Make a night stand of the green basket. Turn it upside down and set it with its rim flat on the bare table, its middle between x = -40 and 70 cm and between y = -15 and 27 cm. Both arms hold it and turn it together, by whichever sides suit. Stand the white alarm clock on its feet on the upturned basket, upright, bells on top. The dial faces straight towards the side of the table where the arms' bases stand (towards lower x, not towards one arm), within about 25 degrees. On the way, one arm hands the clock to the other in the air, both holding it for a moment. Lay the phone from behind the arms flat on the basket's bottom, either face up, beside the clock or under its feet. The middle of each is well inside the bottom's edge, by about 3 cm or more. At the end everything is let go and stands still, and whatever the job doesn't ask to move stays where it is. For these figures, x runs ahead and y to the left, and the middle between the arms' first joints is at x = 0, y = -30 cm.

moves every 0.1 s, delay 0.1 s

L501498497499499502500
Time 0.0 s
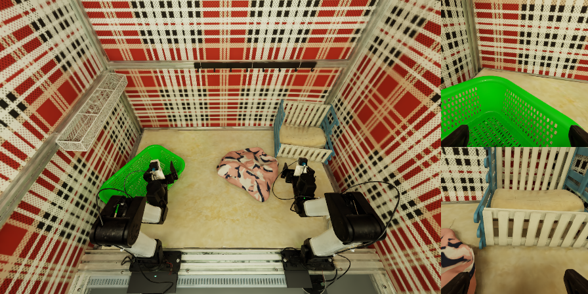C552 R596689371520521596598493482088 L431681369483505598598496518088

L501497495498499503500
L503492488494498507500
L503488482491496512500
L504488474486494517493
L503496470481492521493
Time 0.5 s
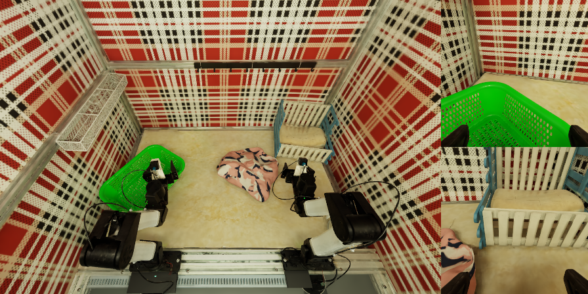C552 R596689371520521596598493482088 L433674365482504598598501518087

L501504469476490524492
L499507470474489526495
L497506471474488527494
L495506470474488527500
L493507470475487527494
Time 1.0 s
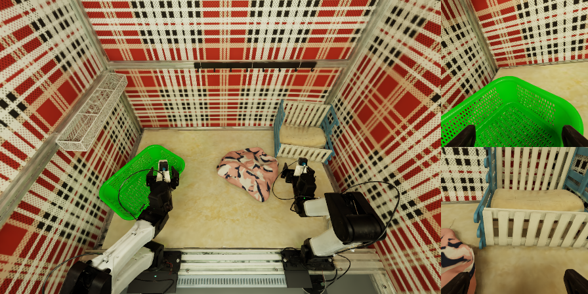C552 R596689371520521596598493482088 L438669354473516595593529521075

L492506470476487528500
L491507471478487528494
L491507471480487528500
L490509473481486528494
L491510475482486527500
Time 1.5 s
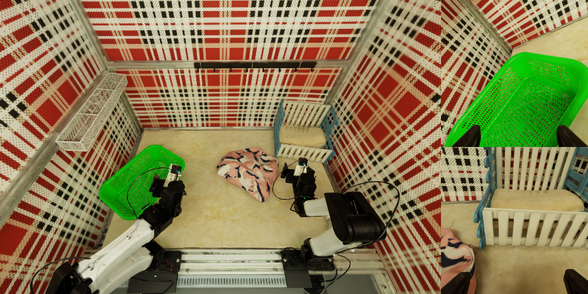C552 R596689371520521596598493482088 L441671345459529587578560517066

L491511477484486526494
L491513477485487525500
L491515478486488525494
L491514479488488525500
L492516481488489525494
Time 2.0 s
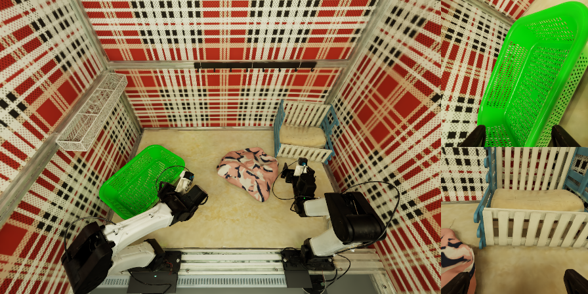C552 R596689371520521596598493482088 L443681339441534573554584505057

L493514483490491524495
L492504486495493518500
L493500490497495515500
L496498493497497513500
L498500494495498514500
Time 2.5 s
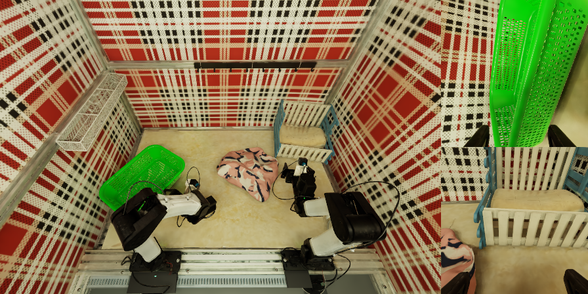C552 R596689371520521596598493482088 L443690335427528562534594497051

L499500494494498513500
L498497495495499511500
L498496496495499509495
L498497496495499509495
L499499496494499510500
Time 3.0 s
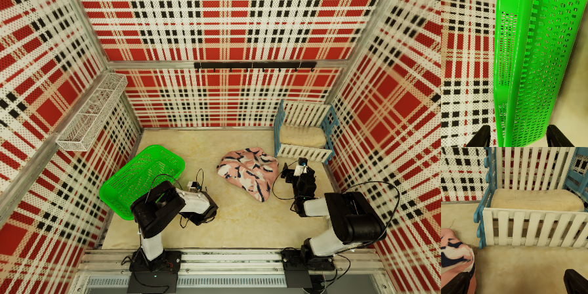C552 R596689371520521596598493482088 L443693334423524559526596495048

L499500495493499511500
L498498495494499510500
L497495496494499509500
L497493497495499507500
L497492497496500507500
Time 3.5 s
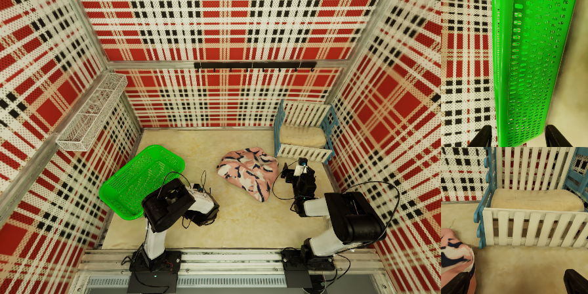C552 R596689371520521596598493482088 L444696333421522557522597492047

L497491497496500507500
L497491497495500507500
L497491497495501507500
L497492497496501507500
L497494498496501506500
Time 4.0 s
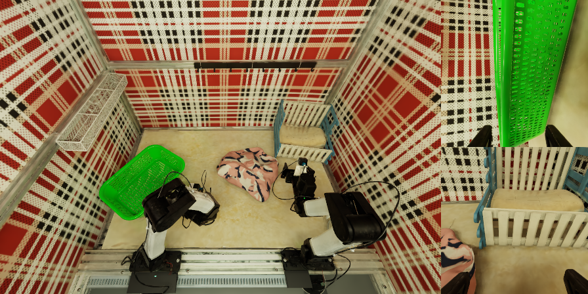C552 R596689371520521596598493482088 L444695333420521557520598492047

L498495498497500504500
L499497500
L499498500
hold
hold
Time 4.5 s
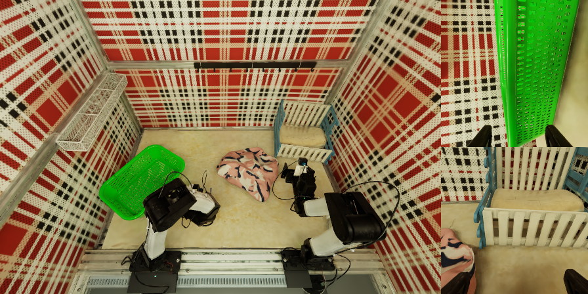C552 R596689371520521596598493482088 L443694332420519556516598488047

hold
L497502502501500501500
L493503504502500502500
L486507508503500504500
L480510510504500505500
L483509509505500504500
L486507510505502503500
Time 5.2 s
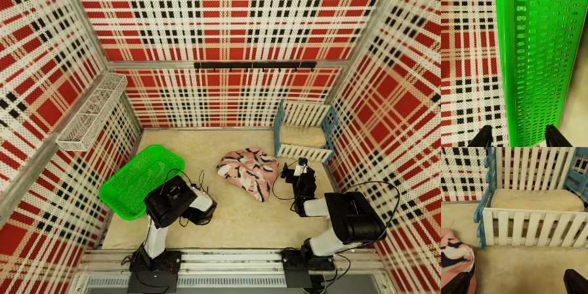C552 R596689371520521596598493482088 L438695334417515554511599489047

L490505511505503502500
L488504510504502502500
L493503508503502501500
L495502507503502501500
L495501507503503500500
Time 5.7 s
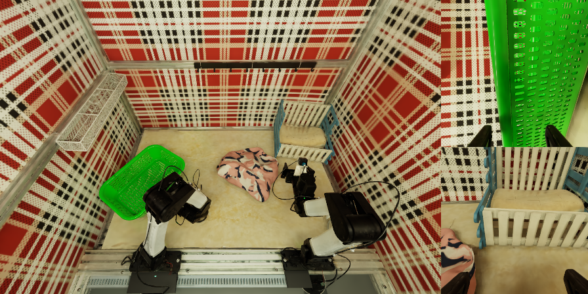C552 R596689371520521596598493482088 L434697337417511555508599492047

L493501507503502500500
L492500508504501500500
L495499509505502500500
L496499508504502500500
L498498506504502500500
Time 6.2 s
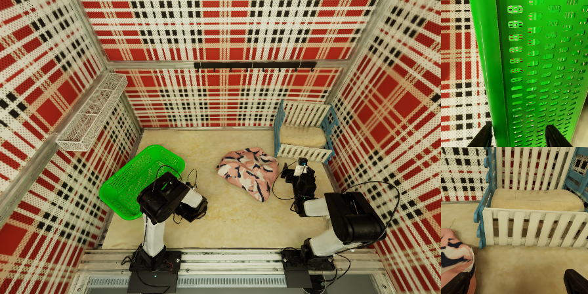C552 R596689371520521596598493482088 L431698338417510555506599491047

L501498506504502499500
L502498505504501500500
L500498503504501499500
L500497503504501499500
L500498503504501499500
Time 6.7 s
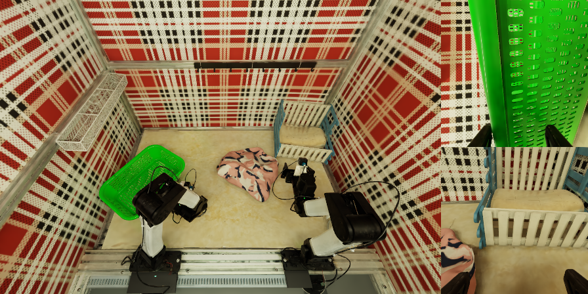C552 R596689371520521596598493482088 L431698339418510556506599492047

L500498502
hold
hold
hold
hold
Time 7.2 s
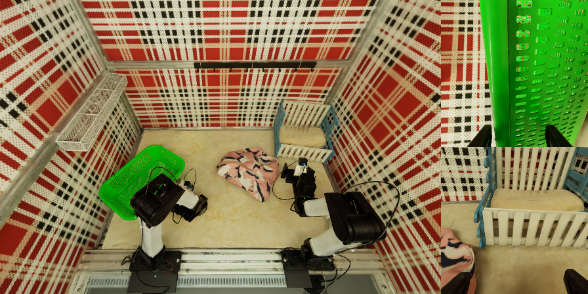C552 R596689371520521596598493482088 L431697340418509557507600495047

hold
hold
hold
L500500500499500500460
L500500500499500500460
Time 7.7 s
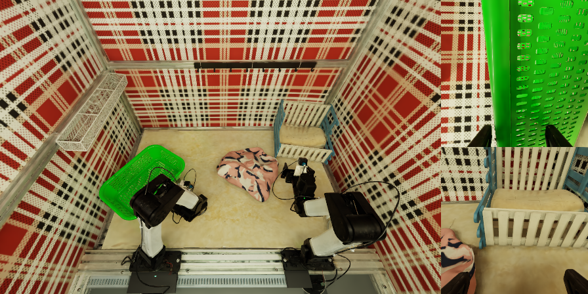C552 R596689371520521596598493482088 L431697340418508557507600495036

L500501499499499500474
L500505498498499499490
L500503499499499500490
L500503500499499500490
L501503500
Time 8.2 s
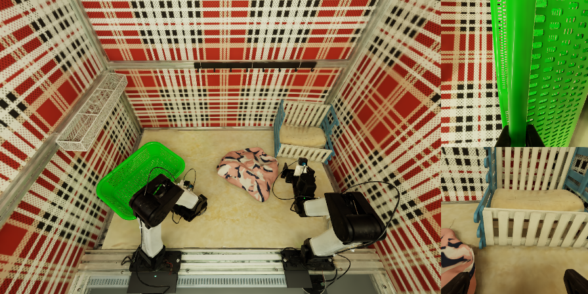C552 R596689371520521596598493482088 L431696340418508557507600496011

L500503500
L501499500499500499490
L501495500
L502487501499502499490
L503478502499504499490
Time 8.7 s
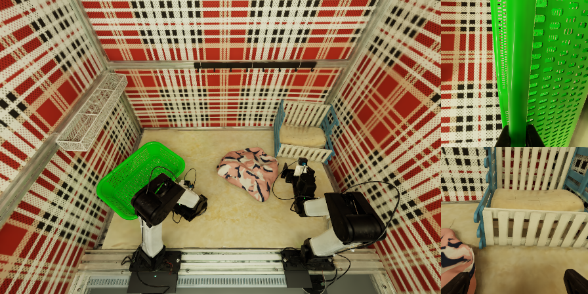C552 R596689371520521596598493482088 L431696340418508557507600495011

L505469503499506500490
L508461508501509502490
R500495500 L511460511502510504490
R500491500 L511460511502511506490
R499478500501499499500 L514459512503511506490
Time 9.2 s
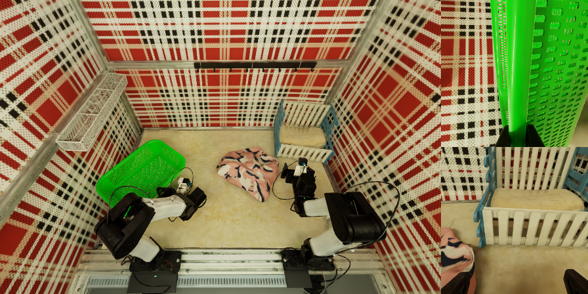C552 R596689370520522596598493482088 L431688340423516562513599490011

R498465501502498498500 L514456512504512506490
R495455501505495494500 L518450513506514504490
R492451501506492491500 L519446513507516502490
R488457499506488486494 L522442514508519500490
R485461499507485483494 L522443513508522499490
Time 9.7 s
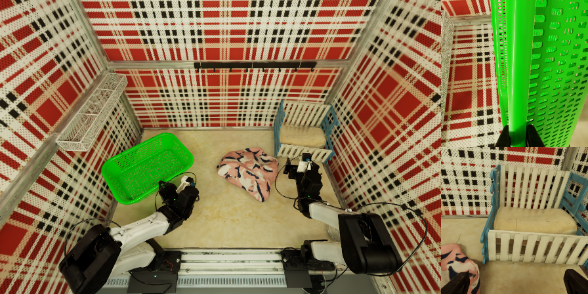C552 R595674369517514598598490485087 L436677343437514576505599485011

R484461499509483481493 L523448511508524499490
R482459499510482479500 L524453510507527499490
R480455498512481479495 L525457510507528498490
R479453498514481479500 L526459510507530497490
R479455497514480479494 L526460510508530497490
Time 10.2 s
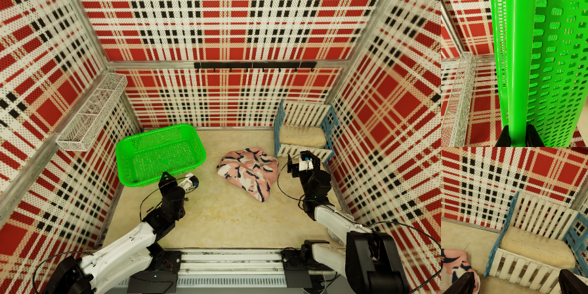C552 R590661368500502600595469501078 L444665346463514592499599485011

R478458496514480478500 L528457510509530496490
R478458495515480478495 L530453510511531495490
R477459494516480478500 L532449510512532493490
R477461494516480479495 L532446508514533492490
R477462492517480479500 L533443507515534491490
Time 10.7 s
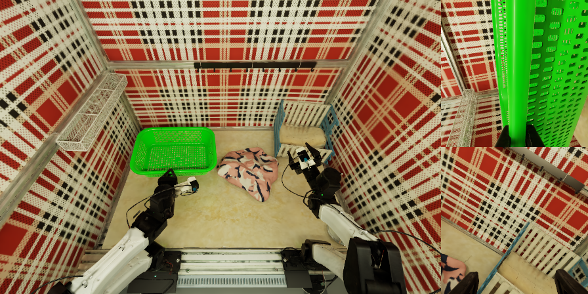C552 R584650367477492597583447515070 L450664349494521598494598479011

R477464492518479479494 L535441505517535491490
R478467492518480478500 L536438504518536492490
R479472492517480478495 L538436503520537492490
R479475491517480478500 L538435502520537492490
R479478490517480478495 L537434500522537493490
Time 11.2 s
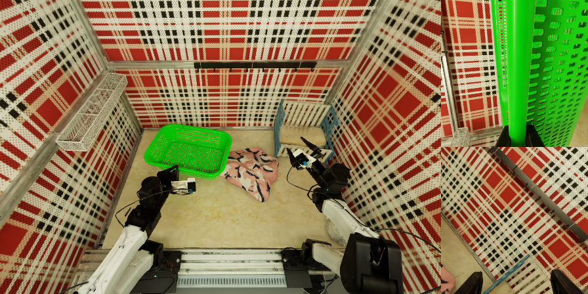C552 R578640365453484587564426521063 L457663352528525593496597475011

R484484492512485484500 L531433498524529494490
R485486492512486484500 L531430498526529494490
R490489494509490489500 L524432497526522496490
R490490495511488487500 L523433499526524496490
R488491494512487485500 L523434499526526496490
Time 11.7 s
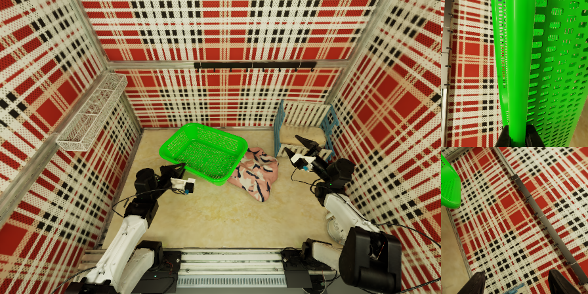C552 R572637362435484574545413521059 L465660353555523581498597474011

R486492493514484482493 L526436499525531496490
R484492492515483480493 L528438498525533496490
R485495492515482480493 L529440495525535496490
R485499492513482480500 L529443493525535496490
R484504492511482482494 L527447492524535496490
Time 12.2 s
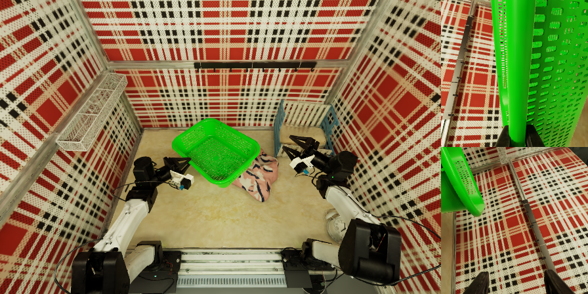C552 R567634360419489558521403511051 L472655356578515561499597477011

R482506491510482483500 L525451491524535496490
R480507491507482487500 L522456490523533497490
R479507492503483491500 L519460489521530497490
R480507493501484494500 L516464488520526498490
R487507495499489497500 L512468488519519499490
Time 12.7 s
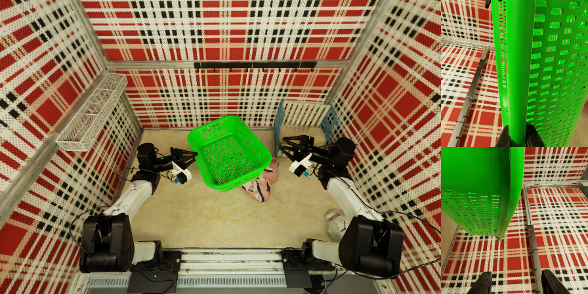C552 R561634358408498540502400500046 L479650358594506532500598482011

R489505495498491499500 L510471489518516499490
R490503495498492500500 L509474490517515499490
R488501496498492500500 L510476492516515499490
R489499496499492500500 L510477492515515499490
R491498497499493500500 L508477491515513499490
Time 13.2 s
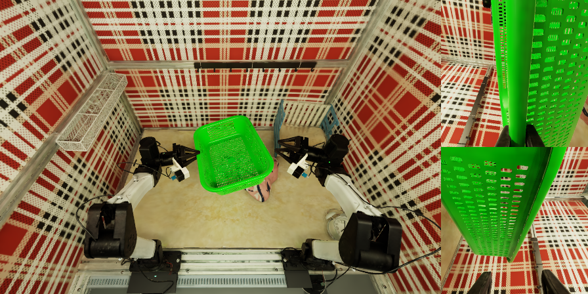C552 R557636357405500531500400501046 L482647358598503518500599486011

R492497497499494500500 L508478491514512499490
R492497498500494500500 L508480492513512499490
R493497498500495500500 L506481493513510499490
R496497499499496500500 L505482493512508500490
R497496499 L503483492512506500490
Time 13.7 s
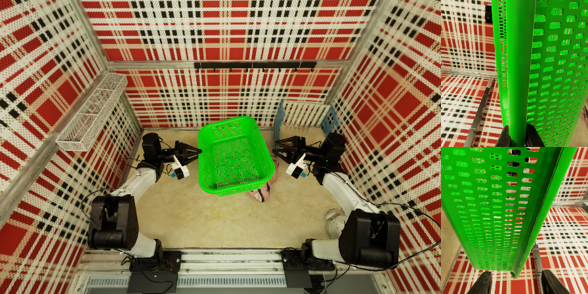C552 R555636356404500527500400501046 L484646358600501509500599488011

R498496500 L503482492511505500490
R498497500 L503484492511505499490
R498499500 L503483492510505499490
L502484493510504499490
L501487494507503499490
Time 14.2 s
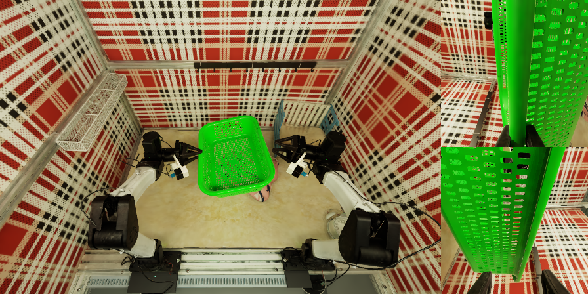C552 R554635356403500525500400501046 L484645357600501506500600493011

L500490496505501500490
L500493498
L500496499
hold
L500503501
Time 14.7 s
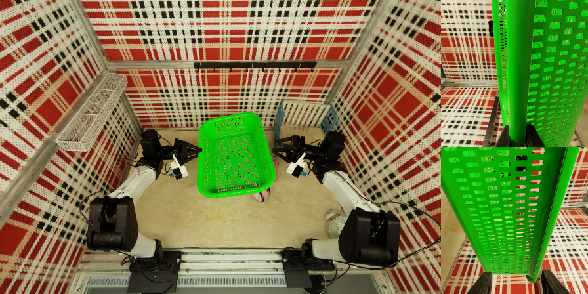C552 R554635356403500524500400502046 L484641356600500503500600500011

L500504501
L500503501
L500502501
L500502502
hold
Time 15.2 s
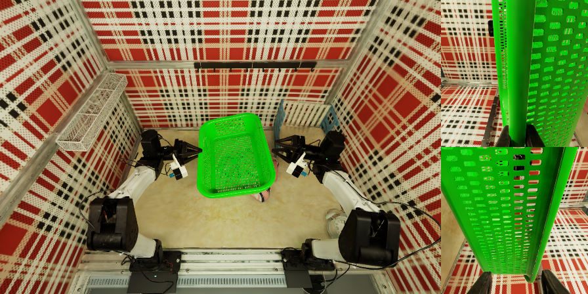C552 R554635356403500524500400502046 L484641356600500504500600498011

hold
hold
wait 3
R498496500
R495491499501498500500
R491483498500496500500
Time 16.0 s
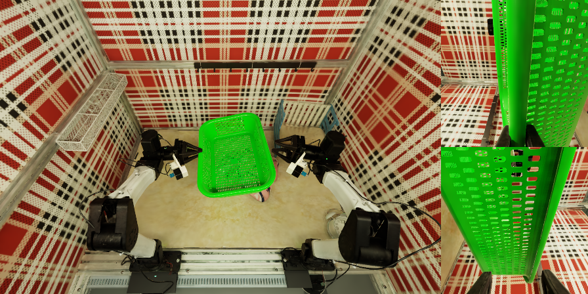C552 R554635356403500524500400501046 L484642356600500504500600498011

R488478497499495500500
R487482497498494500500
R487489497497494500500
R487499499496494500500
R487504499496494500500
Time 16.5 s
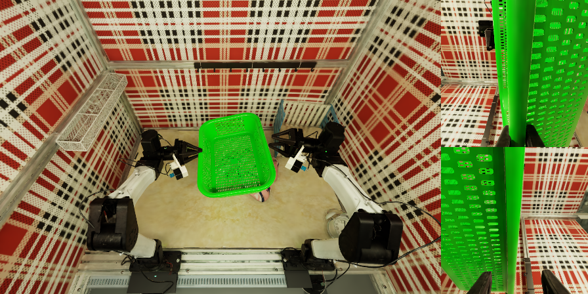C552 R548626355401500517500400498046 L484642356600500505500600498011

R489504499497494500500
R492503499498496500500
R493501498499496500500
R493501498499496500500
R492501498499496500500
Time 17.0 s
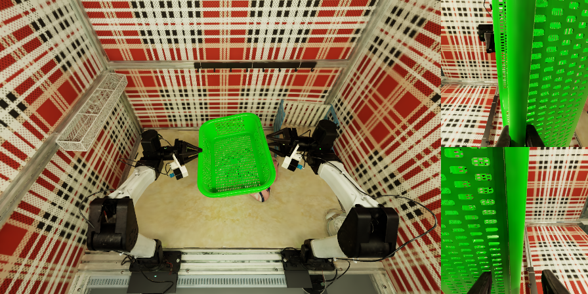C552 R544627355401500510500400500046 L484642356600500505500600498011

R494501499499497500500
R496501499
R498500499
R498500499
R498500499
R498500499
R498500499
R498501499
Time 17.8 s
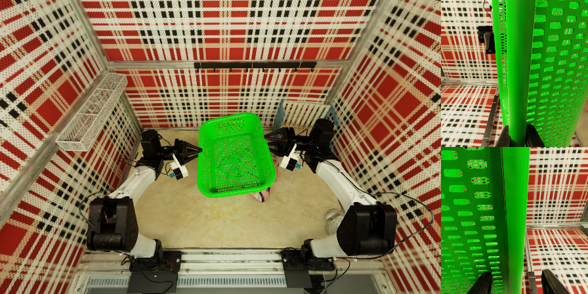C552 R542627355400500508500400501046 L484641356600500505500600499011

R498500499
R498501499
R499500499
hold
R499500499499499500460
R499500499499499500460
R499499499500499500473
R500499498501499500487
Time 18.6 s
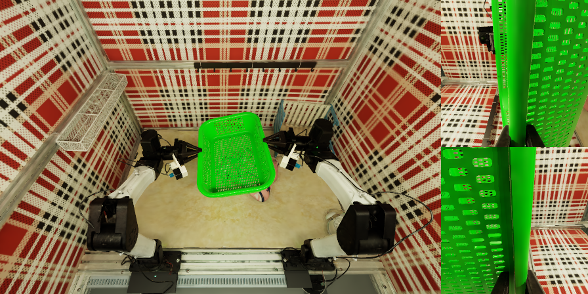C552 R542628356400500507500400502014 L484641356600500505500600499011

R500499498501499500487
R500499498501499500487
R501502498500499500490 L501497500498501500490
R502506499498499500490 L501494500497501500490
R503510499496499500490 L501489500495501500490
R503513498495499500490 L501485500494500499490
R504515498494499500490 L501482500494500499490
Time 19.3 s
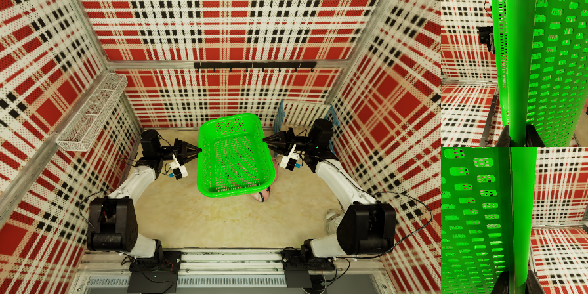C552 R542628356400500507500400504014 L484641356600500504500600497011

R504517498494499500490 L501481500494500499490
R504520499490499500490 L501481500490500499490
R503521499487499501490 L501479500487500499490
R503521499484500501490 L501477501486499499490
R502518499476500501490 L501479501477499499490
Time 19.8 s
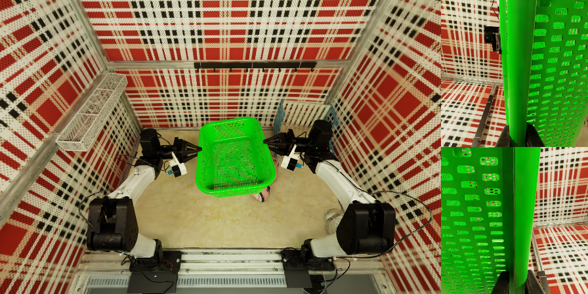C552 R543630355400500507501401513013 L484640356600500503501599486011

R502516499468500501490 L501479502470499499490
R501514499457500502490 L501480502459498498490
R501514499448499502490 L501482502450498498490
R500513499442499503490 L501484502444497498490
R500512497439499503490 L501485503441497498490
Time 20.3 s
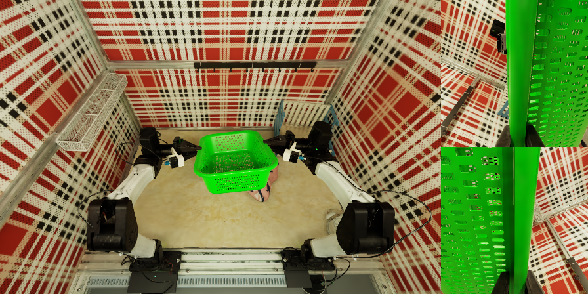C552 R543631356400500508504414551013 L484638355600500501501584447011

R500510496437498503490 L501487503440497498490
R499508495437498503490 L501489504439497498490
R499507495437498503490 L501491505438496498490
R499505495437498504490 L501492506438496499490
R499503495437498504490 L501492507438495499490
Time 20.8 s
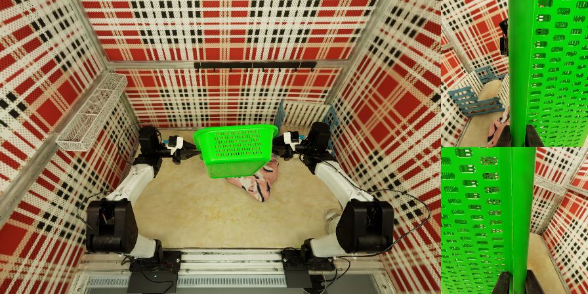C552 R544633357400501508507471595013 L484636354600499499499529404010

R499502496438499504490 L501493508438495499490
R499502495438499503490 L501495508438495499490
R499502496438499503490 L501497509438495499490
R499500497439500503490 L501498509438494499490
R499499497439500503490 L501498509438494499490
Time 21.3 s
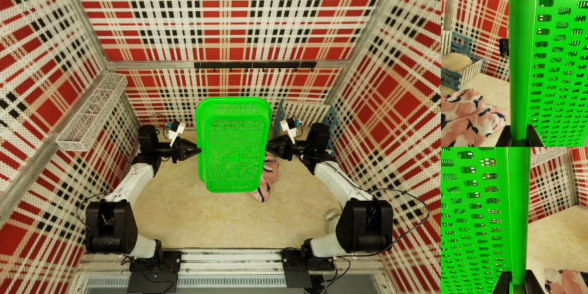C552 R544635357400501507506543590013 L484635353600499498498457410010

R499497497440500503490 L501499509439494499490
R499497498440501503490 L501500510439494499490
R499497499445501503490 L501502510444494499490
R500496499450501502490 L501502510449495499490
R499495499459501502490 L501502510458495500490
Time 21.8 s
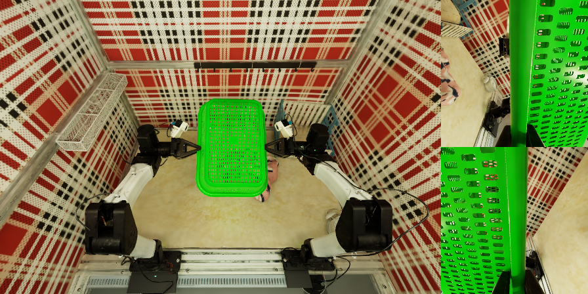C552 R544636356400501505503592538012 L484634353600499499499408461011

R499494499466502502490 L501503509465495500490
R500494499476502501490 L501503509474495500490
R500494499483502501490 L501504508481496500490
R499493500491502501490 L501504508489496500490
R499493500496502500490 L501504508495496500490
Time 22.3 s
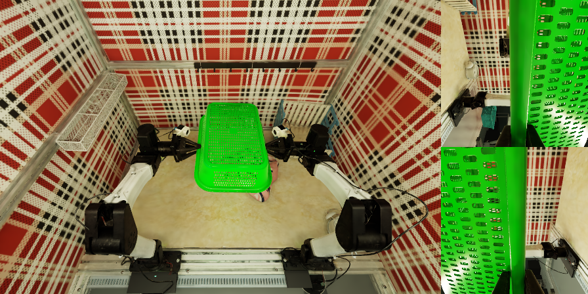C552 R544636356400500505500600499012 L484633354600500500500400499011

R500493500 L501504507499496500490
R500494500 L501505507501496501490
R499494500503502500490 L501504507502496501490
R499493500504502500490 L501504507503496501490
R500492500504502500490 L501502507503496501490
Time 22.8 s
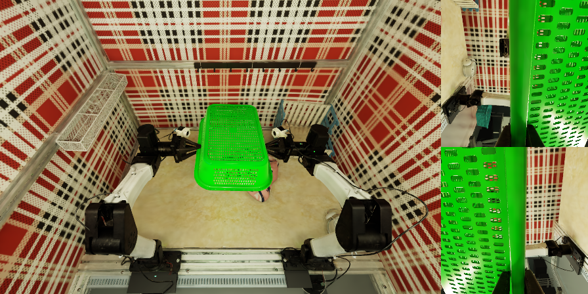C552 R544637356400500505500600494012 L484634354600500500500400504011

R500492500504502500490 L501501507503496500490
R499492500504502500490 L501501507503496500490
R499493500504502500490 L501501507503496500490
R500493500504501500490 L501501507502496501490
R500493500504502500490 L501501507502497501490
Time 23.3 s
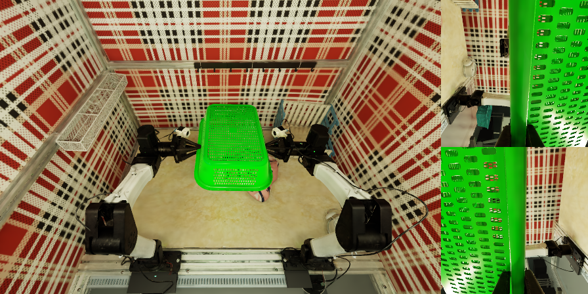C552 R544636356400500505500600495012 L484634354600500500500400504011

R499493499504501500490 L501501507502497501490
R499493499504501500490 L501501507502497501490
R500494499504501500490 L501501507502497500490
R500494499503501500490 L501501506502497500490
R499495499 L501502506501497500490
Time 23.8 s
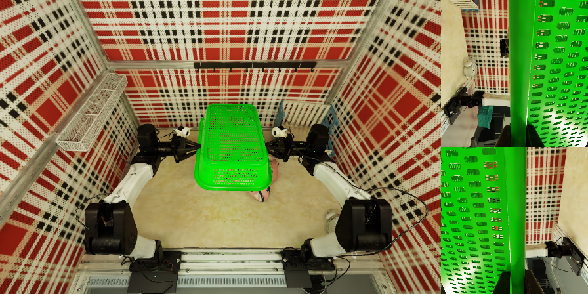C552 R544636356400500505500600496012 L484634354600500500500400503011

R499495498 L501502506500497500490
R500496498 L501503506500497500490
R500496498 L501503506500497501490
R500496498 L501503506500497501490
R499496498 L501503506500497501490
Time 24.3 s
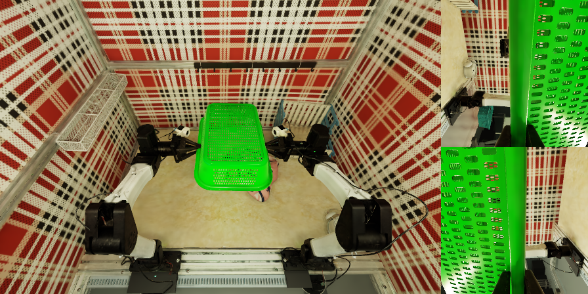C552 R544636357400500506500600497012 L484634354600500500500400502011

R499496498 L501502506500497500490
R500496498 L501502506500497500490
R500496498 L501502506500497500490
R499497498 L501503506500497500490
R499497498 L501503506500497500490
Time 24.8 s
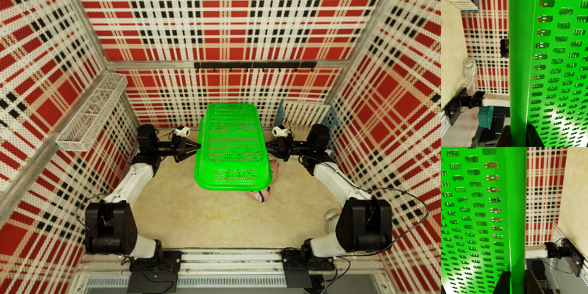C552 R544635357400500506500600497012 L484634354600500500500400502011

R499498498 L501503506500497501490
R499498498 L501503506500497501490
R499498498 L501503506500497501490
R499498498 L501503506500497500490
R500498498 L501502506500497500490
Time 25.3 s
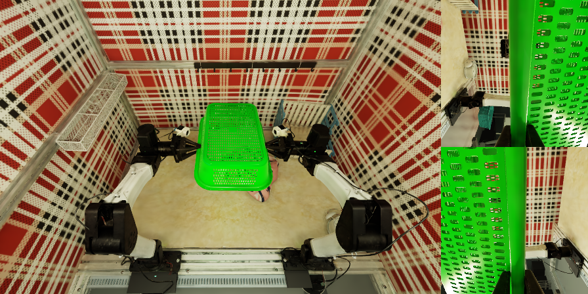C552 R544635357400500506500600497012 L484634354600500501500400502011

R500498498 L501502506500497500490
R499498499 L501503506500497500490
R499499499 L501503506499497500490
L501503506499497501490
L501503506499497501490
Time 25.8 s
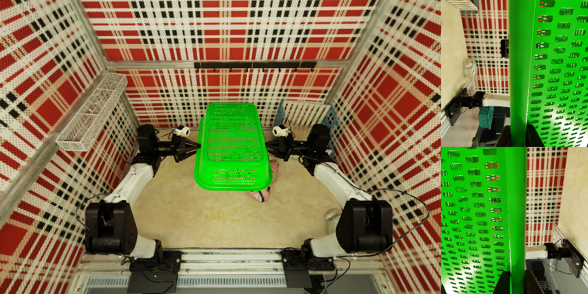C552 R544635356400500507500600498012 L484633354600500501500400501011

L501503506499497501490
L501503506499497500490
L501503505499497500490
L501503505499497500490
L501503506499497500490
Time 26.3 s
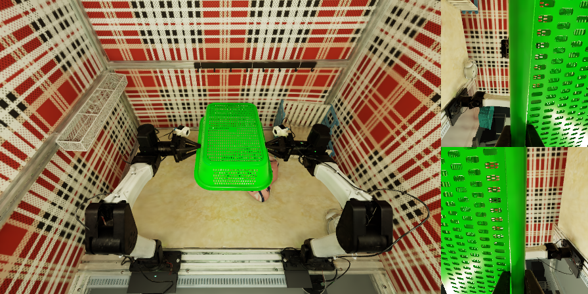C552 R544635357400500507500600498012 L484634354600500501500400501011

L501503506499497500490
L501503506499497500490
L501503506499497501490
L501503506499497501490
L501503506499497501490
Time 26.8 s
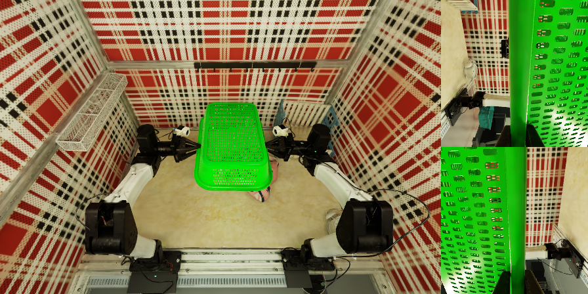C552 R544635356400500507500600498012 L484634354600500501500400501011

L501503505499497500490
L501503505499497500490
L501503505499497500490
L501503505499497500490
L501502505499497500490
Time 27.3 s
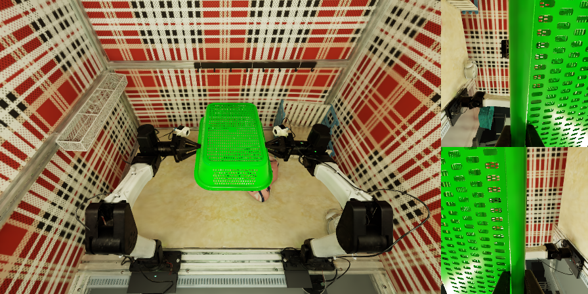C552 R544635357400500507500600498012 L484634354600500501500400501011

L501502506499497500490
L501502506499497501490
L501503505499497501490
R500500499500499500529 L501502505499497501490
R500500499500499500529 L501502505
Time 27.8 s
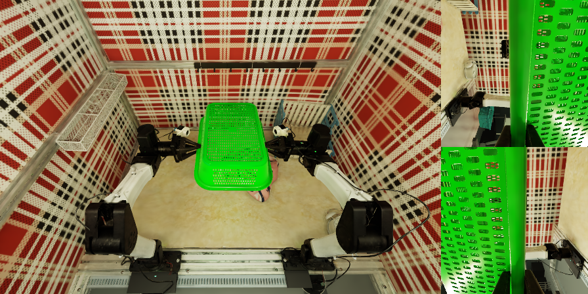C552 R544635356400500507500600497014 L484634354600500501500400501011

R500500499500499500523 L501502505
R503502501 L499499502
R503502501 L499498502
R503501501 L499497502
R503501501 L499498502
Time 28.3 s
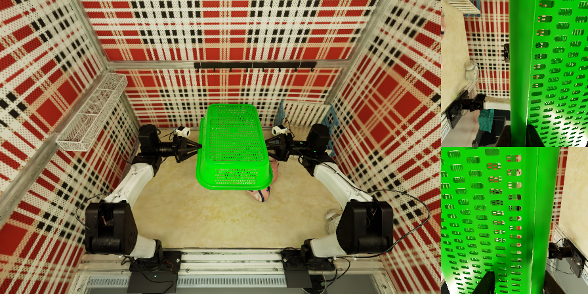C552 R543634356400500506500600497040 L484635355600501503500400502011

R506501502501502500500 L499498502
R510502502501504500500 L499498501
R518502504502509500500 L494502502501498500490
R526503505502514499500 L488505503501496500490
R533505509504519498500 L476514503503492502490
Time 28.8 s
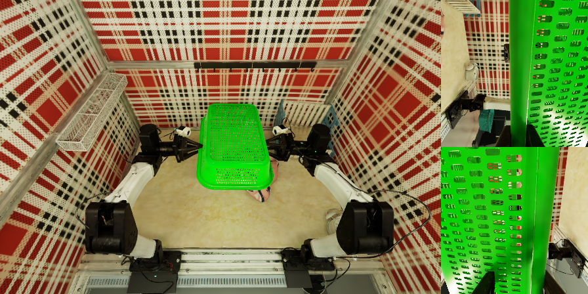C552 R544634356400500508500600497040 L485635355600501503501400502011

R538507514506523497500 L464522503504488504490
R531510514505521497500 L464523502502488504490
R526519515503519496500 L466522491503491504490
R523527518500518495500 L470516480507495503490
R525530520500519494500 L468513475509496503490
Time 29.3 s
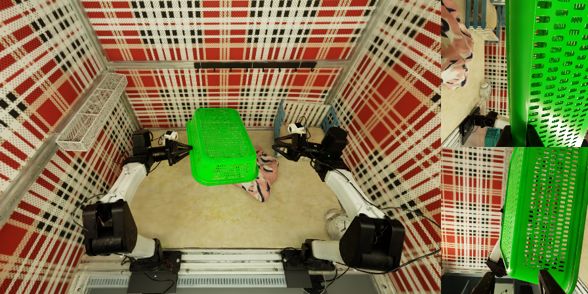C552 R554631357403501526504599511040 L473646361597510523508401506010

R522528517499516495500 L475503476510499501490
R522529514499516493500 L478501471510499500490
R523530513500516492500 L479499468511500500490
R526532513500518491500 L475502466510498499490
R522529511499515492500 L480496471509498497490
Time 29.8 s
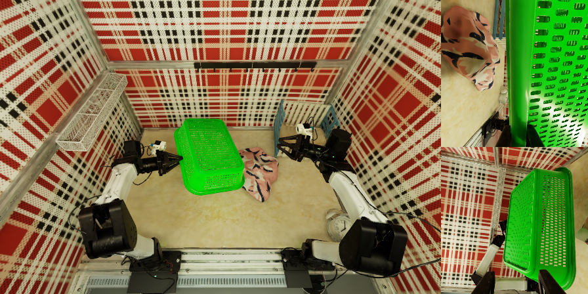C552 R560634360409505541513598517040 L460657356592521533521402504010

R523532509499515491506 L483498471508497495490
R525534509498515490506 L484501470507496494490
R528536508499516488500 L480505467506494493490
R524534507497513490500 L484501473505494492490
R523535505497513489500 L487503475504493490490
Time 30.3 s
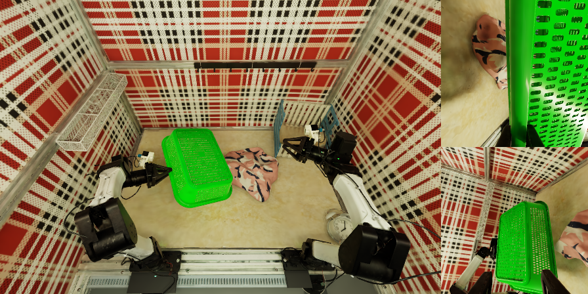C552 R566637362416512553527594521045 L449664347587529540530405502010

R525537503497513488500 L487506476504491489490
R528538502497514486500 L483511475503487488490
R524535502496512489500 L486504482503488488490
R524537500495511488500 L488505487503487488490
R526540498495511486500 L487508491503485487490
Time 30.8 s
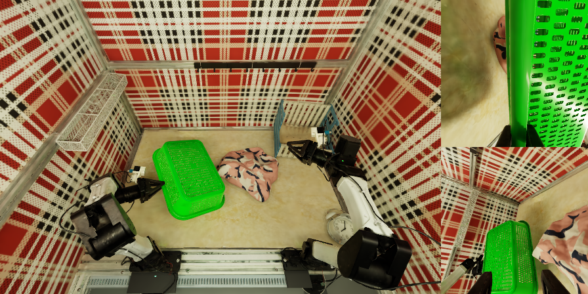C552 R572642362424520562541588522045 L441674337583531546531405506010

R529542496495512484500 L483516490502482486490
R523537496495510487500 L487509495503484487490
R524539494494509486506 L488511499504485489490
R527542492493509484506 L489515502505485490490
R529543491492509483500 L488519502504484489490
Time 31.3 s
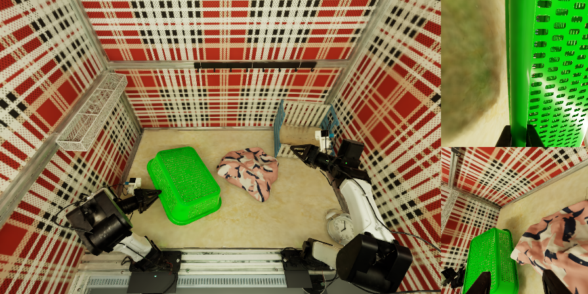C552 R578647361434530569557579521049 L436685333579529554527404513010

R531546486492509480500 L490524504504486489490
R532548482491508476500 L492525506505488490490
R527542484491506481500 L495514507506489490490
R527545480489505480505 L496515504505491493490
R529548477488504478505 L497519502503493495490
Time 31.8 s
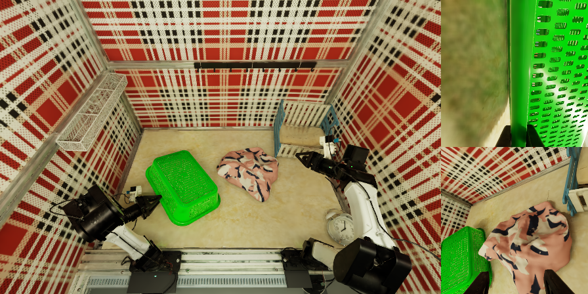C552 R587654357447545572576563516052 L434697333575523561519403514010

R533549471487503475500 L497521501502494496490
R533550467485501473500 L498521500502496498490
R532551463483499473500 L499518498500497499490
R531551460481498473500 L499516497
R530548457480496474506 L500512495
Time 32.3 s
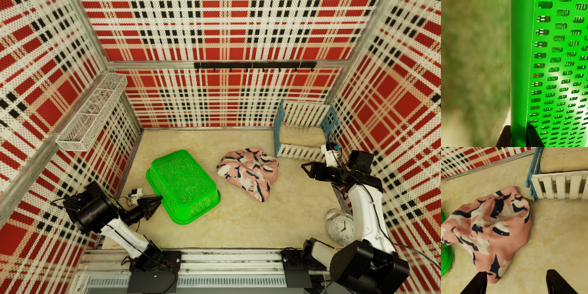C552 R596664350465563569592538512055 L433703335573518565514402511011

R529546455479494475506 L501509495
R528545453477492477505 L501507494
R527543452476491478500 L501506494
R526541451474490480500 L501506494
R525539452473489481500 L501506494
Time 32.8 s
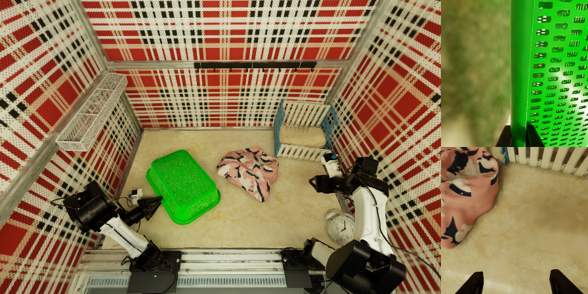C552 R606673338483582555598510517062 L433704335573518566514402511011

R527537452472488483500 L501506495
R530534453471487485500 L501504496
R535531455471487487506 L502503497
R536529458471487490506 L502503497
R527525464475490494500 L501502498
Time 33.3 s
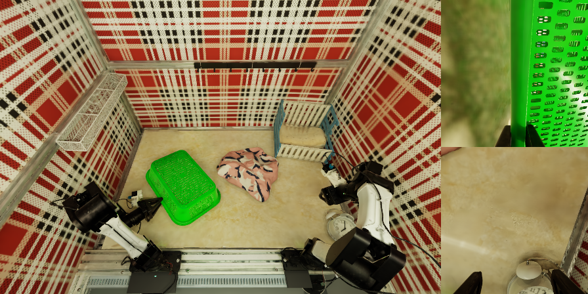C552 R618682327496595532595494531066 L433705334572518567514402511011

R524521467478491496500 L501502498
R520518470480493498500 L501502498
R520517472481495500500 L501502498
R516517473482496501500 L501502498
R511516474484497502500 L501501498
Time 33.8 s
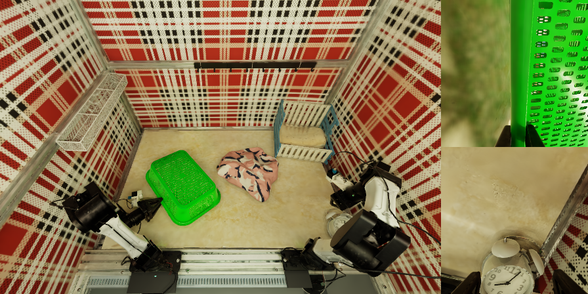C552 R629686323502599516591491541067 L433705334572518567514402511011

R507514475486498503500 L501501498
R505513476486499503500 L501501499
R504513477487500504500 L502501499
R503513477487500504500 L502501499
R503513477487500505500
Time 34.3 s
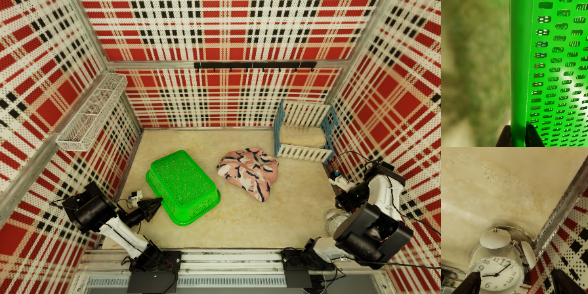C552 R633688321504599511589491545067 L433705334572518567514402511011

R501512478487501505500
R499512479488501505500
R496511479489502505500
R495511479490502505500
R495511479490502506500
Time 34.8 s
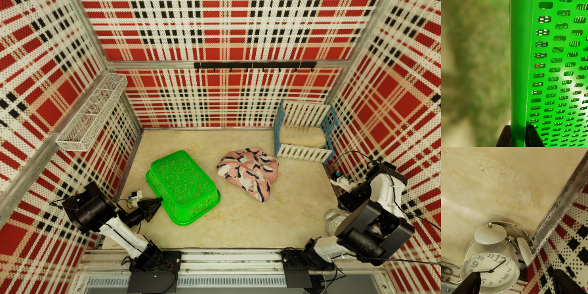C552 R636688320505600508588492547067 L433705334572518567514402511011

R494511479490502506500
R494510482491502505500
R494507487494501504500
R495505491496500503500
R496505494497500502500
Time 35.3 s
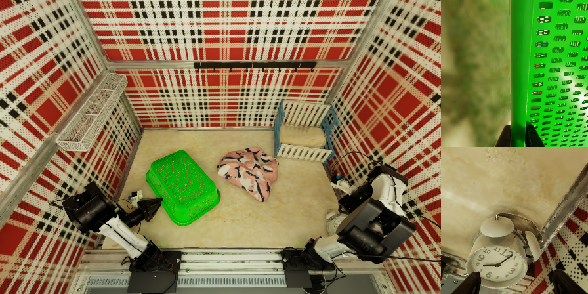C552 R635690316502600501589498546067 L433705334572518567514402511011

R497504497
R498503499
hold
hold
hold
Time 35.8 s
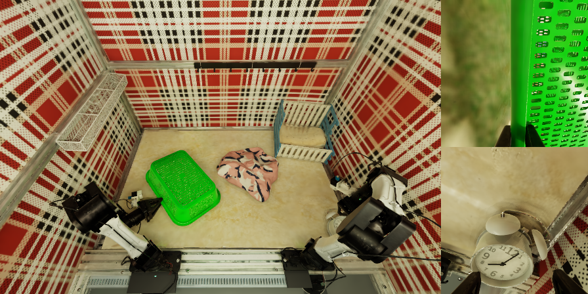C552 R634691315500600498589501546067 L433705334572518567514402511011

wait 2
L500500499500500500514
L500500499500500500509
L499497502502499498506
L495483513510493494500
L493478517513490491500
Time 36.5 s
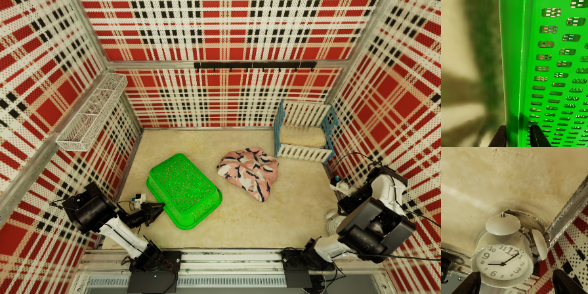C552 R634691315500600498589501546067 L435712329576532557524405522019

L492476518513490491500
L492476518513490491500
R498504501 L493478518512490492500
R495509501 L493481517510490494500
R490520501501499500500 L494487515506491498500
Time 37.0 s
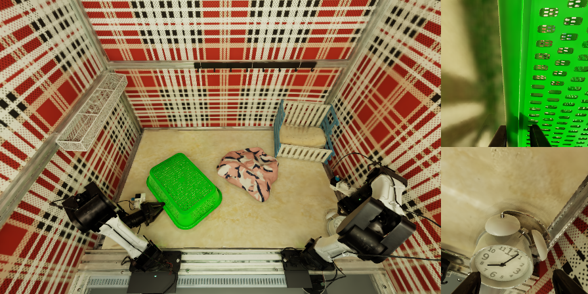C552 R634692314500600498589501546067 L434711329576531558523405520019

R487528502501498499500 L494492514504491501500
R489530504502498498500 L494497513502492504500
R494528507504499497500 L494503512500494506500
R501524509505500496500 L494506512499495506500
R504523509505500496500 L494506512500495506500
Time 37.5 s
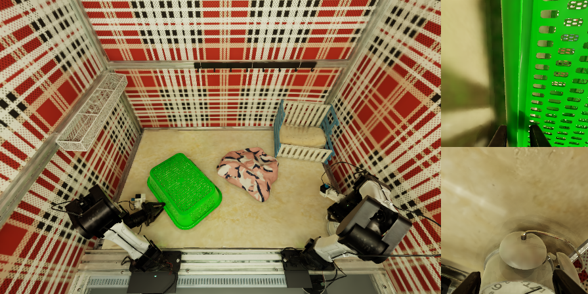C552 R628705312497600495587505548067 L434714330570541558531409527019

R505521509504500497500 L493501511502495504500
R504520509503500498500 L492500508503496504500
R504516508503500498500 L487498503504498503505
R503512507503500499500 L483497499504498503505
R502507506 L479492495504499505508
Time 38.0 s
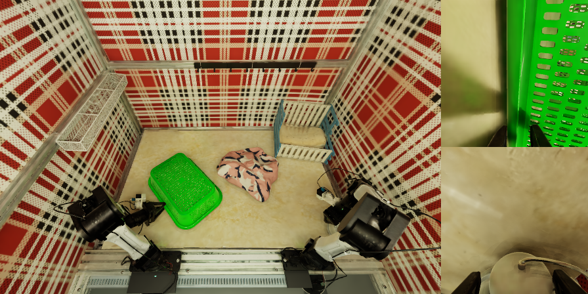C552 R629713313499600498587502548067 L433715331568544559532410530021

R502503505 L479487493503499505505
R501501504 L486473494501500506500
R500501504 L492461496499501507500
R500501504 L497458500501500505500
R500501504 L499454503500498503500
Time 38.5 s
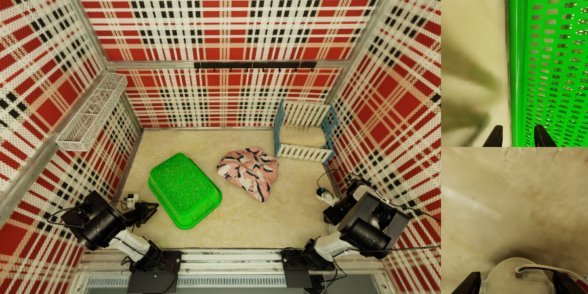C552 R629714314500600498588501548067 L426710327562555556543416533027

R500500503 L503455502498497500500
R500500502 L503453503498497500500
L503455505500497499500
L504461505500497498500
L505467505500497496500
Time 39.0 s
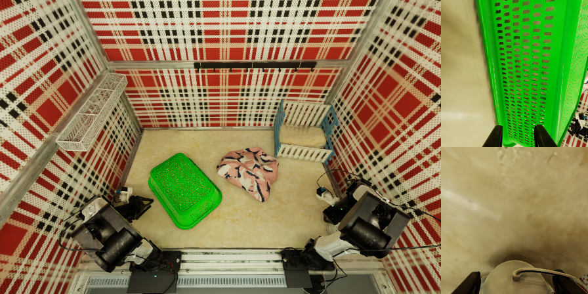C552 R629714315500600500588500548067 L424696326556564552552423538027

L504470506501497497500
L503473507503497497500
L503475508504497497500
L503478509505497497500
L502478510506497498500
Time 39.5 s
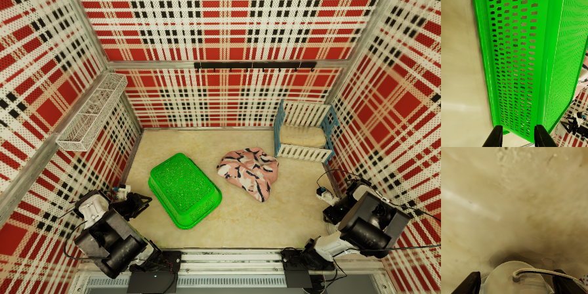C552 R629714315500600500588500548067 L425690325555568548553427543027

L501478510507497498500
L501477511507497499500
L501479511507497498500
L502481511508497498500
L502484511508497497500
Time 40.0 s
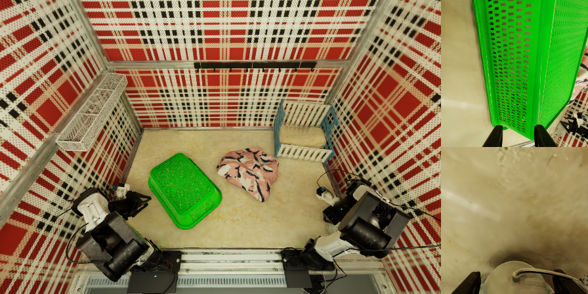C552 R629714315500600500588500548067 L425687325554570547554429544027

L501485511508498497500
L501485512508498497500
L501485512509498497500
L501487512509498497500
L502489510508498497500
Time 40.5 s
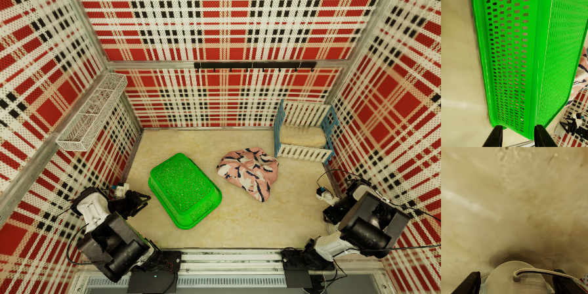C552 R629714315500600500588500548067 L425686325554570548554428544027

L501491509506499498500
L500493507505499499500
L500496505503500499500
L500498502
hold
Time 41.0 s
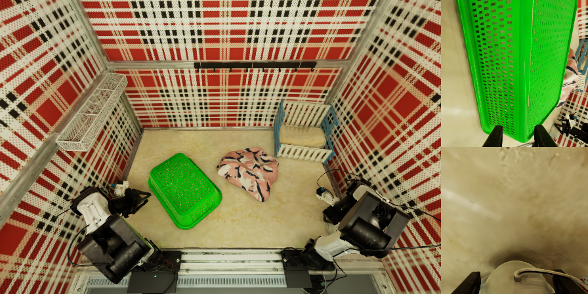C552 R629714315500600499588501548067 L425684327555565552551424541027

hold
hold
hold
R500500501500500499467
R500500501500500499467
R501500501500500499481
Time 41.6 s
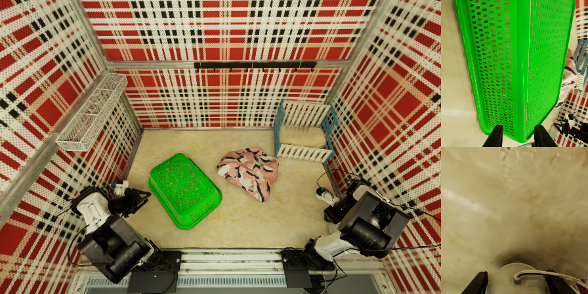C552 R629714315499600499588501548053 L425683328555565553551424540027

R501500500500500499483
R501500500500500499483
R502500500500500499483
R501496500
R501493500
R495489504
R488485508
R481486513
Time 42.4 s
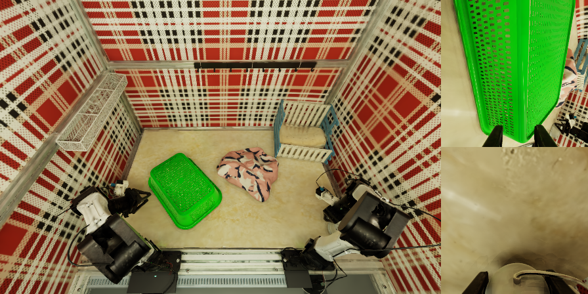C552 R628714315499600499587502549053 L425683328555565553551424540027

R479488513
R480491511500503499490
R487493506500504499490
R490496505500504499490
R492497504500504499490
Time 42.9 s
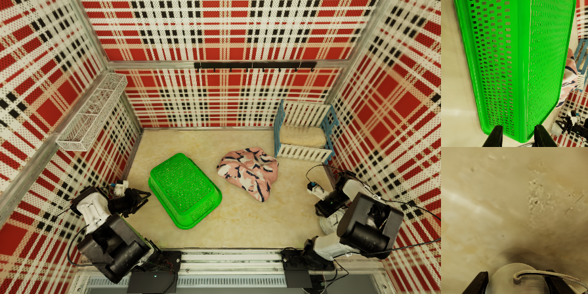C552 R620712321499600499586501551053 L425683328555565552551424540027

R491499504
R493499503
R496502502
R499505500
R500508499
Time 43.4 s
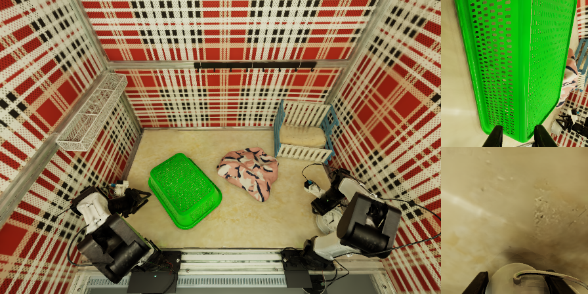C552 R617712323499600499587501549053 L425683327555565552551424541027

R500508497
R500507497
R500506498
R500505498
R500504497
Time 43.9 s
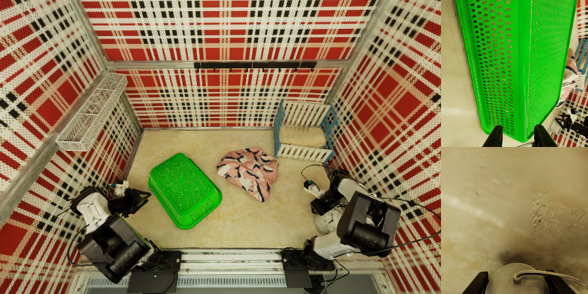C552 R617714323500600500588500548053 L425683327555565552551424541027

R499503496
R499503496
R499503496
R500502497
R500502497
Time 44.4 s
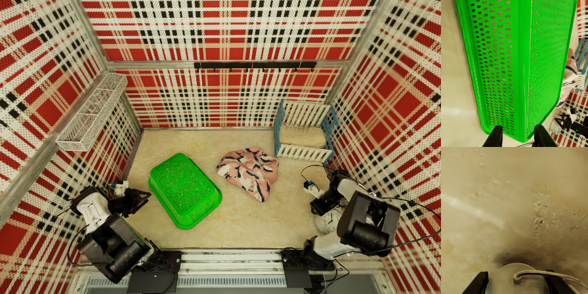C552 R617714323500600500588500548053 L425683327555565552551424541027

R500502497
R500502497
R499502498
R499502498
R499502498
R499502498
R499502498
R499502498
R499502498499500500514
R499502498499500500514
R499501498499500500511
R501497504
R501497505
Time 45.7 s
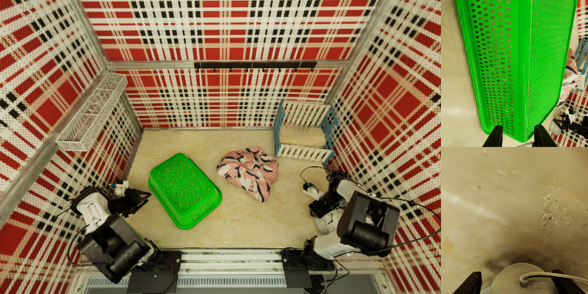C552 R616715321500600498588501548065 L425683327555565552551424541027

R501497505
R501493505
R501489505
R501478503
R500470501
R501459500501502500500
R501452498501505500500
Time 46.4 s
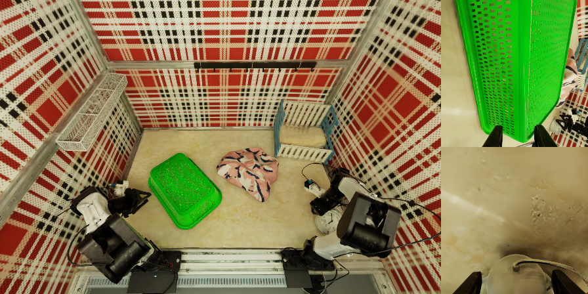C552 R617710323501600499588500548065 L425683327555565552551424541027

R503451495500511501500
R504453492499516502500
R506458489498522503500
R508461488498526503500
R509465489498528502500
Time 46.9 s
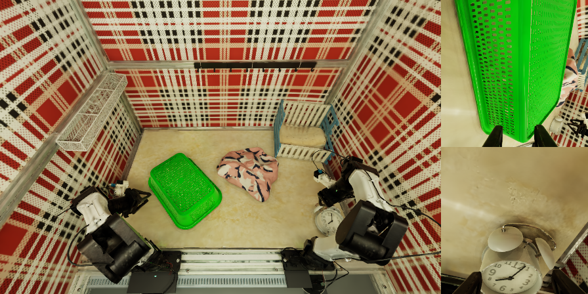C552 R621693325502600501594498534065 L425683327555565552551424541027

R509468490498529502500
R509474491498530502500
R510480491498530503500
R511488491498530503500
R512492493499530502500
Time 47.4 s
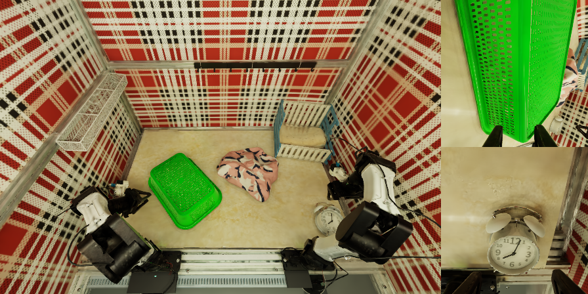C552 R625682323502600500600498500065 L425683327555565552551424541027

R512499494500530502500
R513502496500530501500
R514508498501531501500
R514512500501530500500
R511510501502523499500
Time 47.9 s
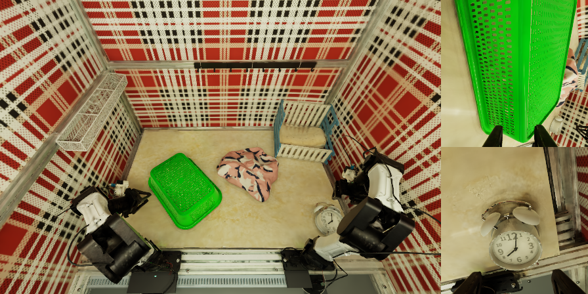C552 R630683321500600498594500465065 L425683327555565552551424541027

R509512501502519499500
R509513500502516500500
R509513500501515500500
R509512500501513500500
R506509500502510500500
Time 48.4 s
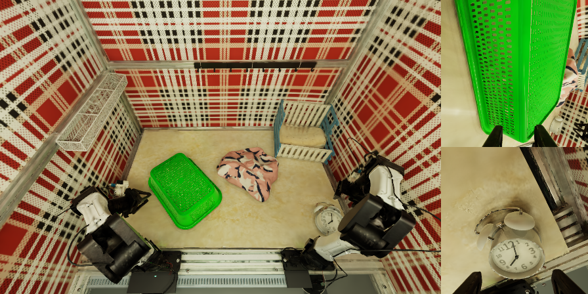C552 R633686321500600498584499446065 L425683327555565552551424541027

R506509500502509500505
R506509499502510500505
R506510500501510500500
R505508500501508500500
R504507500501505500500
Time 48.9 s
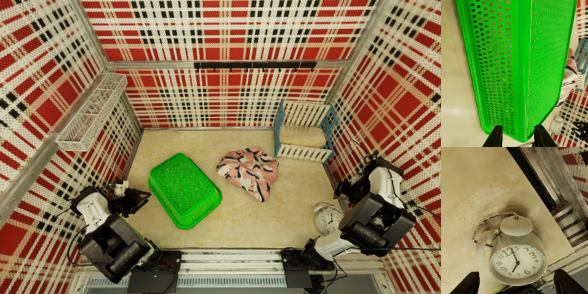C552 R634689321500600498578499438069 L425683327555565552551424541027

R504505499501504500500
R503504499501503500500
R503503499
R503503499
R502503498
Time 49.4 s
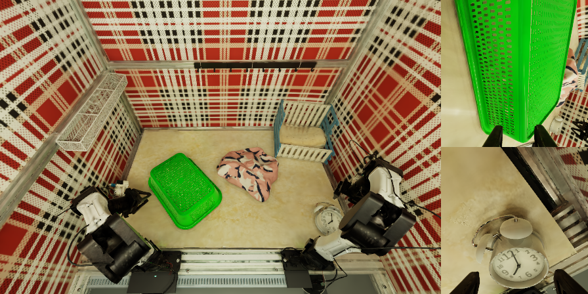C552 R635690321500600498576499436069 L425683327555565552551424541027

R502503499
hold
hold
hold
hold
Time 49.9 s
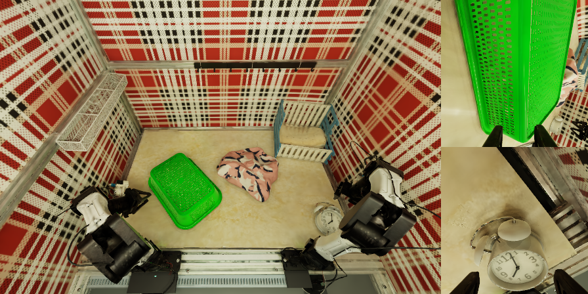C552 R636690321500600499576499435069 L425683327555565552551424541027

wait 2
R499505499
R499511500500499500500
R499522500500497500500
R500531503501496500500
R502535504501496499500
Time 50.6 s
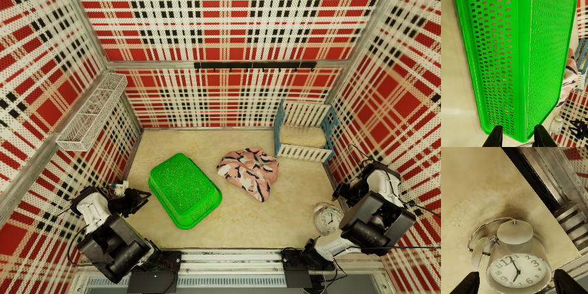C552 R634695320499600498576500434069 L425683327555565552551424541027

R504533506502496498500
R505520508503496497500
R506516509503496497500
R505514508503496497500
R503515506502496498500
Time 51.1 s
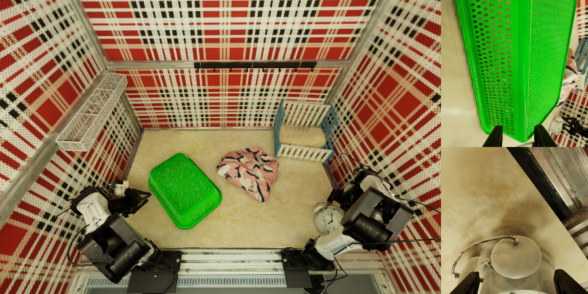C552 R634706320498600498576500435069 L425683327555565552551424541027

R501514504501496499500
R502510505502497498500
R502509505502497498500
R501508504501497499500
R501506504501497499500
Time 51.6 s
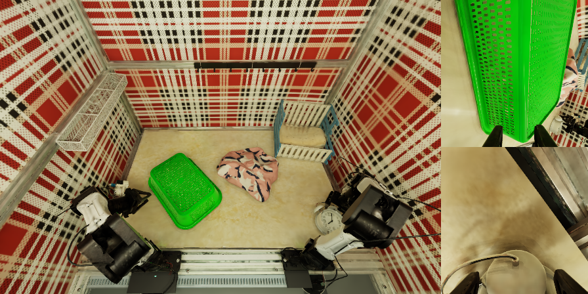C552 R635712320499600499576500435069 L425683327555565552551424541027

R501506504501497499500
R500507503501497499500
R500506503500497500500
R500503502500497500500
R500501503500497499500
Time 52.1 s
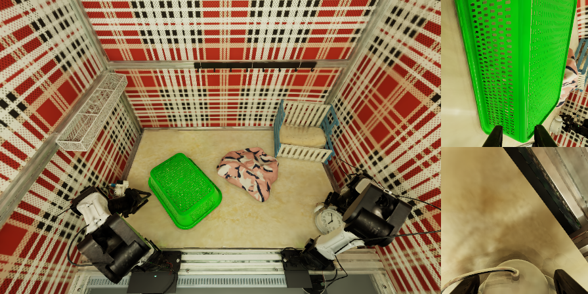C552 R635714320499600499576500435069 L425683327555565552551424541027

R500499503501497499500
R500499503501497499500
R500499502
hold
hold
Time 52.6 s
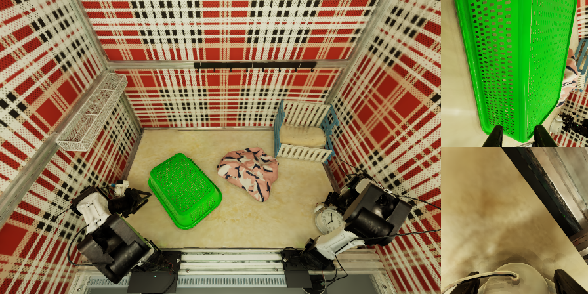C552 R635715321500600499577500436069 L425683327555565552551424541027

hold
R499499500500499500465
R499499500500500500465
R500499500500500500480
R500499500500500500483
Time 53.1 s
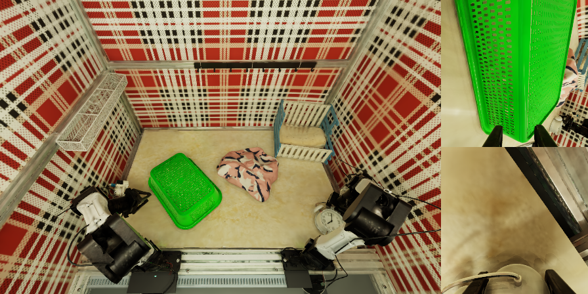C552 R635715321500600499578500437052 L425683327555565552551424541027

R500499500500500500483
R500499500500500500483
R500494500 L503499501500502501500
R500490500 L506498502500504501500
R499477500 L514495503500509502500
R499465501 L520493504499513503500
R496453503503500500490 L525491504499517505507
R492449505504500501490 L527491503499518505508
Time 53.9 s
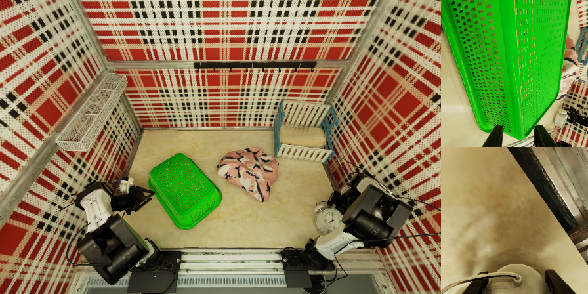C552 R635710321500600500578500437052 L430682329559566546557425534029

R488455502503499503490 L524493501498516505500
R481458502504499505490 L522494500498515505500
R476459502506499506490 L522495499498514505500
R472456504508499506490 L524494499498515506500
R479466504507500505490 L516497499498510504500
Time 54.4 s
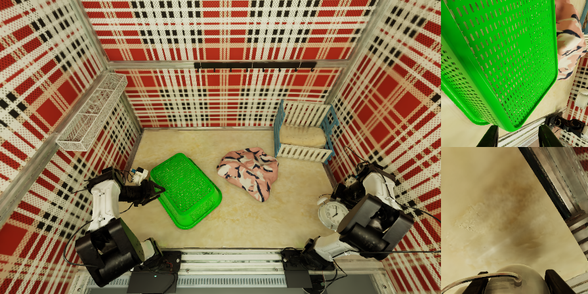C552 R631694323499600507580505440052 L441678330565569531567428519035

R479466506508500505490 L515497498499510505507
R476466507508500506490 L516497498499510505507
R471460510511499506490 L522496498499513506500
R476463509510500505490 L517496499500510505500
R475463509511500506490 L517497498500510505500
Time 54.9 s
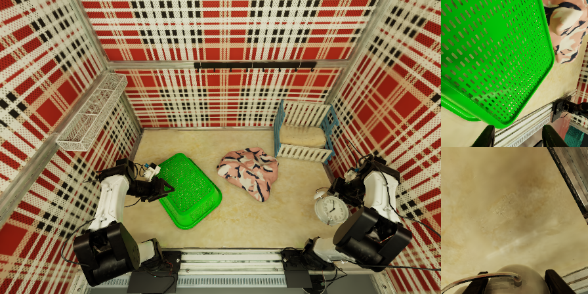C552 R623682326494598517581515444052 L450676330566573519573432506041

R473464509511500507490 L519498497500511506500
R469460512513499507490 L523497497500513507500
R475465510511500506490 L517497499500510506500
R474464511512500507490 L517499498501509506507
R471465512513500508490 L519500497501510506507
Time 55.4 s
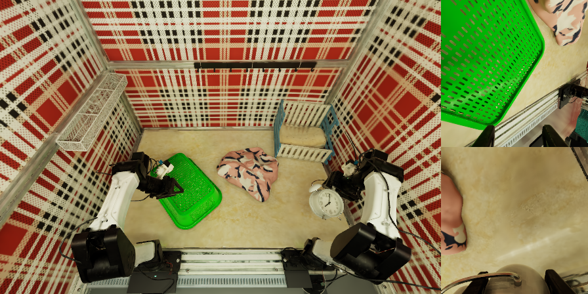C552 R614671329489595529582525449052 L459675328565576509576436493043

R466461514515499508490 L525500496501512507500
R473466512514500507490 L518498500502509506500
R472466513515500507490 L518499500503509506500
R469467515516500508490 L521501499503510507500
R463464518518499509490 L528501496504513508500
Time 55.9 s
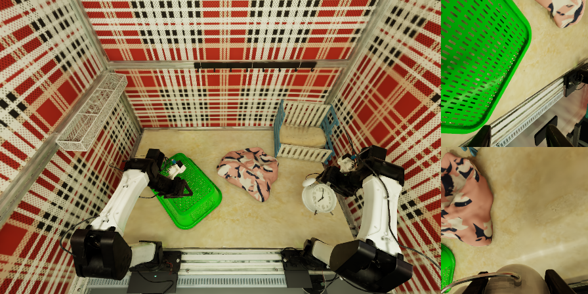C552 R603661331482590540582537455052 L469674325561579498578440480048

R474469517516500507490 L519500500504509506500
R474470519518501508490 L520501499505509506507
R470472523519500508490 L523503497505510507507
R465472524521499509490 L530503494505513507500
R462475524522499510490 L533503491505513507500
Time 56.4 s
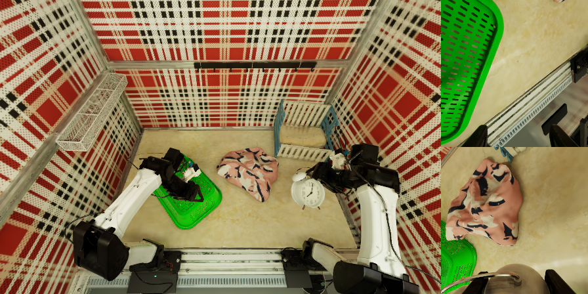C552 R590654334474581553581548466053 L480675319553584487576446464054

R464478526523500511490 L532504491506512507500
R465479528523500510490 L531504490507512507500
R467479530524501510490 L531505489507512507508
R468479532525502510490 L532506488507512507508
R469479533526502510490 L533507486507512506500
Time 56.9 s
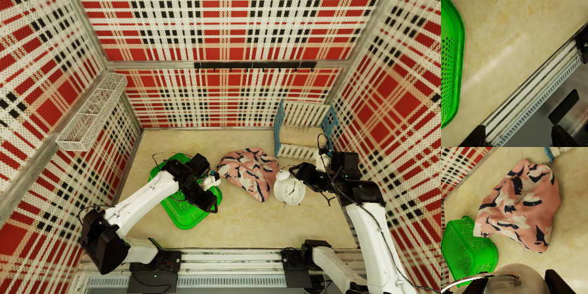C552 R574654338463568563577560481053 L493676310542588479570454446060

R469479533527503510490 L533508483508511506500
R470477533528503510490 L532508482508511506500
R470475533529503511490 L532508481508511505500
R480469530526504510490 L524506490507507503500
R484465528525505510490 L522507488508506503507
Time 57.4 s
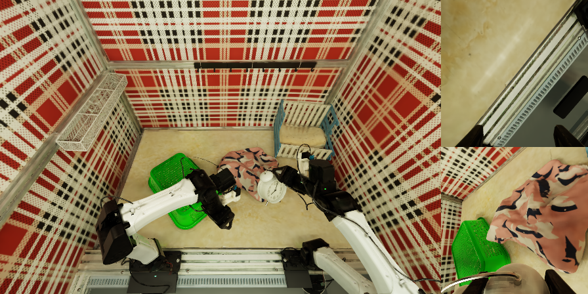C552 R560661343456555571574567494053 L506680298529592475560462430062

R485463526525504510490 L523507484508507503507
R481468524524503510490 L528508478508510504500
R485470520521503509490 L524507483507508502500
R490467519519503509490 L522508483507507502500
R494465518517504508490 L521508480508507502500
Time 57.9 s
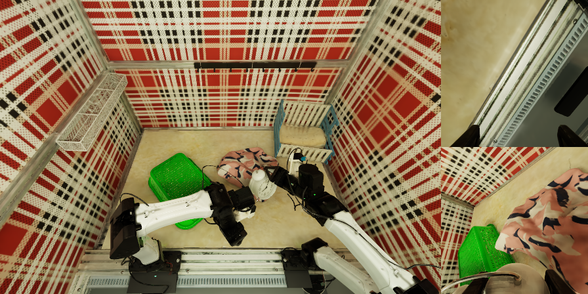C552 R553662346453543577571570504053 L513683287520595476551469420068

R494466516516503508490 L524509474508509503500
R494469514514503507490 L521508479507507501500
R496471512513503507490 L519508480507507501507
R498471511512503507490 L518509477508507501507
R499471511511503507490 L521510472509509502500
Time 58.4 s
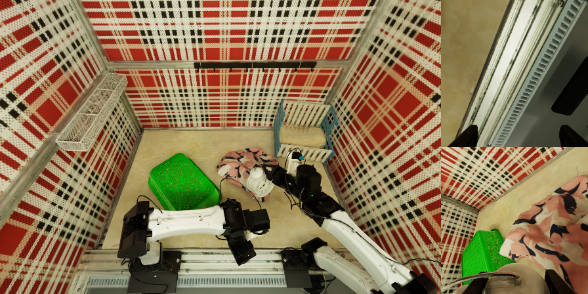C552 R552661348453538580570571507053 L519686275512597478540475412073

R499471510511502507490 L517509476507507501500
R499471510511502506490 L515509476507506501500
R499473509510502506490 L513510475508506501500
R500477508509502505490 L514511470509508501500
R500480506507501504490 L511510474507507501500
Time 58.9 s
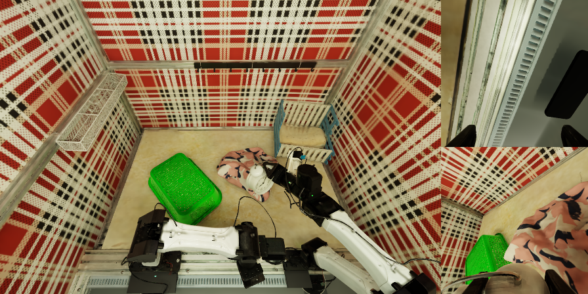C552 R552658350453533582568573509053 L524690261507598483528482406075

R500485504505500502490 L509510475507506501508
R499490502503500501490 L508510474508506500508
R499493501 L509511468509508501500
R499494501 L506510472507507501500
R500495501 L505510473507506501500
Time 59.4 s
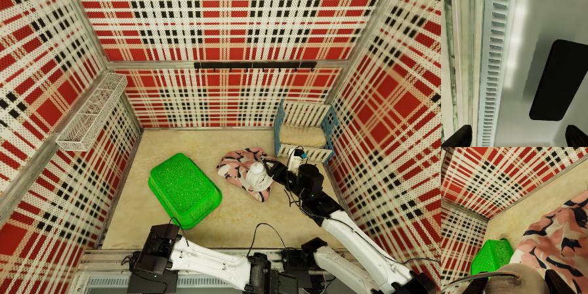C552 R551655351453529583566574512053 L526694246502599488515488402082

R500496500 L502510476508506500500
R500497500 L502510475508506500500
L501510475508506500500
L501509481507505500506
L502507488506503500506
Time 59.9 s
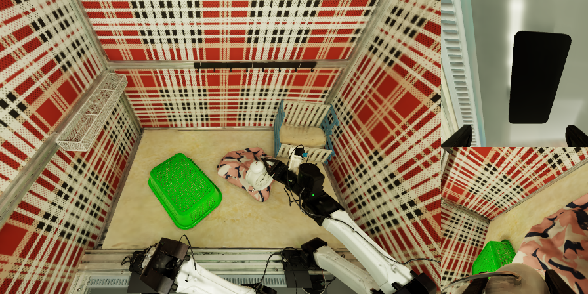C552 R551653351453527584566574513053 L526697233499600493503493400084

R501502499 L502506492506502500500
R501502499 L502506494506501499500
R500502499 L501505494506501499500
R500502499 L501505495505501499500
R500502499 L503505497505501499500
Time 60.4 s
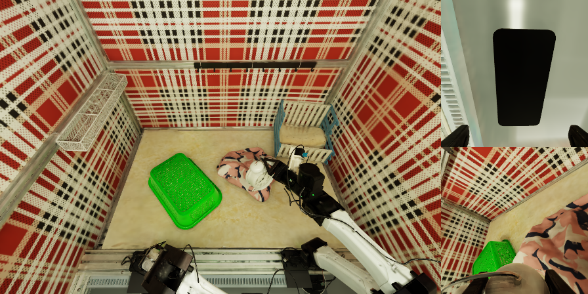C552 R551653351453527584566574513053 L525699228499600496499496400087

R501502499 L503505498505501499500
R500502499 L502505497505501500500
R501502499 L501504499504500500500
L502504501504500499500
L502503503504499499500
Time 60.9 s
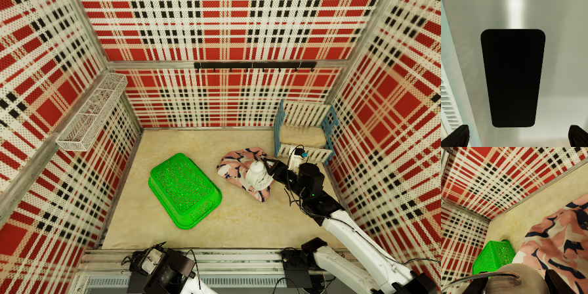C552 R551653351453528584566574513053 L525700225498600497497497400087

L502503504504499499500
L502503504504499499500
L502503504504500499500
L502503503503500499500
L501502502
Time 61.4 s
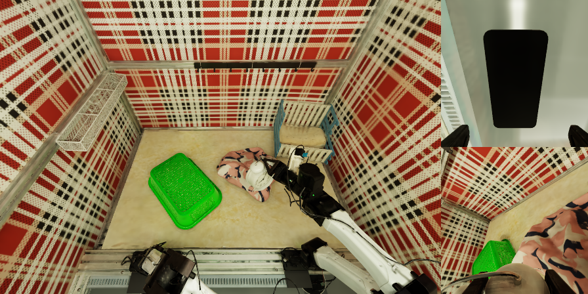C552 R551653351453528584566574513053 L525700225499600499497499400087

hold
hold
hold
hold
L500506499
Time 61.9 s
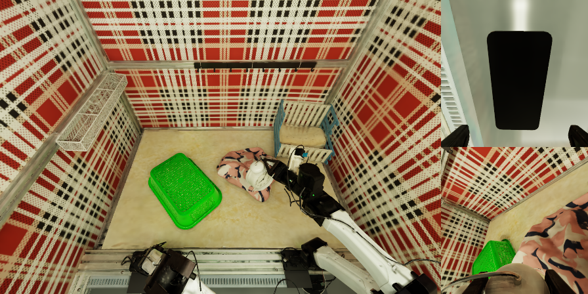C552 R551653351453528584566574513053 L525700226499600501497501400087

L499511498
L498522497
L496530498
L497526498
L501523498
L503519498
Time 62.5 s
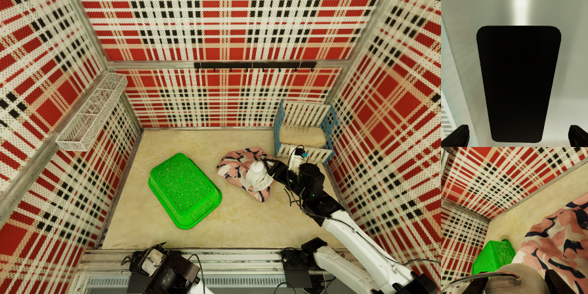C552 R551653351453528584566574513053 L524707226498600501497501400087

L502519499
L500516500
L500514500
L500512500
L499513500
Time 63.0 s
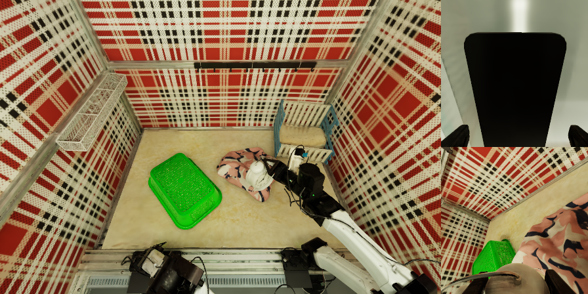C552 R551653351453528584566574513053 L525712225500600500497500400087

L498514501
L498514501
L498513501
L499510501
L499508501
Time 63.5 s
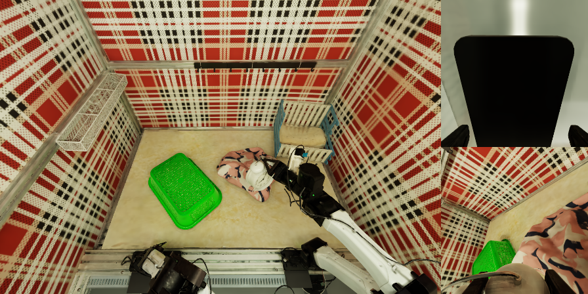C552 R551653351453528584566574513053 L525715225500600500497500400087

L498506501
L498505502
L497505502
L497505502
L497504502
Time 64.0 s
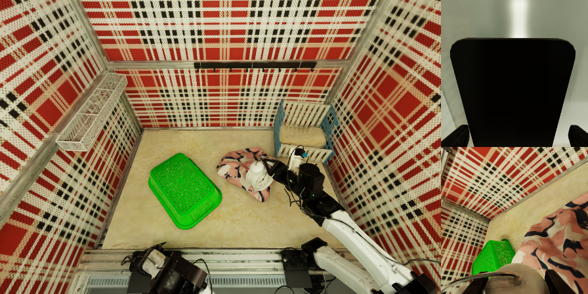C552 R551653351453528584566574513053 L525716225500600500497500400087

L499502501
hold
hold
hold
L500500500500500501470
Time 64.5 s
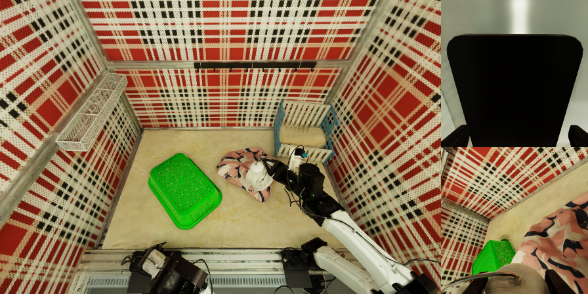C552 R551653351453528584566574513053 L525717225500600500497500400087

L500500500500500501470
L500500500500500501484
L500500500500500500486
L500500499500500500486
L500500499500500501486
L500496500
L500491500
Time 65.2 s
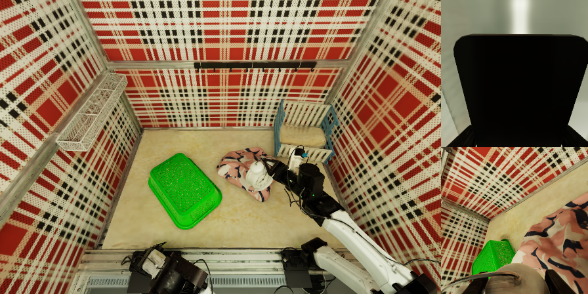C552 R551653351453528584566574513053 L525717225500600501497501400073

L498479502
L496468503499500500490
L492455511498498497490
L489444519497497494490
L482436534495495491490
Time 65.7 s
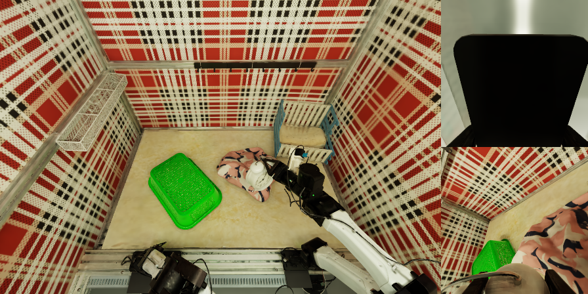C552 R551653351453528584566574513053 L523713227497600502498502400073

L475436547495493490490
L473449548496493491490
L475460542497495492490
L478468535497497492490
L484475524498499493490
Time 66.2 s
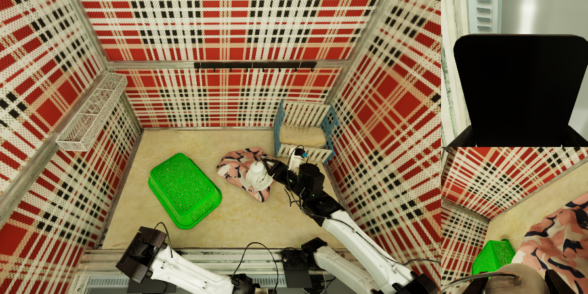C552 R551653351453528584566574513053 L514695244505600498508498400073

L485474525498498492490
L485473527498498492490
L481472534498497491490
L485474528499498492490
L483476526500498492490
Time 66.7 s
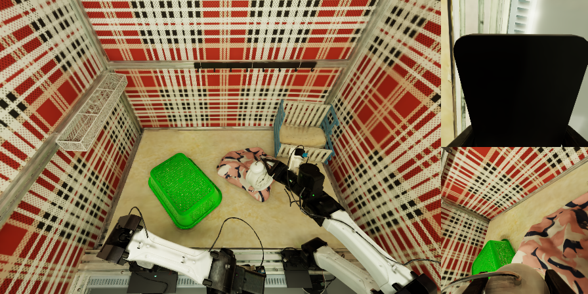C552 R551653351453528584566574513053 L508688256510599498515496401073

L482477527500498493490
L479477533501497492490
L483478529501498493490
L482479528501499493490
L481481530502499494490
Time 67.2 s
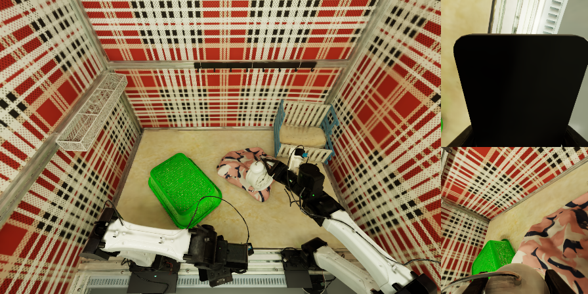C552 R551653351453528584566574513053 L501682268515599499521496402073

L478481536503498494490
L482483527503499494490
L481484526503500495490
L480485529504499495490
L477485536505498495490
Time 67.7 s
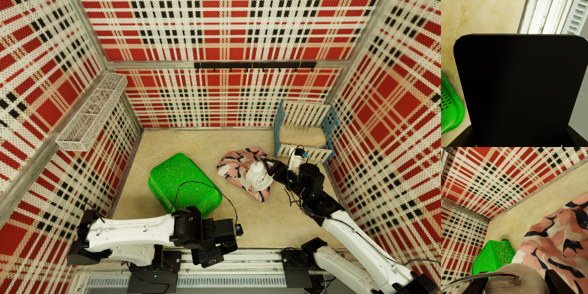C552 R551653351453528584566574513053 L494677280518598502527497404073

L481486528504499495490
L481488527505500496490
L481489529505500497490
L479487535506499497490
L484487527505500497490
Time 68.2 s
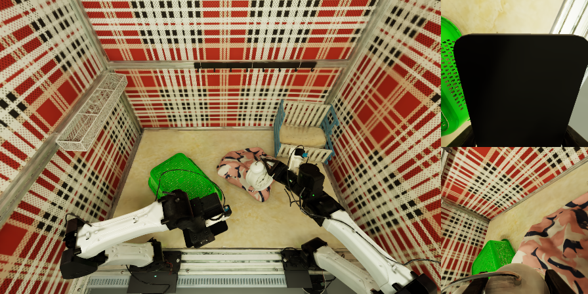C552 R551653351453528584566574513053 L486675294517598507536501407073

L485487527506501497490
L484486531506501497490
L482485538507499497490
L488486531507500496490
L489489530506502498490
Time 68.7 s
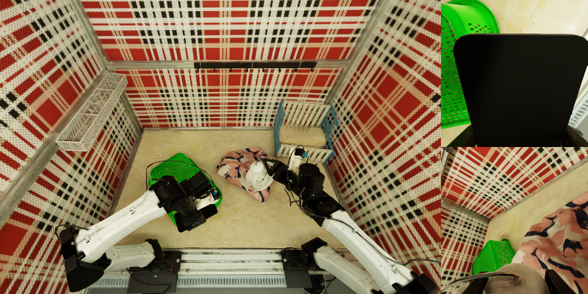C552 R551653351453528584566574513053 L477674307512599511543504410073

L487491533505501499490
L484491540506499499490
L488490533506500498490
L489491533506501498490
L488491536506501498490
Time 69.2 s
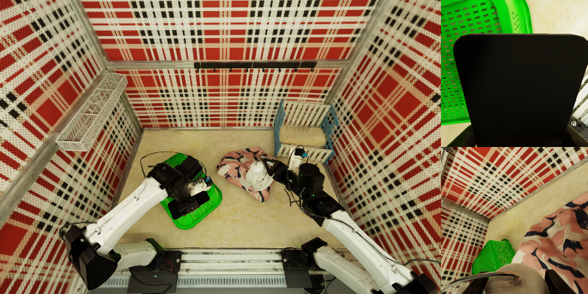C552 R551653351453528584566574513053 L469675319507599511548506412073

L484493543505499499490
L490492535506500498490
L490493535505500498490
L488494537505500498490
L484496543504498499490
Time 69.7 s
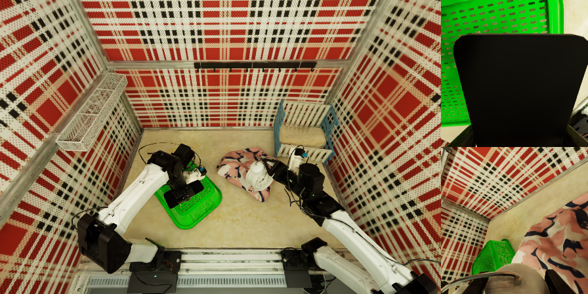C552 R551653351453528584566574513053 L463677331503600508552506415073

L488496536504499499490
L489496535504500499490
L487496536504499499490
L482498542503497499490
L485497534503498499490
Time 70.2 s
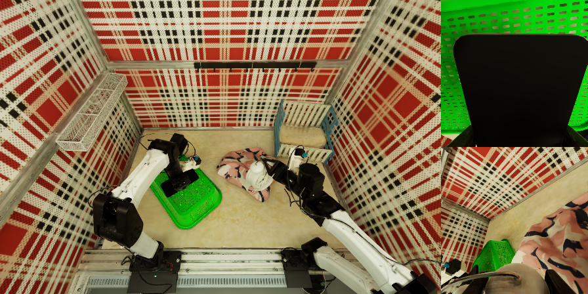C552 R551653351453528584566574513053 L456680345501600505557504418073

L486498533502499499490
L485498534502499499490
L481499539501497499490
L485498529
L487499524500499499490
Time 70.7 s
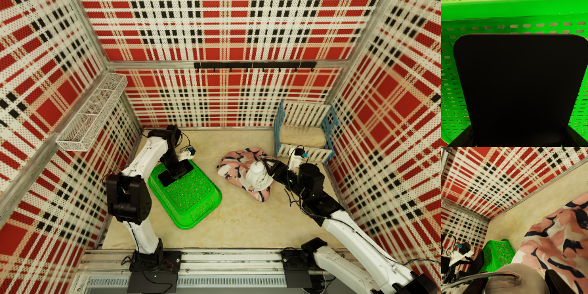C552 R551653351453528584566574513053 L448685359499600501562501422073

L490499520500500499490
L490499522500499499490
L491503516
L494504510
L497500506
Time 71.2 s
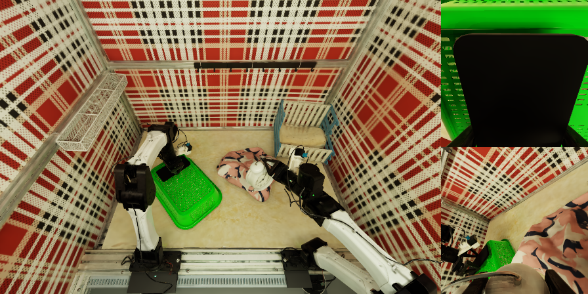C552 R551653351453528584566574513053 L444689367499600497565499424073

L499500505503501499490
L499502504503500499490
L499504503503500499490
L499504502
L499504502
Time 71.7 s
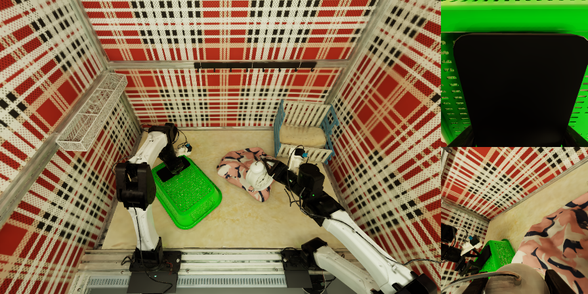C552 R551653351453528584566574513053 L444692368499600497565499424073

L499505501
L499505500
L499504498
L499505498
L499505498
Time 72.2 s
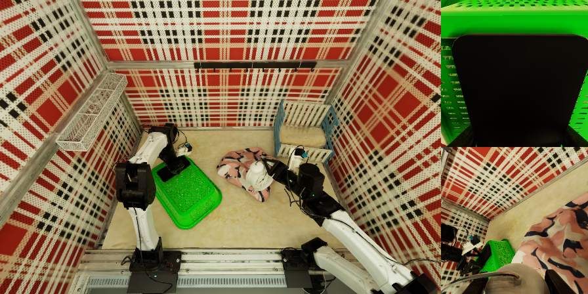C552 R551653351453528584566574513053 L444692369499600499565500424073

L499505498
L500505498
L500505498
L500505498
L500505498
L500505498
L500505498
L500505498
L500505498
L500505498
L500505498
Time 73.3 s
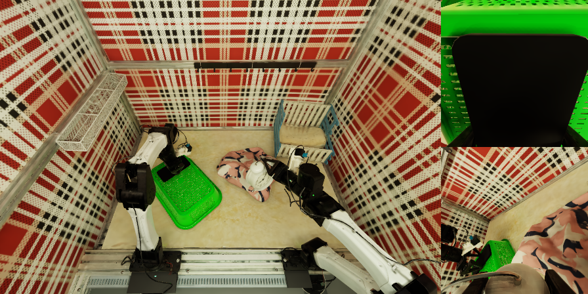C552 R551653351453528584566574513053 L444693369499600500565501424073

L500504498
L500504498499500499516
L500504497499500499516
L500504498500500499513
L502504496
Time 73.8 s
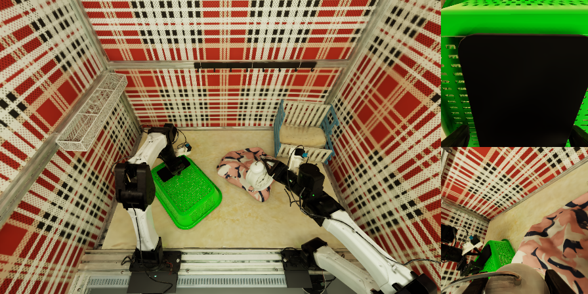C552 R551653351453528584566574513053 L443693369499600501565501424087

L502503496
L502504496
L502500496
L502496496
R499500500 L504486494499501499500
R498500500 L506476492500501498500
R494500501 L512464487503502495500
R490500501 L518453485509502492500
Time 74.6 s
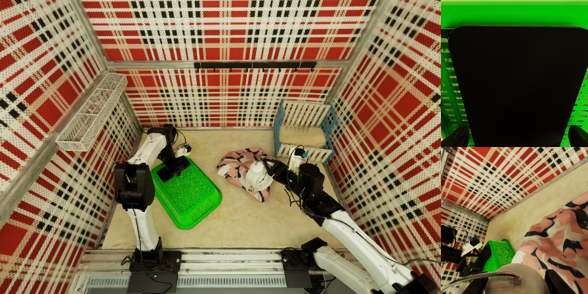C552 R551653351453528584566574513053 L443692368500600499565499424087

R489500501 L518451487511502492500
R485498502 L524449482514502490500
R483496503 L527455478514503488500
R480494503502501502490 L529459476513503486500
R479491504502502503490 L532457479515503484500
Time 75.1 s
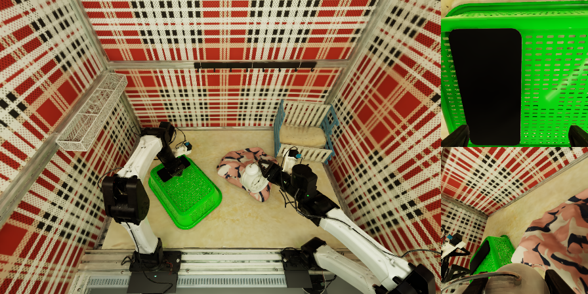C552 R546656350452531582568572513053 L449680360509599508563500423087

R480488505503503503490 L534455481516502483500
R479486505503503504490 L534457481515502483500
R478483506503503504490 L536457482514503481495
R478480506504503505490 L537457483513503480495
R478479507504503505490 L538458483511504480500
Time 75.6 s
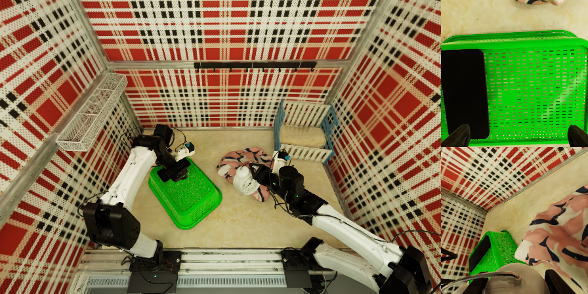C552 R537659349452533581569571512053 L459668351527594520561500421085

R479480506504504505490 L541459483509504480500
R479481506504504505490 L544459483507504480500
R479482506503503505490 L545461483505504480500
R486482506503503505490 L534467488505503484500
R489482506503503505490 L535467490503502485500
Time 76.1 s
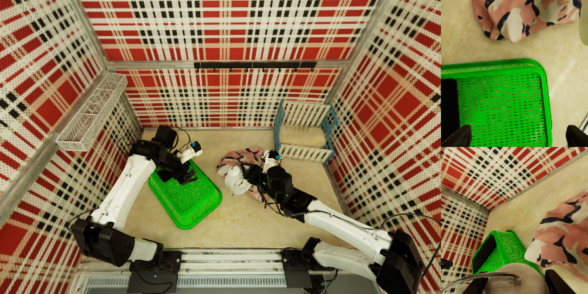C552 R528658350452532582569571513053 L473659344545587521556491417083

R490483505503503505490 L538466490502502485500
R488484504503502504490 L544464489502503484500
R489484504503502504490 L538464493503502486500
R492484504503502504490 L533467496502500487495
R494484504502502504490 L530470498502500489495
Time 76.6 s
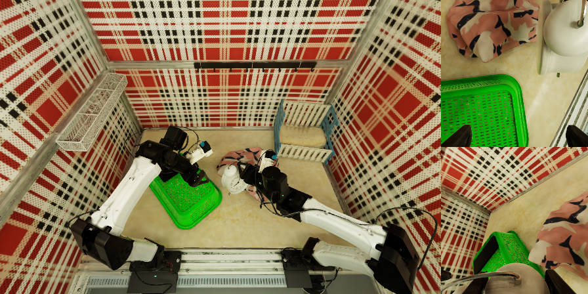C552 R526658350453531583569571513053 L485655339556582516552481416082

R495484504502502505490 L528472499502500490500
R495485504502501504490 L526474500502500491500
R495486503502501504490 L522474501503500492500
R495487503502501504490 L519475501503500492500
R495488503502501504490 L517476501504501493500
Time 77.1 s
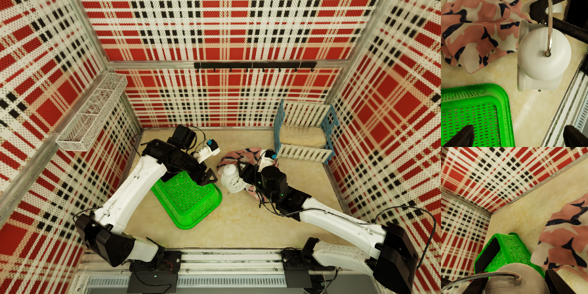C552 R525656351453530583569572513053 L493652337559580513551475418079

R497492502 L516476500504501493500
R499496501 L516476500504501493500
L516476500504501493500
L514477501505501493500
L511478502505501493500
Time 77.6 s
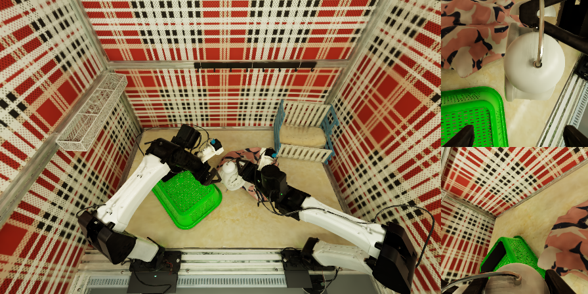C552 R524654351453527584566574513053 L497652336560579511551473418079

L509478502506501494500
L508478502506501494500
L507479502506501494500
L507479502506501494500
L507481502505501495500
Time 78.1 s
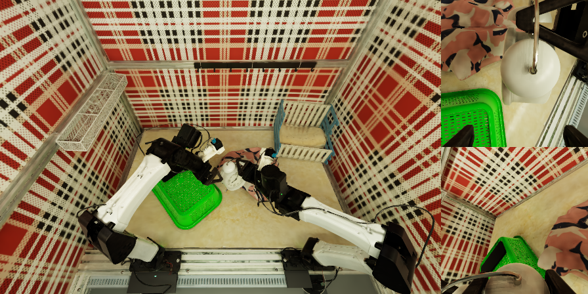C552 R524654351453527584566574513053 L498650336562578511550472418079

L504485500504501496500
L502491499502501498500
L500496499
L499498498
L498499498
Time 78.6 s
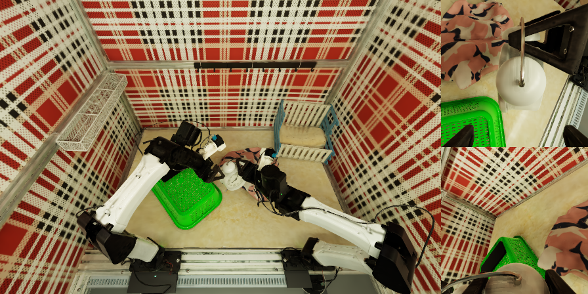C552 R524654351453527584566574513053 L500646337565575513548473417079

L498500498
L498500498
L499501499
L499501499
hold
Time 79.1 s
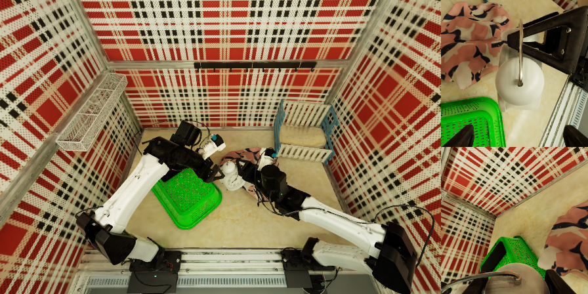C552 R524654351453527584566574513053 L499646337565575514548473417079

L502504500
L505507501
L512514502
L518521504
L520527507
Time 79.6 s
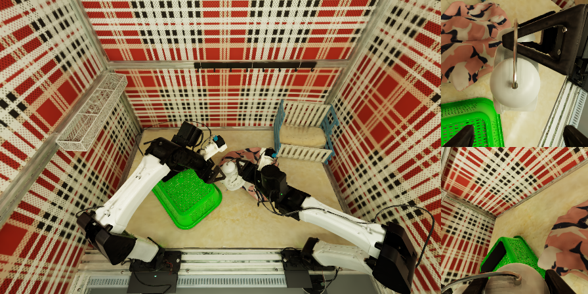C552 R524654351453527584566574513053 L501647336565575512547473416079

L519526511
L514521513502497501500
L513520513502497502500
L511521513501497502500
L511522512500498502500
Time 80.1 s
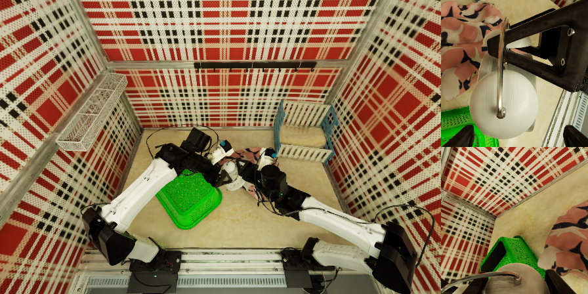C552 R524654351453527584566574513053 L507652336566574512546473415079

L509522511500498502500
L508521510500498503500
L508520509500498503500
L508520509500498503500
L506520509499498503500
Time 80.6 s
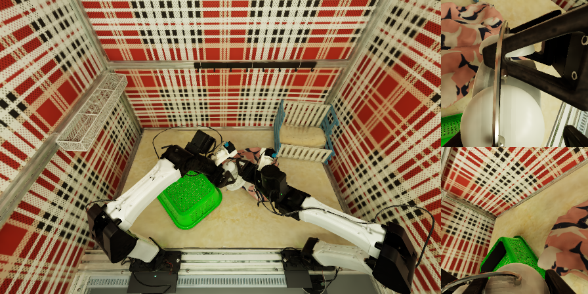C552 R524654351453527584566574513053 L510655337566574513546474415079

L504519508499497502500
L503517508499497502500
L502516507500498503500
L501513507500498503500
L501513506
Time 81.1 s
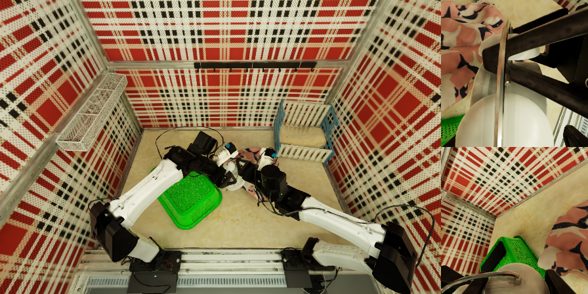C552 R524654351453527584566574513053 L511657337566574513546473416079

L501513506
L501512505
L501509503
L500504502
hold
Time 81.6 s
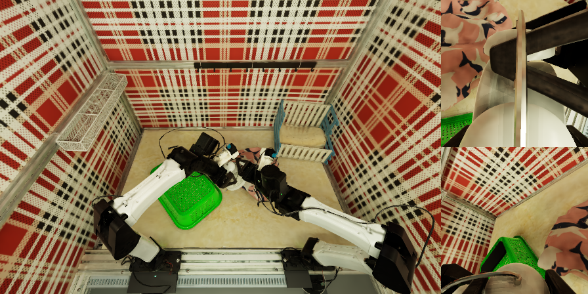C552 R524654351453527584566574513053 L512660339564576514548474416079

hold
hold
hold
L500500499500500499461
L500500499500500499461
L500499499500500499480
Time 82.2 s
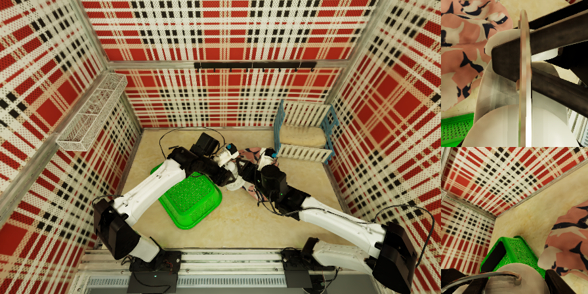C552 R524654351453527584567574513053 L512660339564575514548474416058

L499498500500500500485
L499498500500500500484
L499498500500500500484
L499498500
L500498500
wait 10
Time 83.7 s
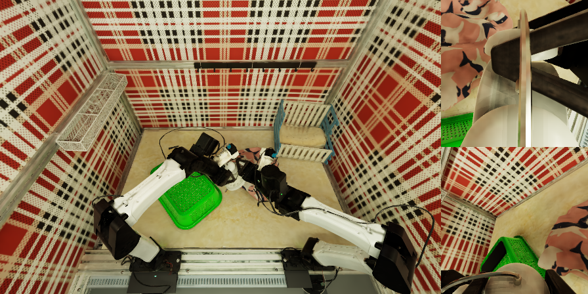C552 R524654351453527584566574513053 L512660339564576514548474416056

hold
R501501500500500499514
R501501500500500499512
R501501500499500499510
R501506500498500498500 L502497502
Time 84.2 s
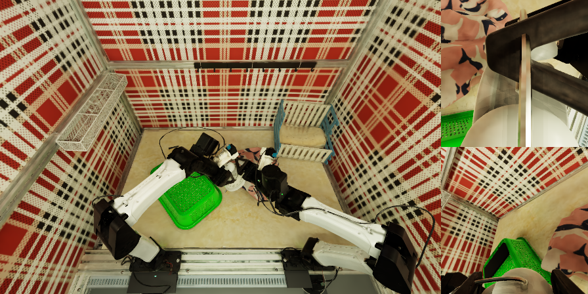C552 R524652351453525584565575514064 L511661338563576513549474417056

R501507500498500497500 L502497502
R501507500498500497500 L502498502
R503506497498500497500 L502498501
R505504494498500497500 L502498501
R510501485 L502498501
R513499477 L502498501
R516499471 L500498502
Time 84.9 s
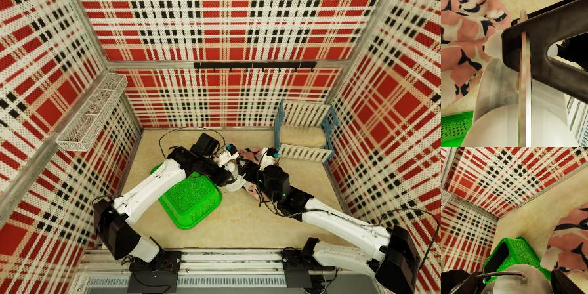C552 R526651349453526585566574514064 L512660338564576512548473416056

R517501469 L496499502502500500490
R514510474497500497500 L485497503504503499490
R512522483495501494500 L474494503506506498490
R508529492494502493500 L462493502508509496490
R505530497494502492500 L456492495510513495490
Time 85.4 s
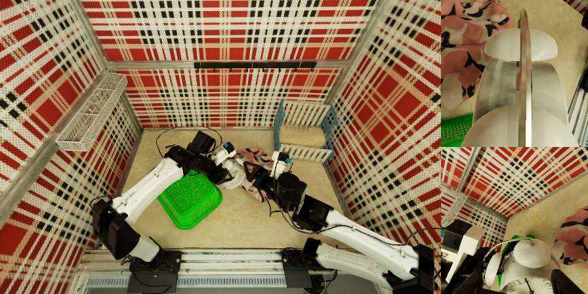C552 R530642339450520584562577518064 L508659341566574514547475415056

R504527498494502493500 L456492489509516495490
R503524499495502494500 L458496486509519494490
R503523499496501495500 L460502485509520494490
R503521499496501495500 L460507482508521494490
R502519499497501496500 L473505480506518495490
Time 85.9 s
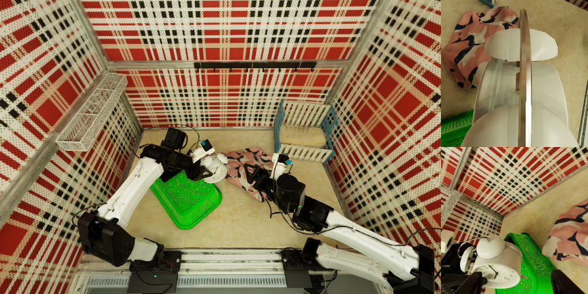C552 R531646339452524584564575516064 L488658345571569516536485408056

R501511500498501497500 L475507480506518494490
R501506500 L474512481506519493490
R500502500 L468518481505519492490
L477516483502515493490
L483518481501515492490
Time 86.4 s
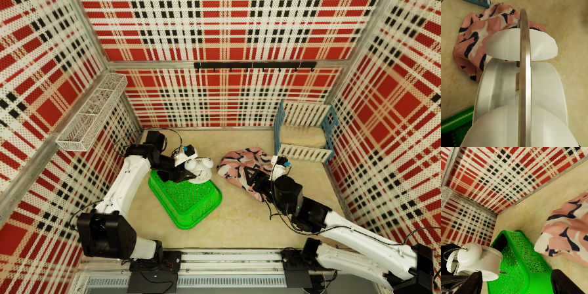C552 R531649339453527584567573514064 L473662346574565514522496403056

L488515480500514491490
L488514481499513491490
L491512482498510492490
L497510481497508492490
L502508481496506491490
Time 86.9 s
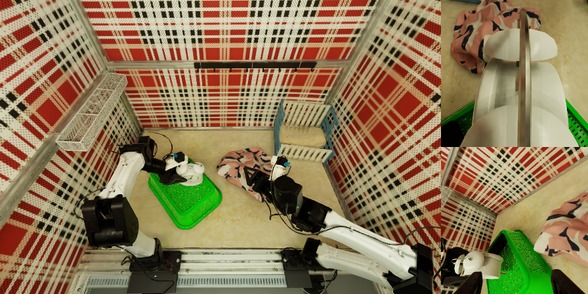C552 R531649339453527584567573513064 L465669346576564510509504401056

L502508482494505491490
L503506483493503491490
L505506484492502492490
L507505483491501492490
L508505484491501492490
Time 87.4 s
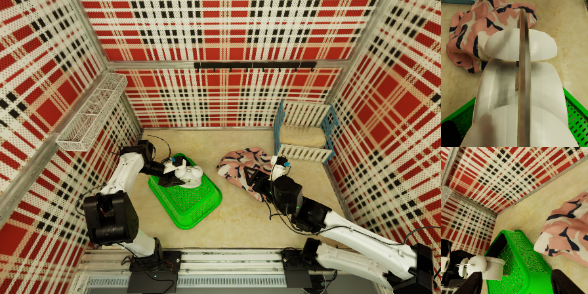C552 R531649339453527584567573513064 L463672345577563508504507400056

L507506485492500492490
L507506486492500492490
L507503486492500492490
L506502487492500494490
L505502486492500494490
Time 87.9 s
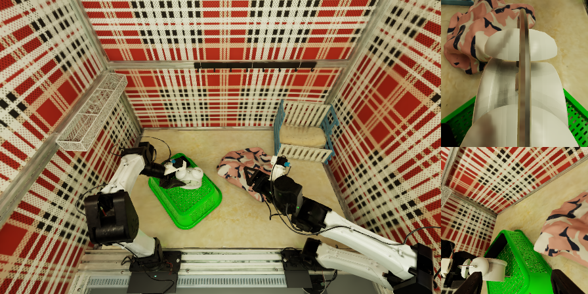C552 R531649339453527584567573513064 L464674345579561507504507400056

L505502486491500494490
L505502485491500494490
L505502485491500494490
L505502486491500495490
L503501489492500497490
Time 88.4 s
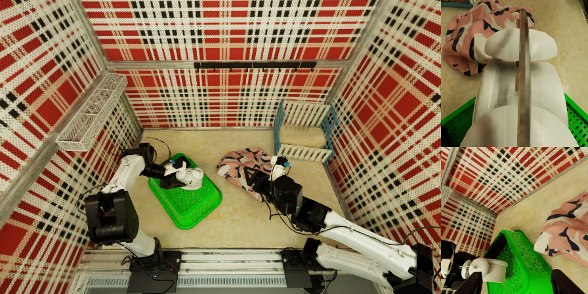C552 R531649339453527584567573513064 L465674344580559506504505400056

L502500492494500498490
L501499494497500499490
L501499497
hold
hold
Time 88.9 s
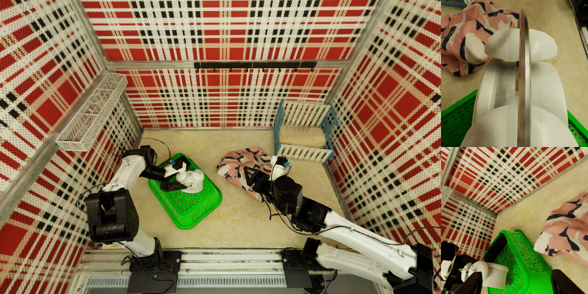C552 R531649339453527584567573513064 L465675341582558503504499400056

hold
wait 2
L500499500501500500533
L500499500501500500533
L499499500501500501523
hold
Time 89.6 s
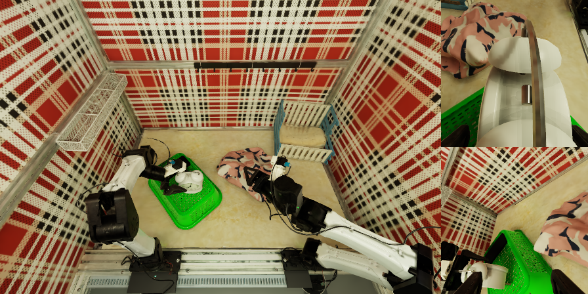C552 R531649339453527584567573513064 L466674342583556503504499400087

L498501500
L498502500
L495500500
L491498500
L482492499501498502500
L475486500503497502500
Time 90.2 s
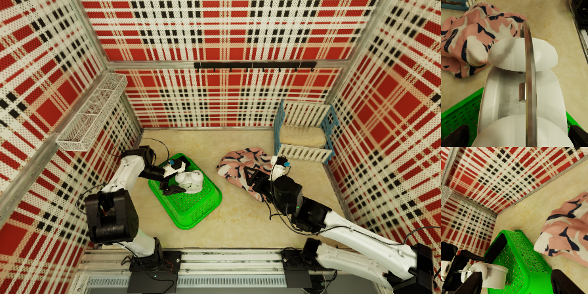C552 R531649339453527584567573513064 L464673341583556504505499400087

L471482499505494502500
L471480497506493503500
L472479496509490503500
L472477497511488503500
L476481498510488502500
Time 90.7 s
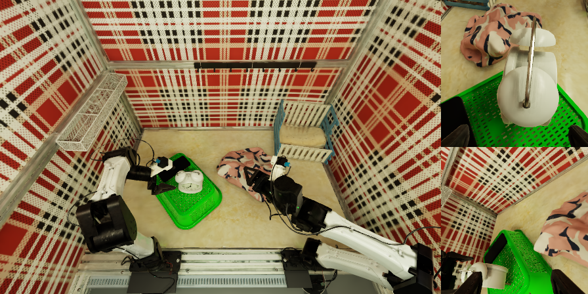C552 R531649339453527584567573513064 L453666342580557519518508402087

L482486499508489501500
L491494500504494499500
L496499502502497499500
L499501504
L499501503
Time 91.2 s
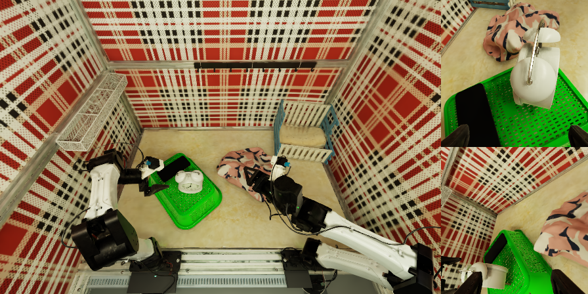C552 R531649339453527584567573513064 L447661341576556533528517406087

L500501503
L500501503
L500501502
L500501502
hold
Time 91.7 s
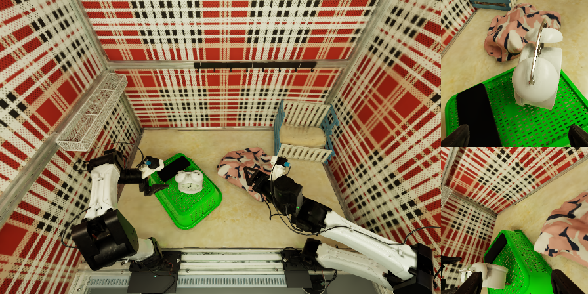C552 R531649339453527584567573513064 L447661341576556533529518406087

hold
hold
hold
hold
hold
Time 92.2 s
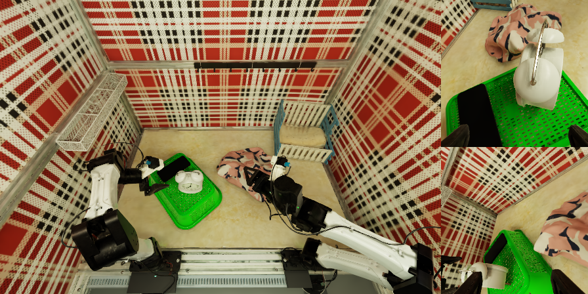C552 R531649339453527584567573513064 L447661342576555534529518406087

hold
hold
hold
hold
hold
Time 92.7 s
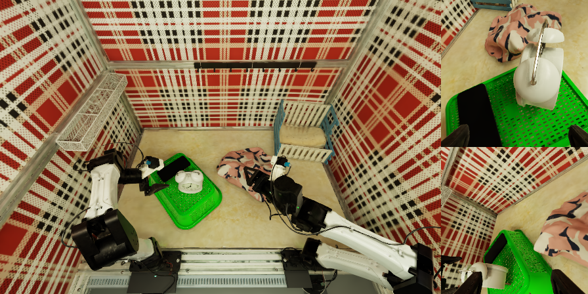C552 R531649339453527584567573513064 L447662342576555534529518406087

hold
hold
hold
hold
hold
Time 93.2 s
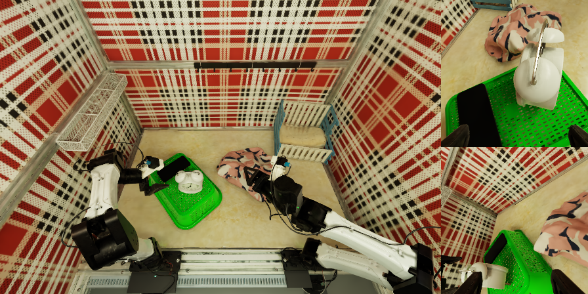C552 R531649339453527584567573513064 L447662342576555534529517406087

done
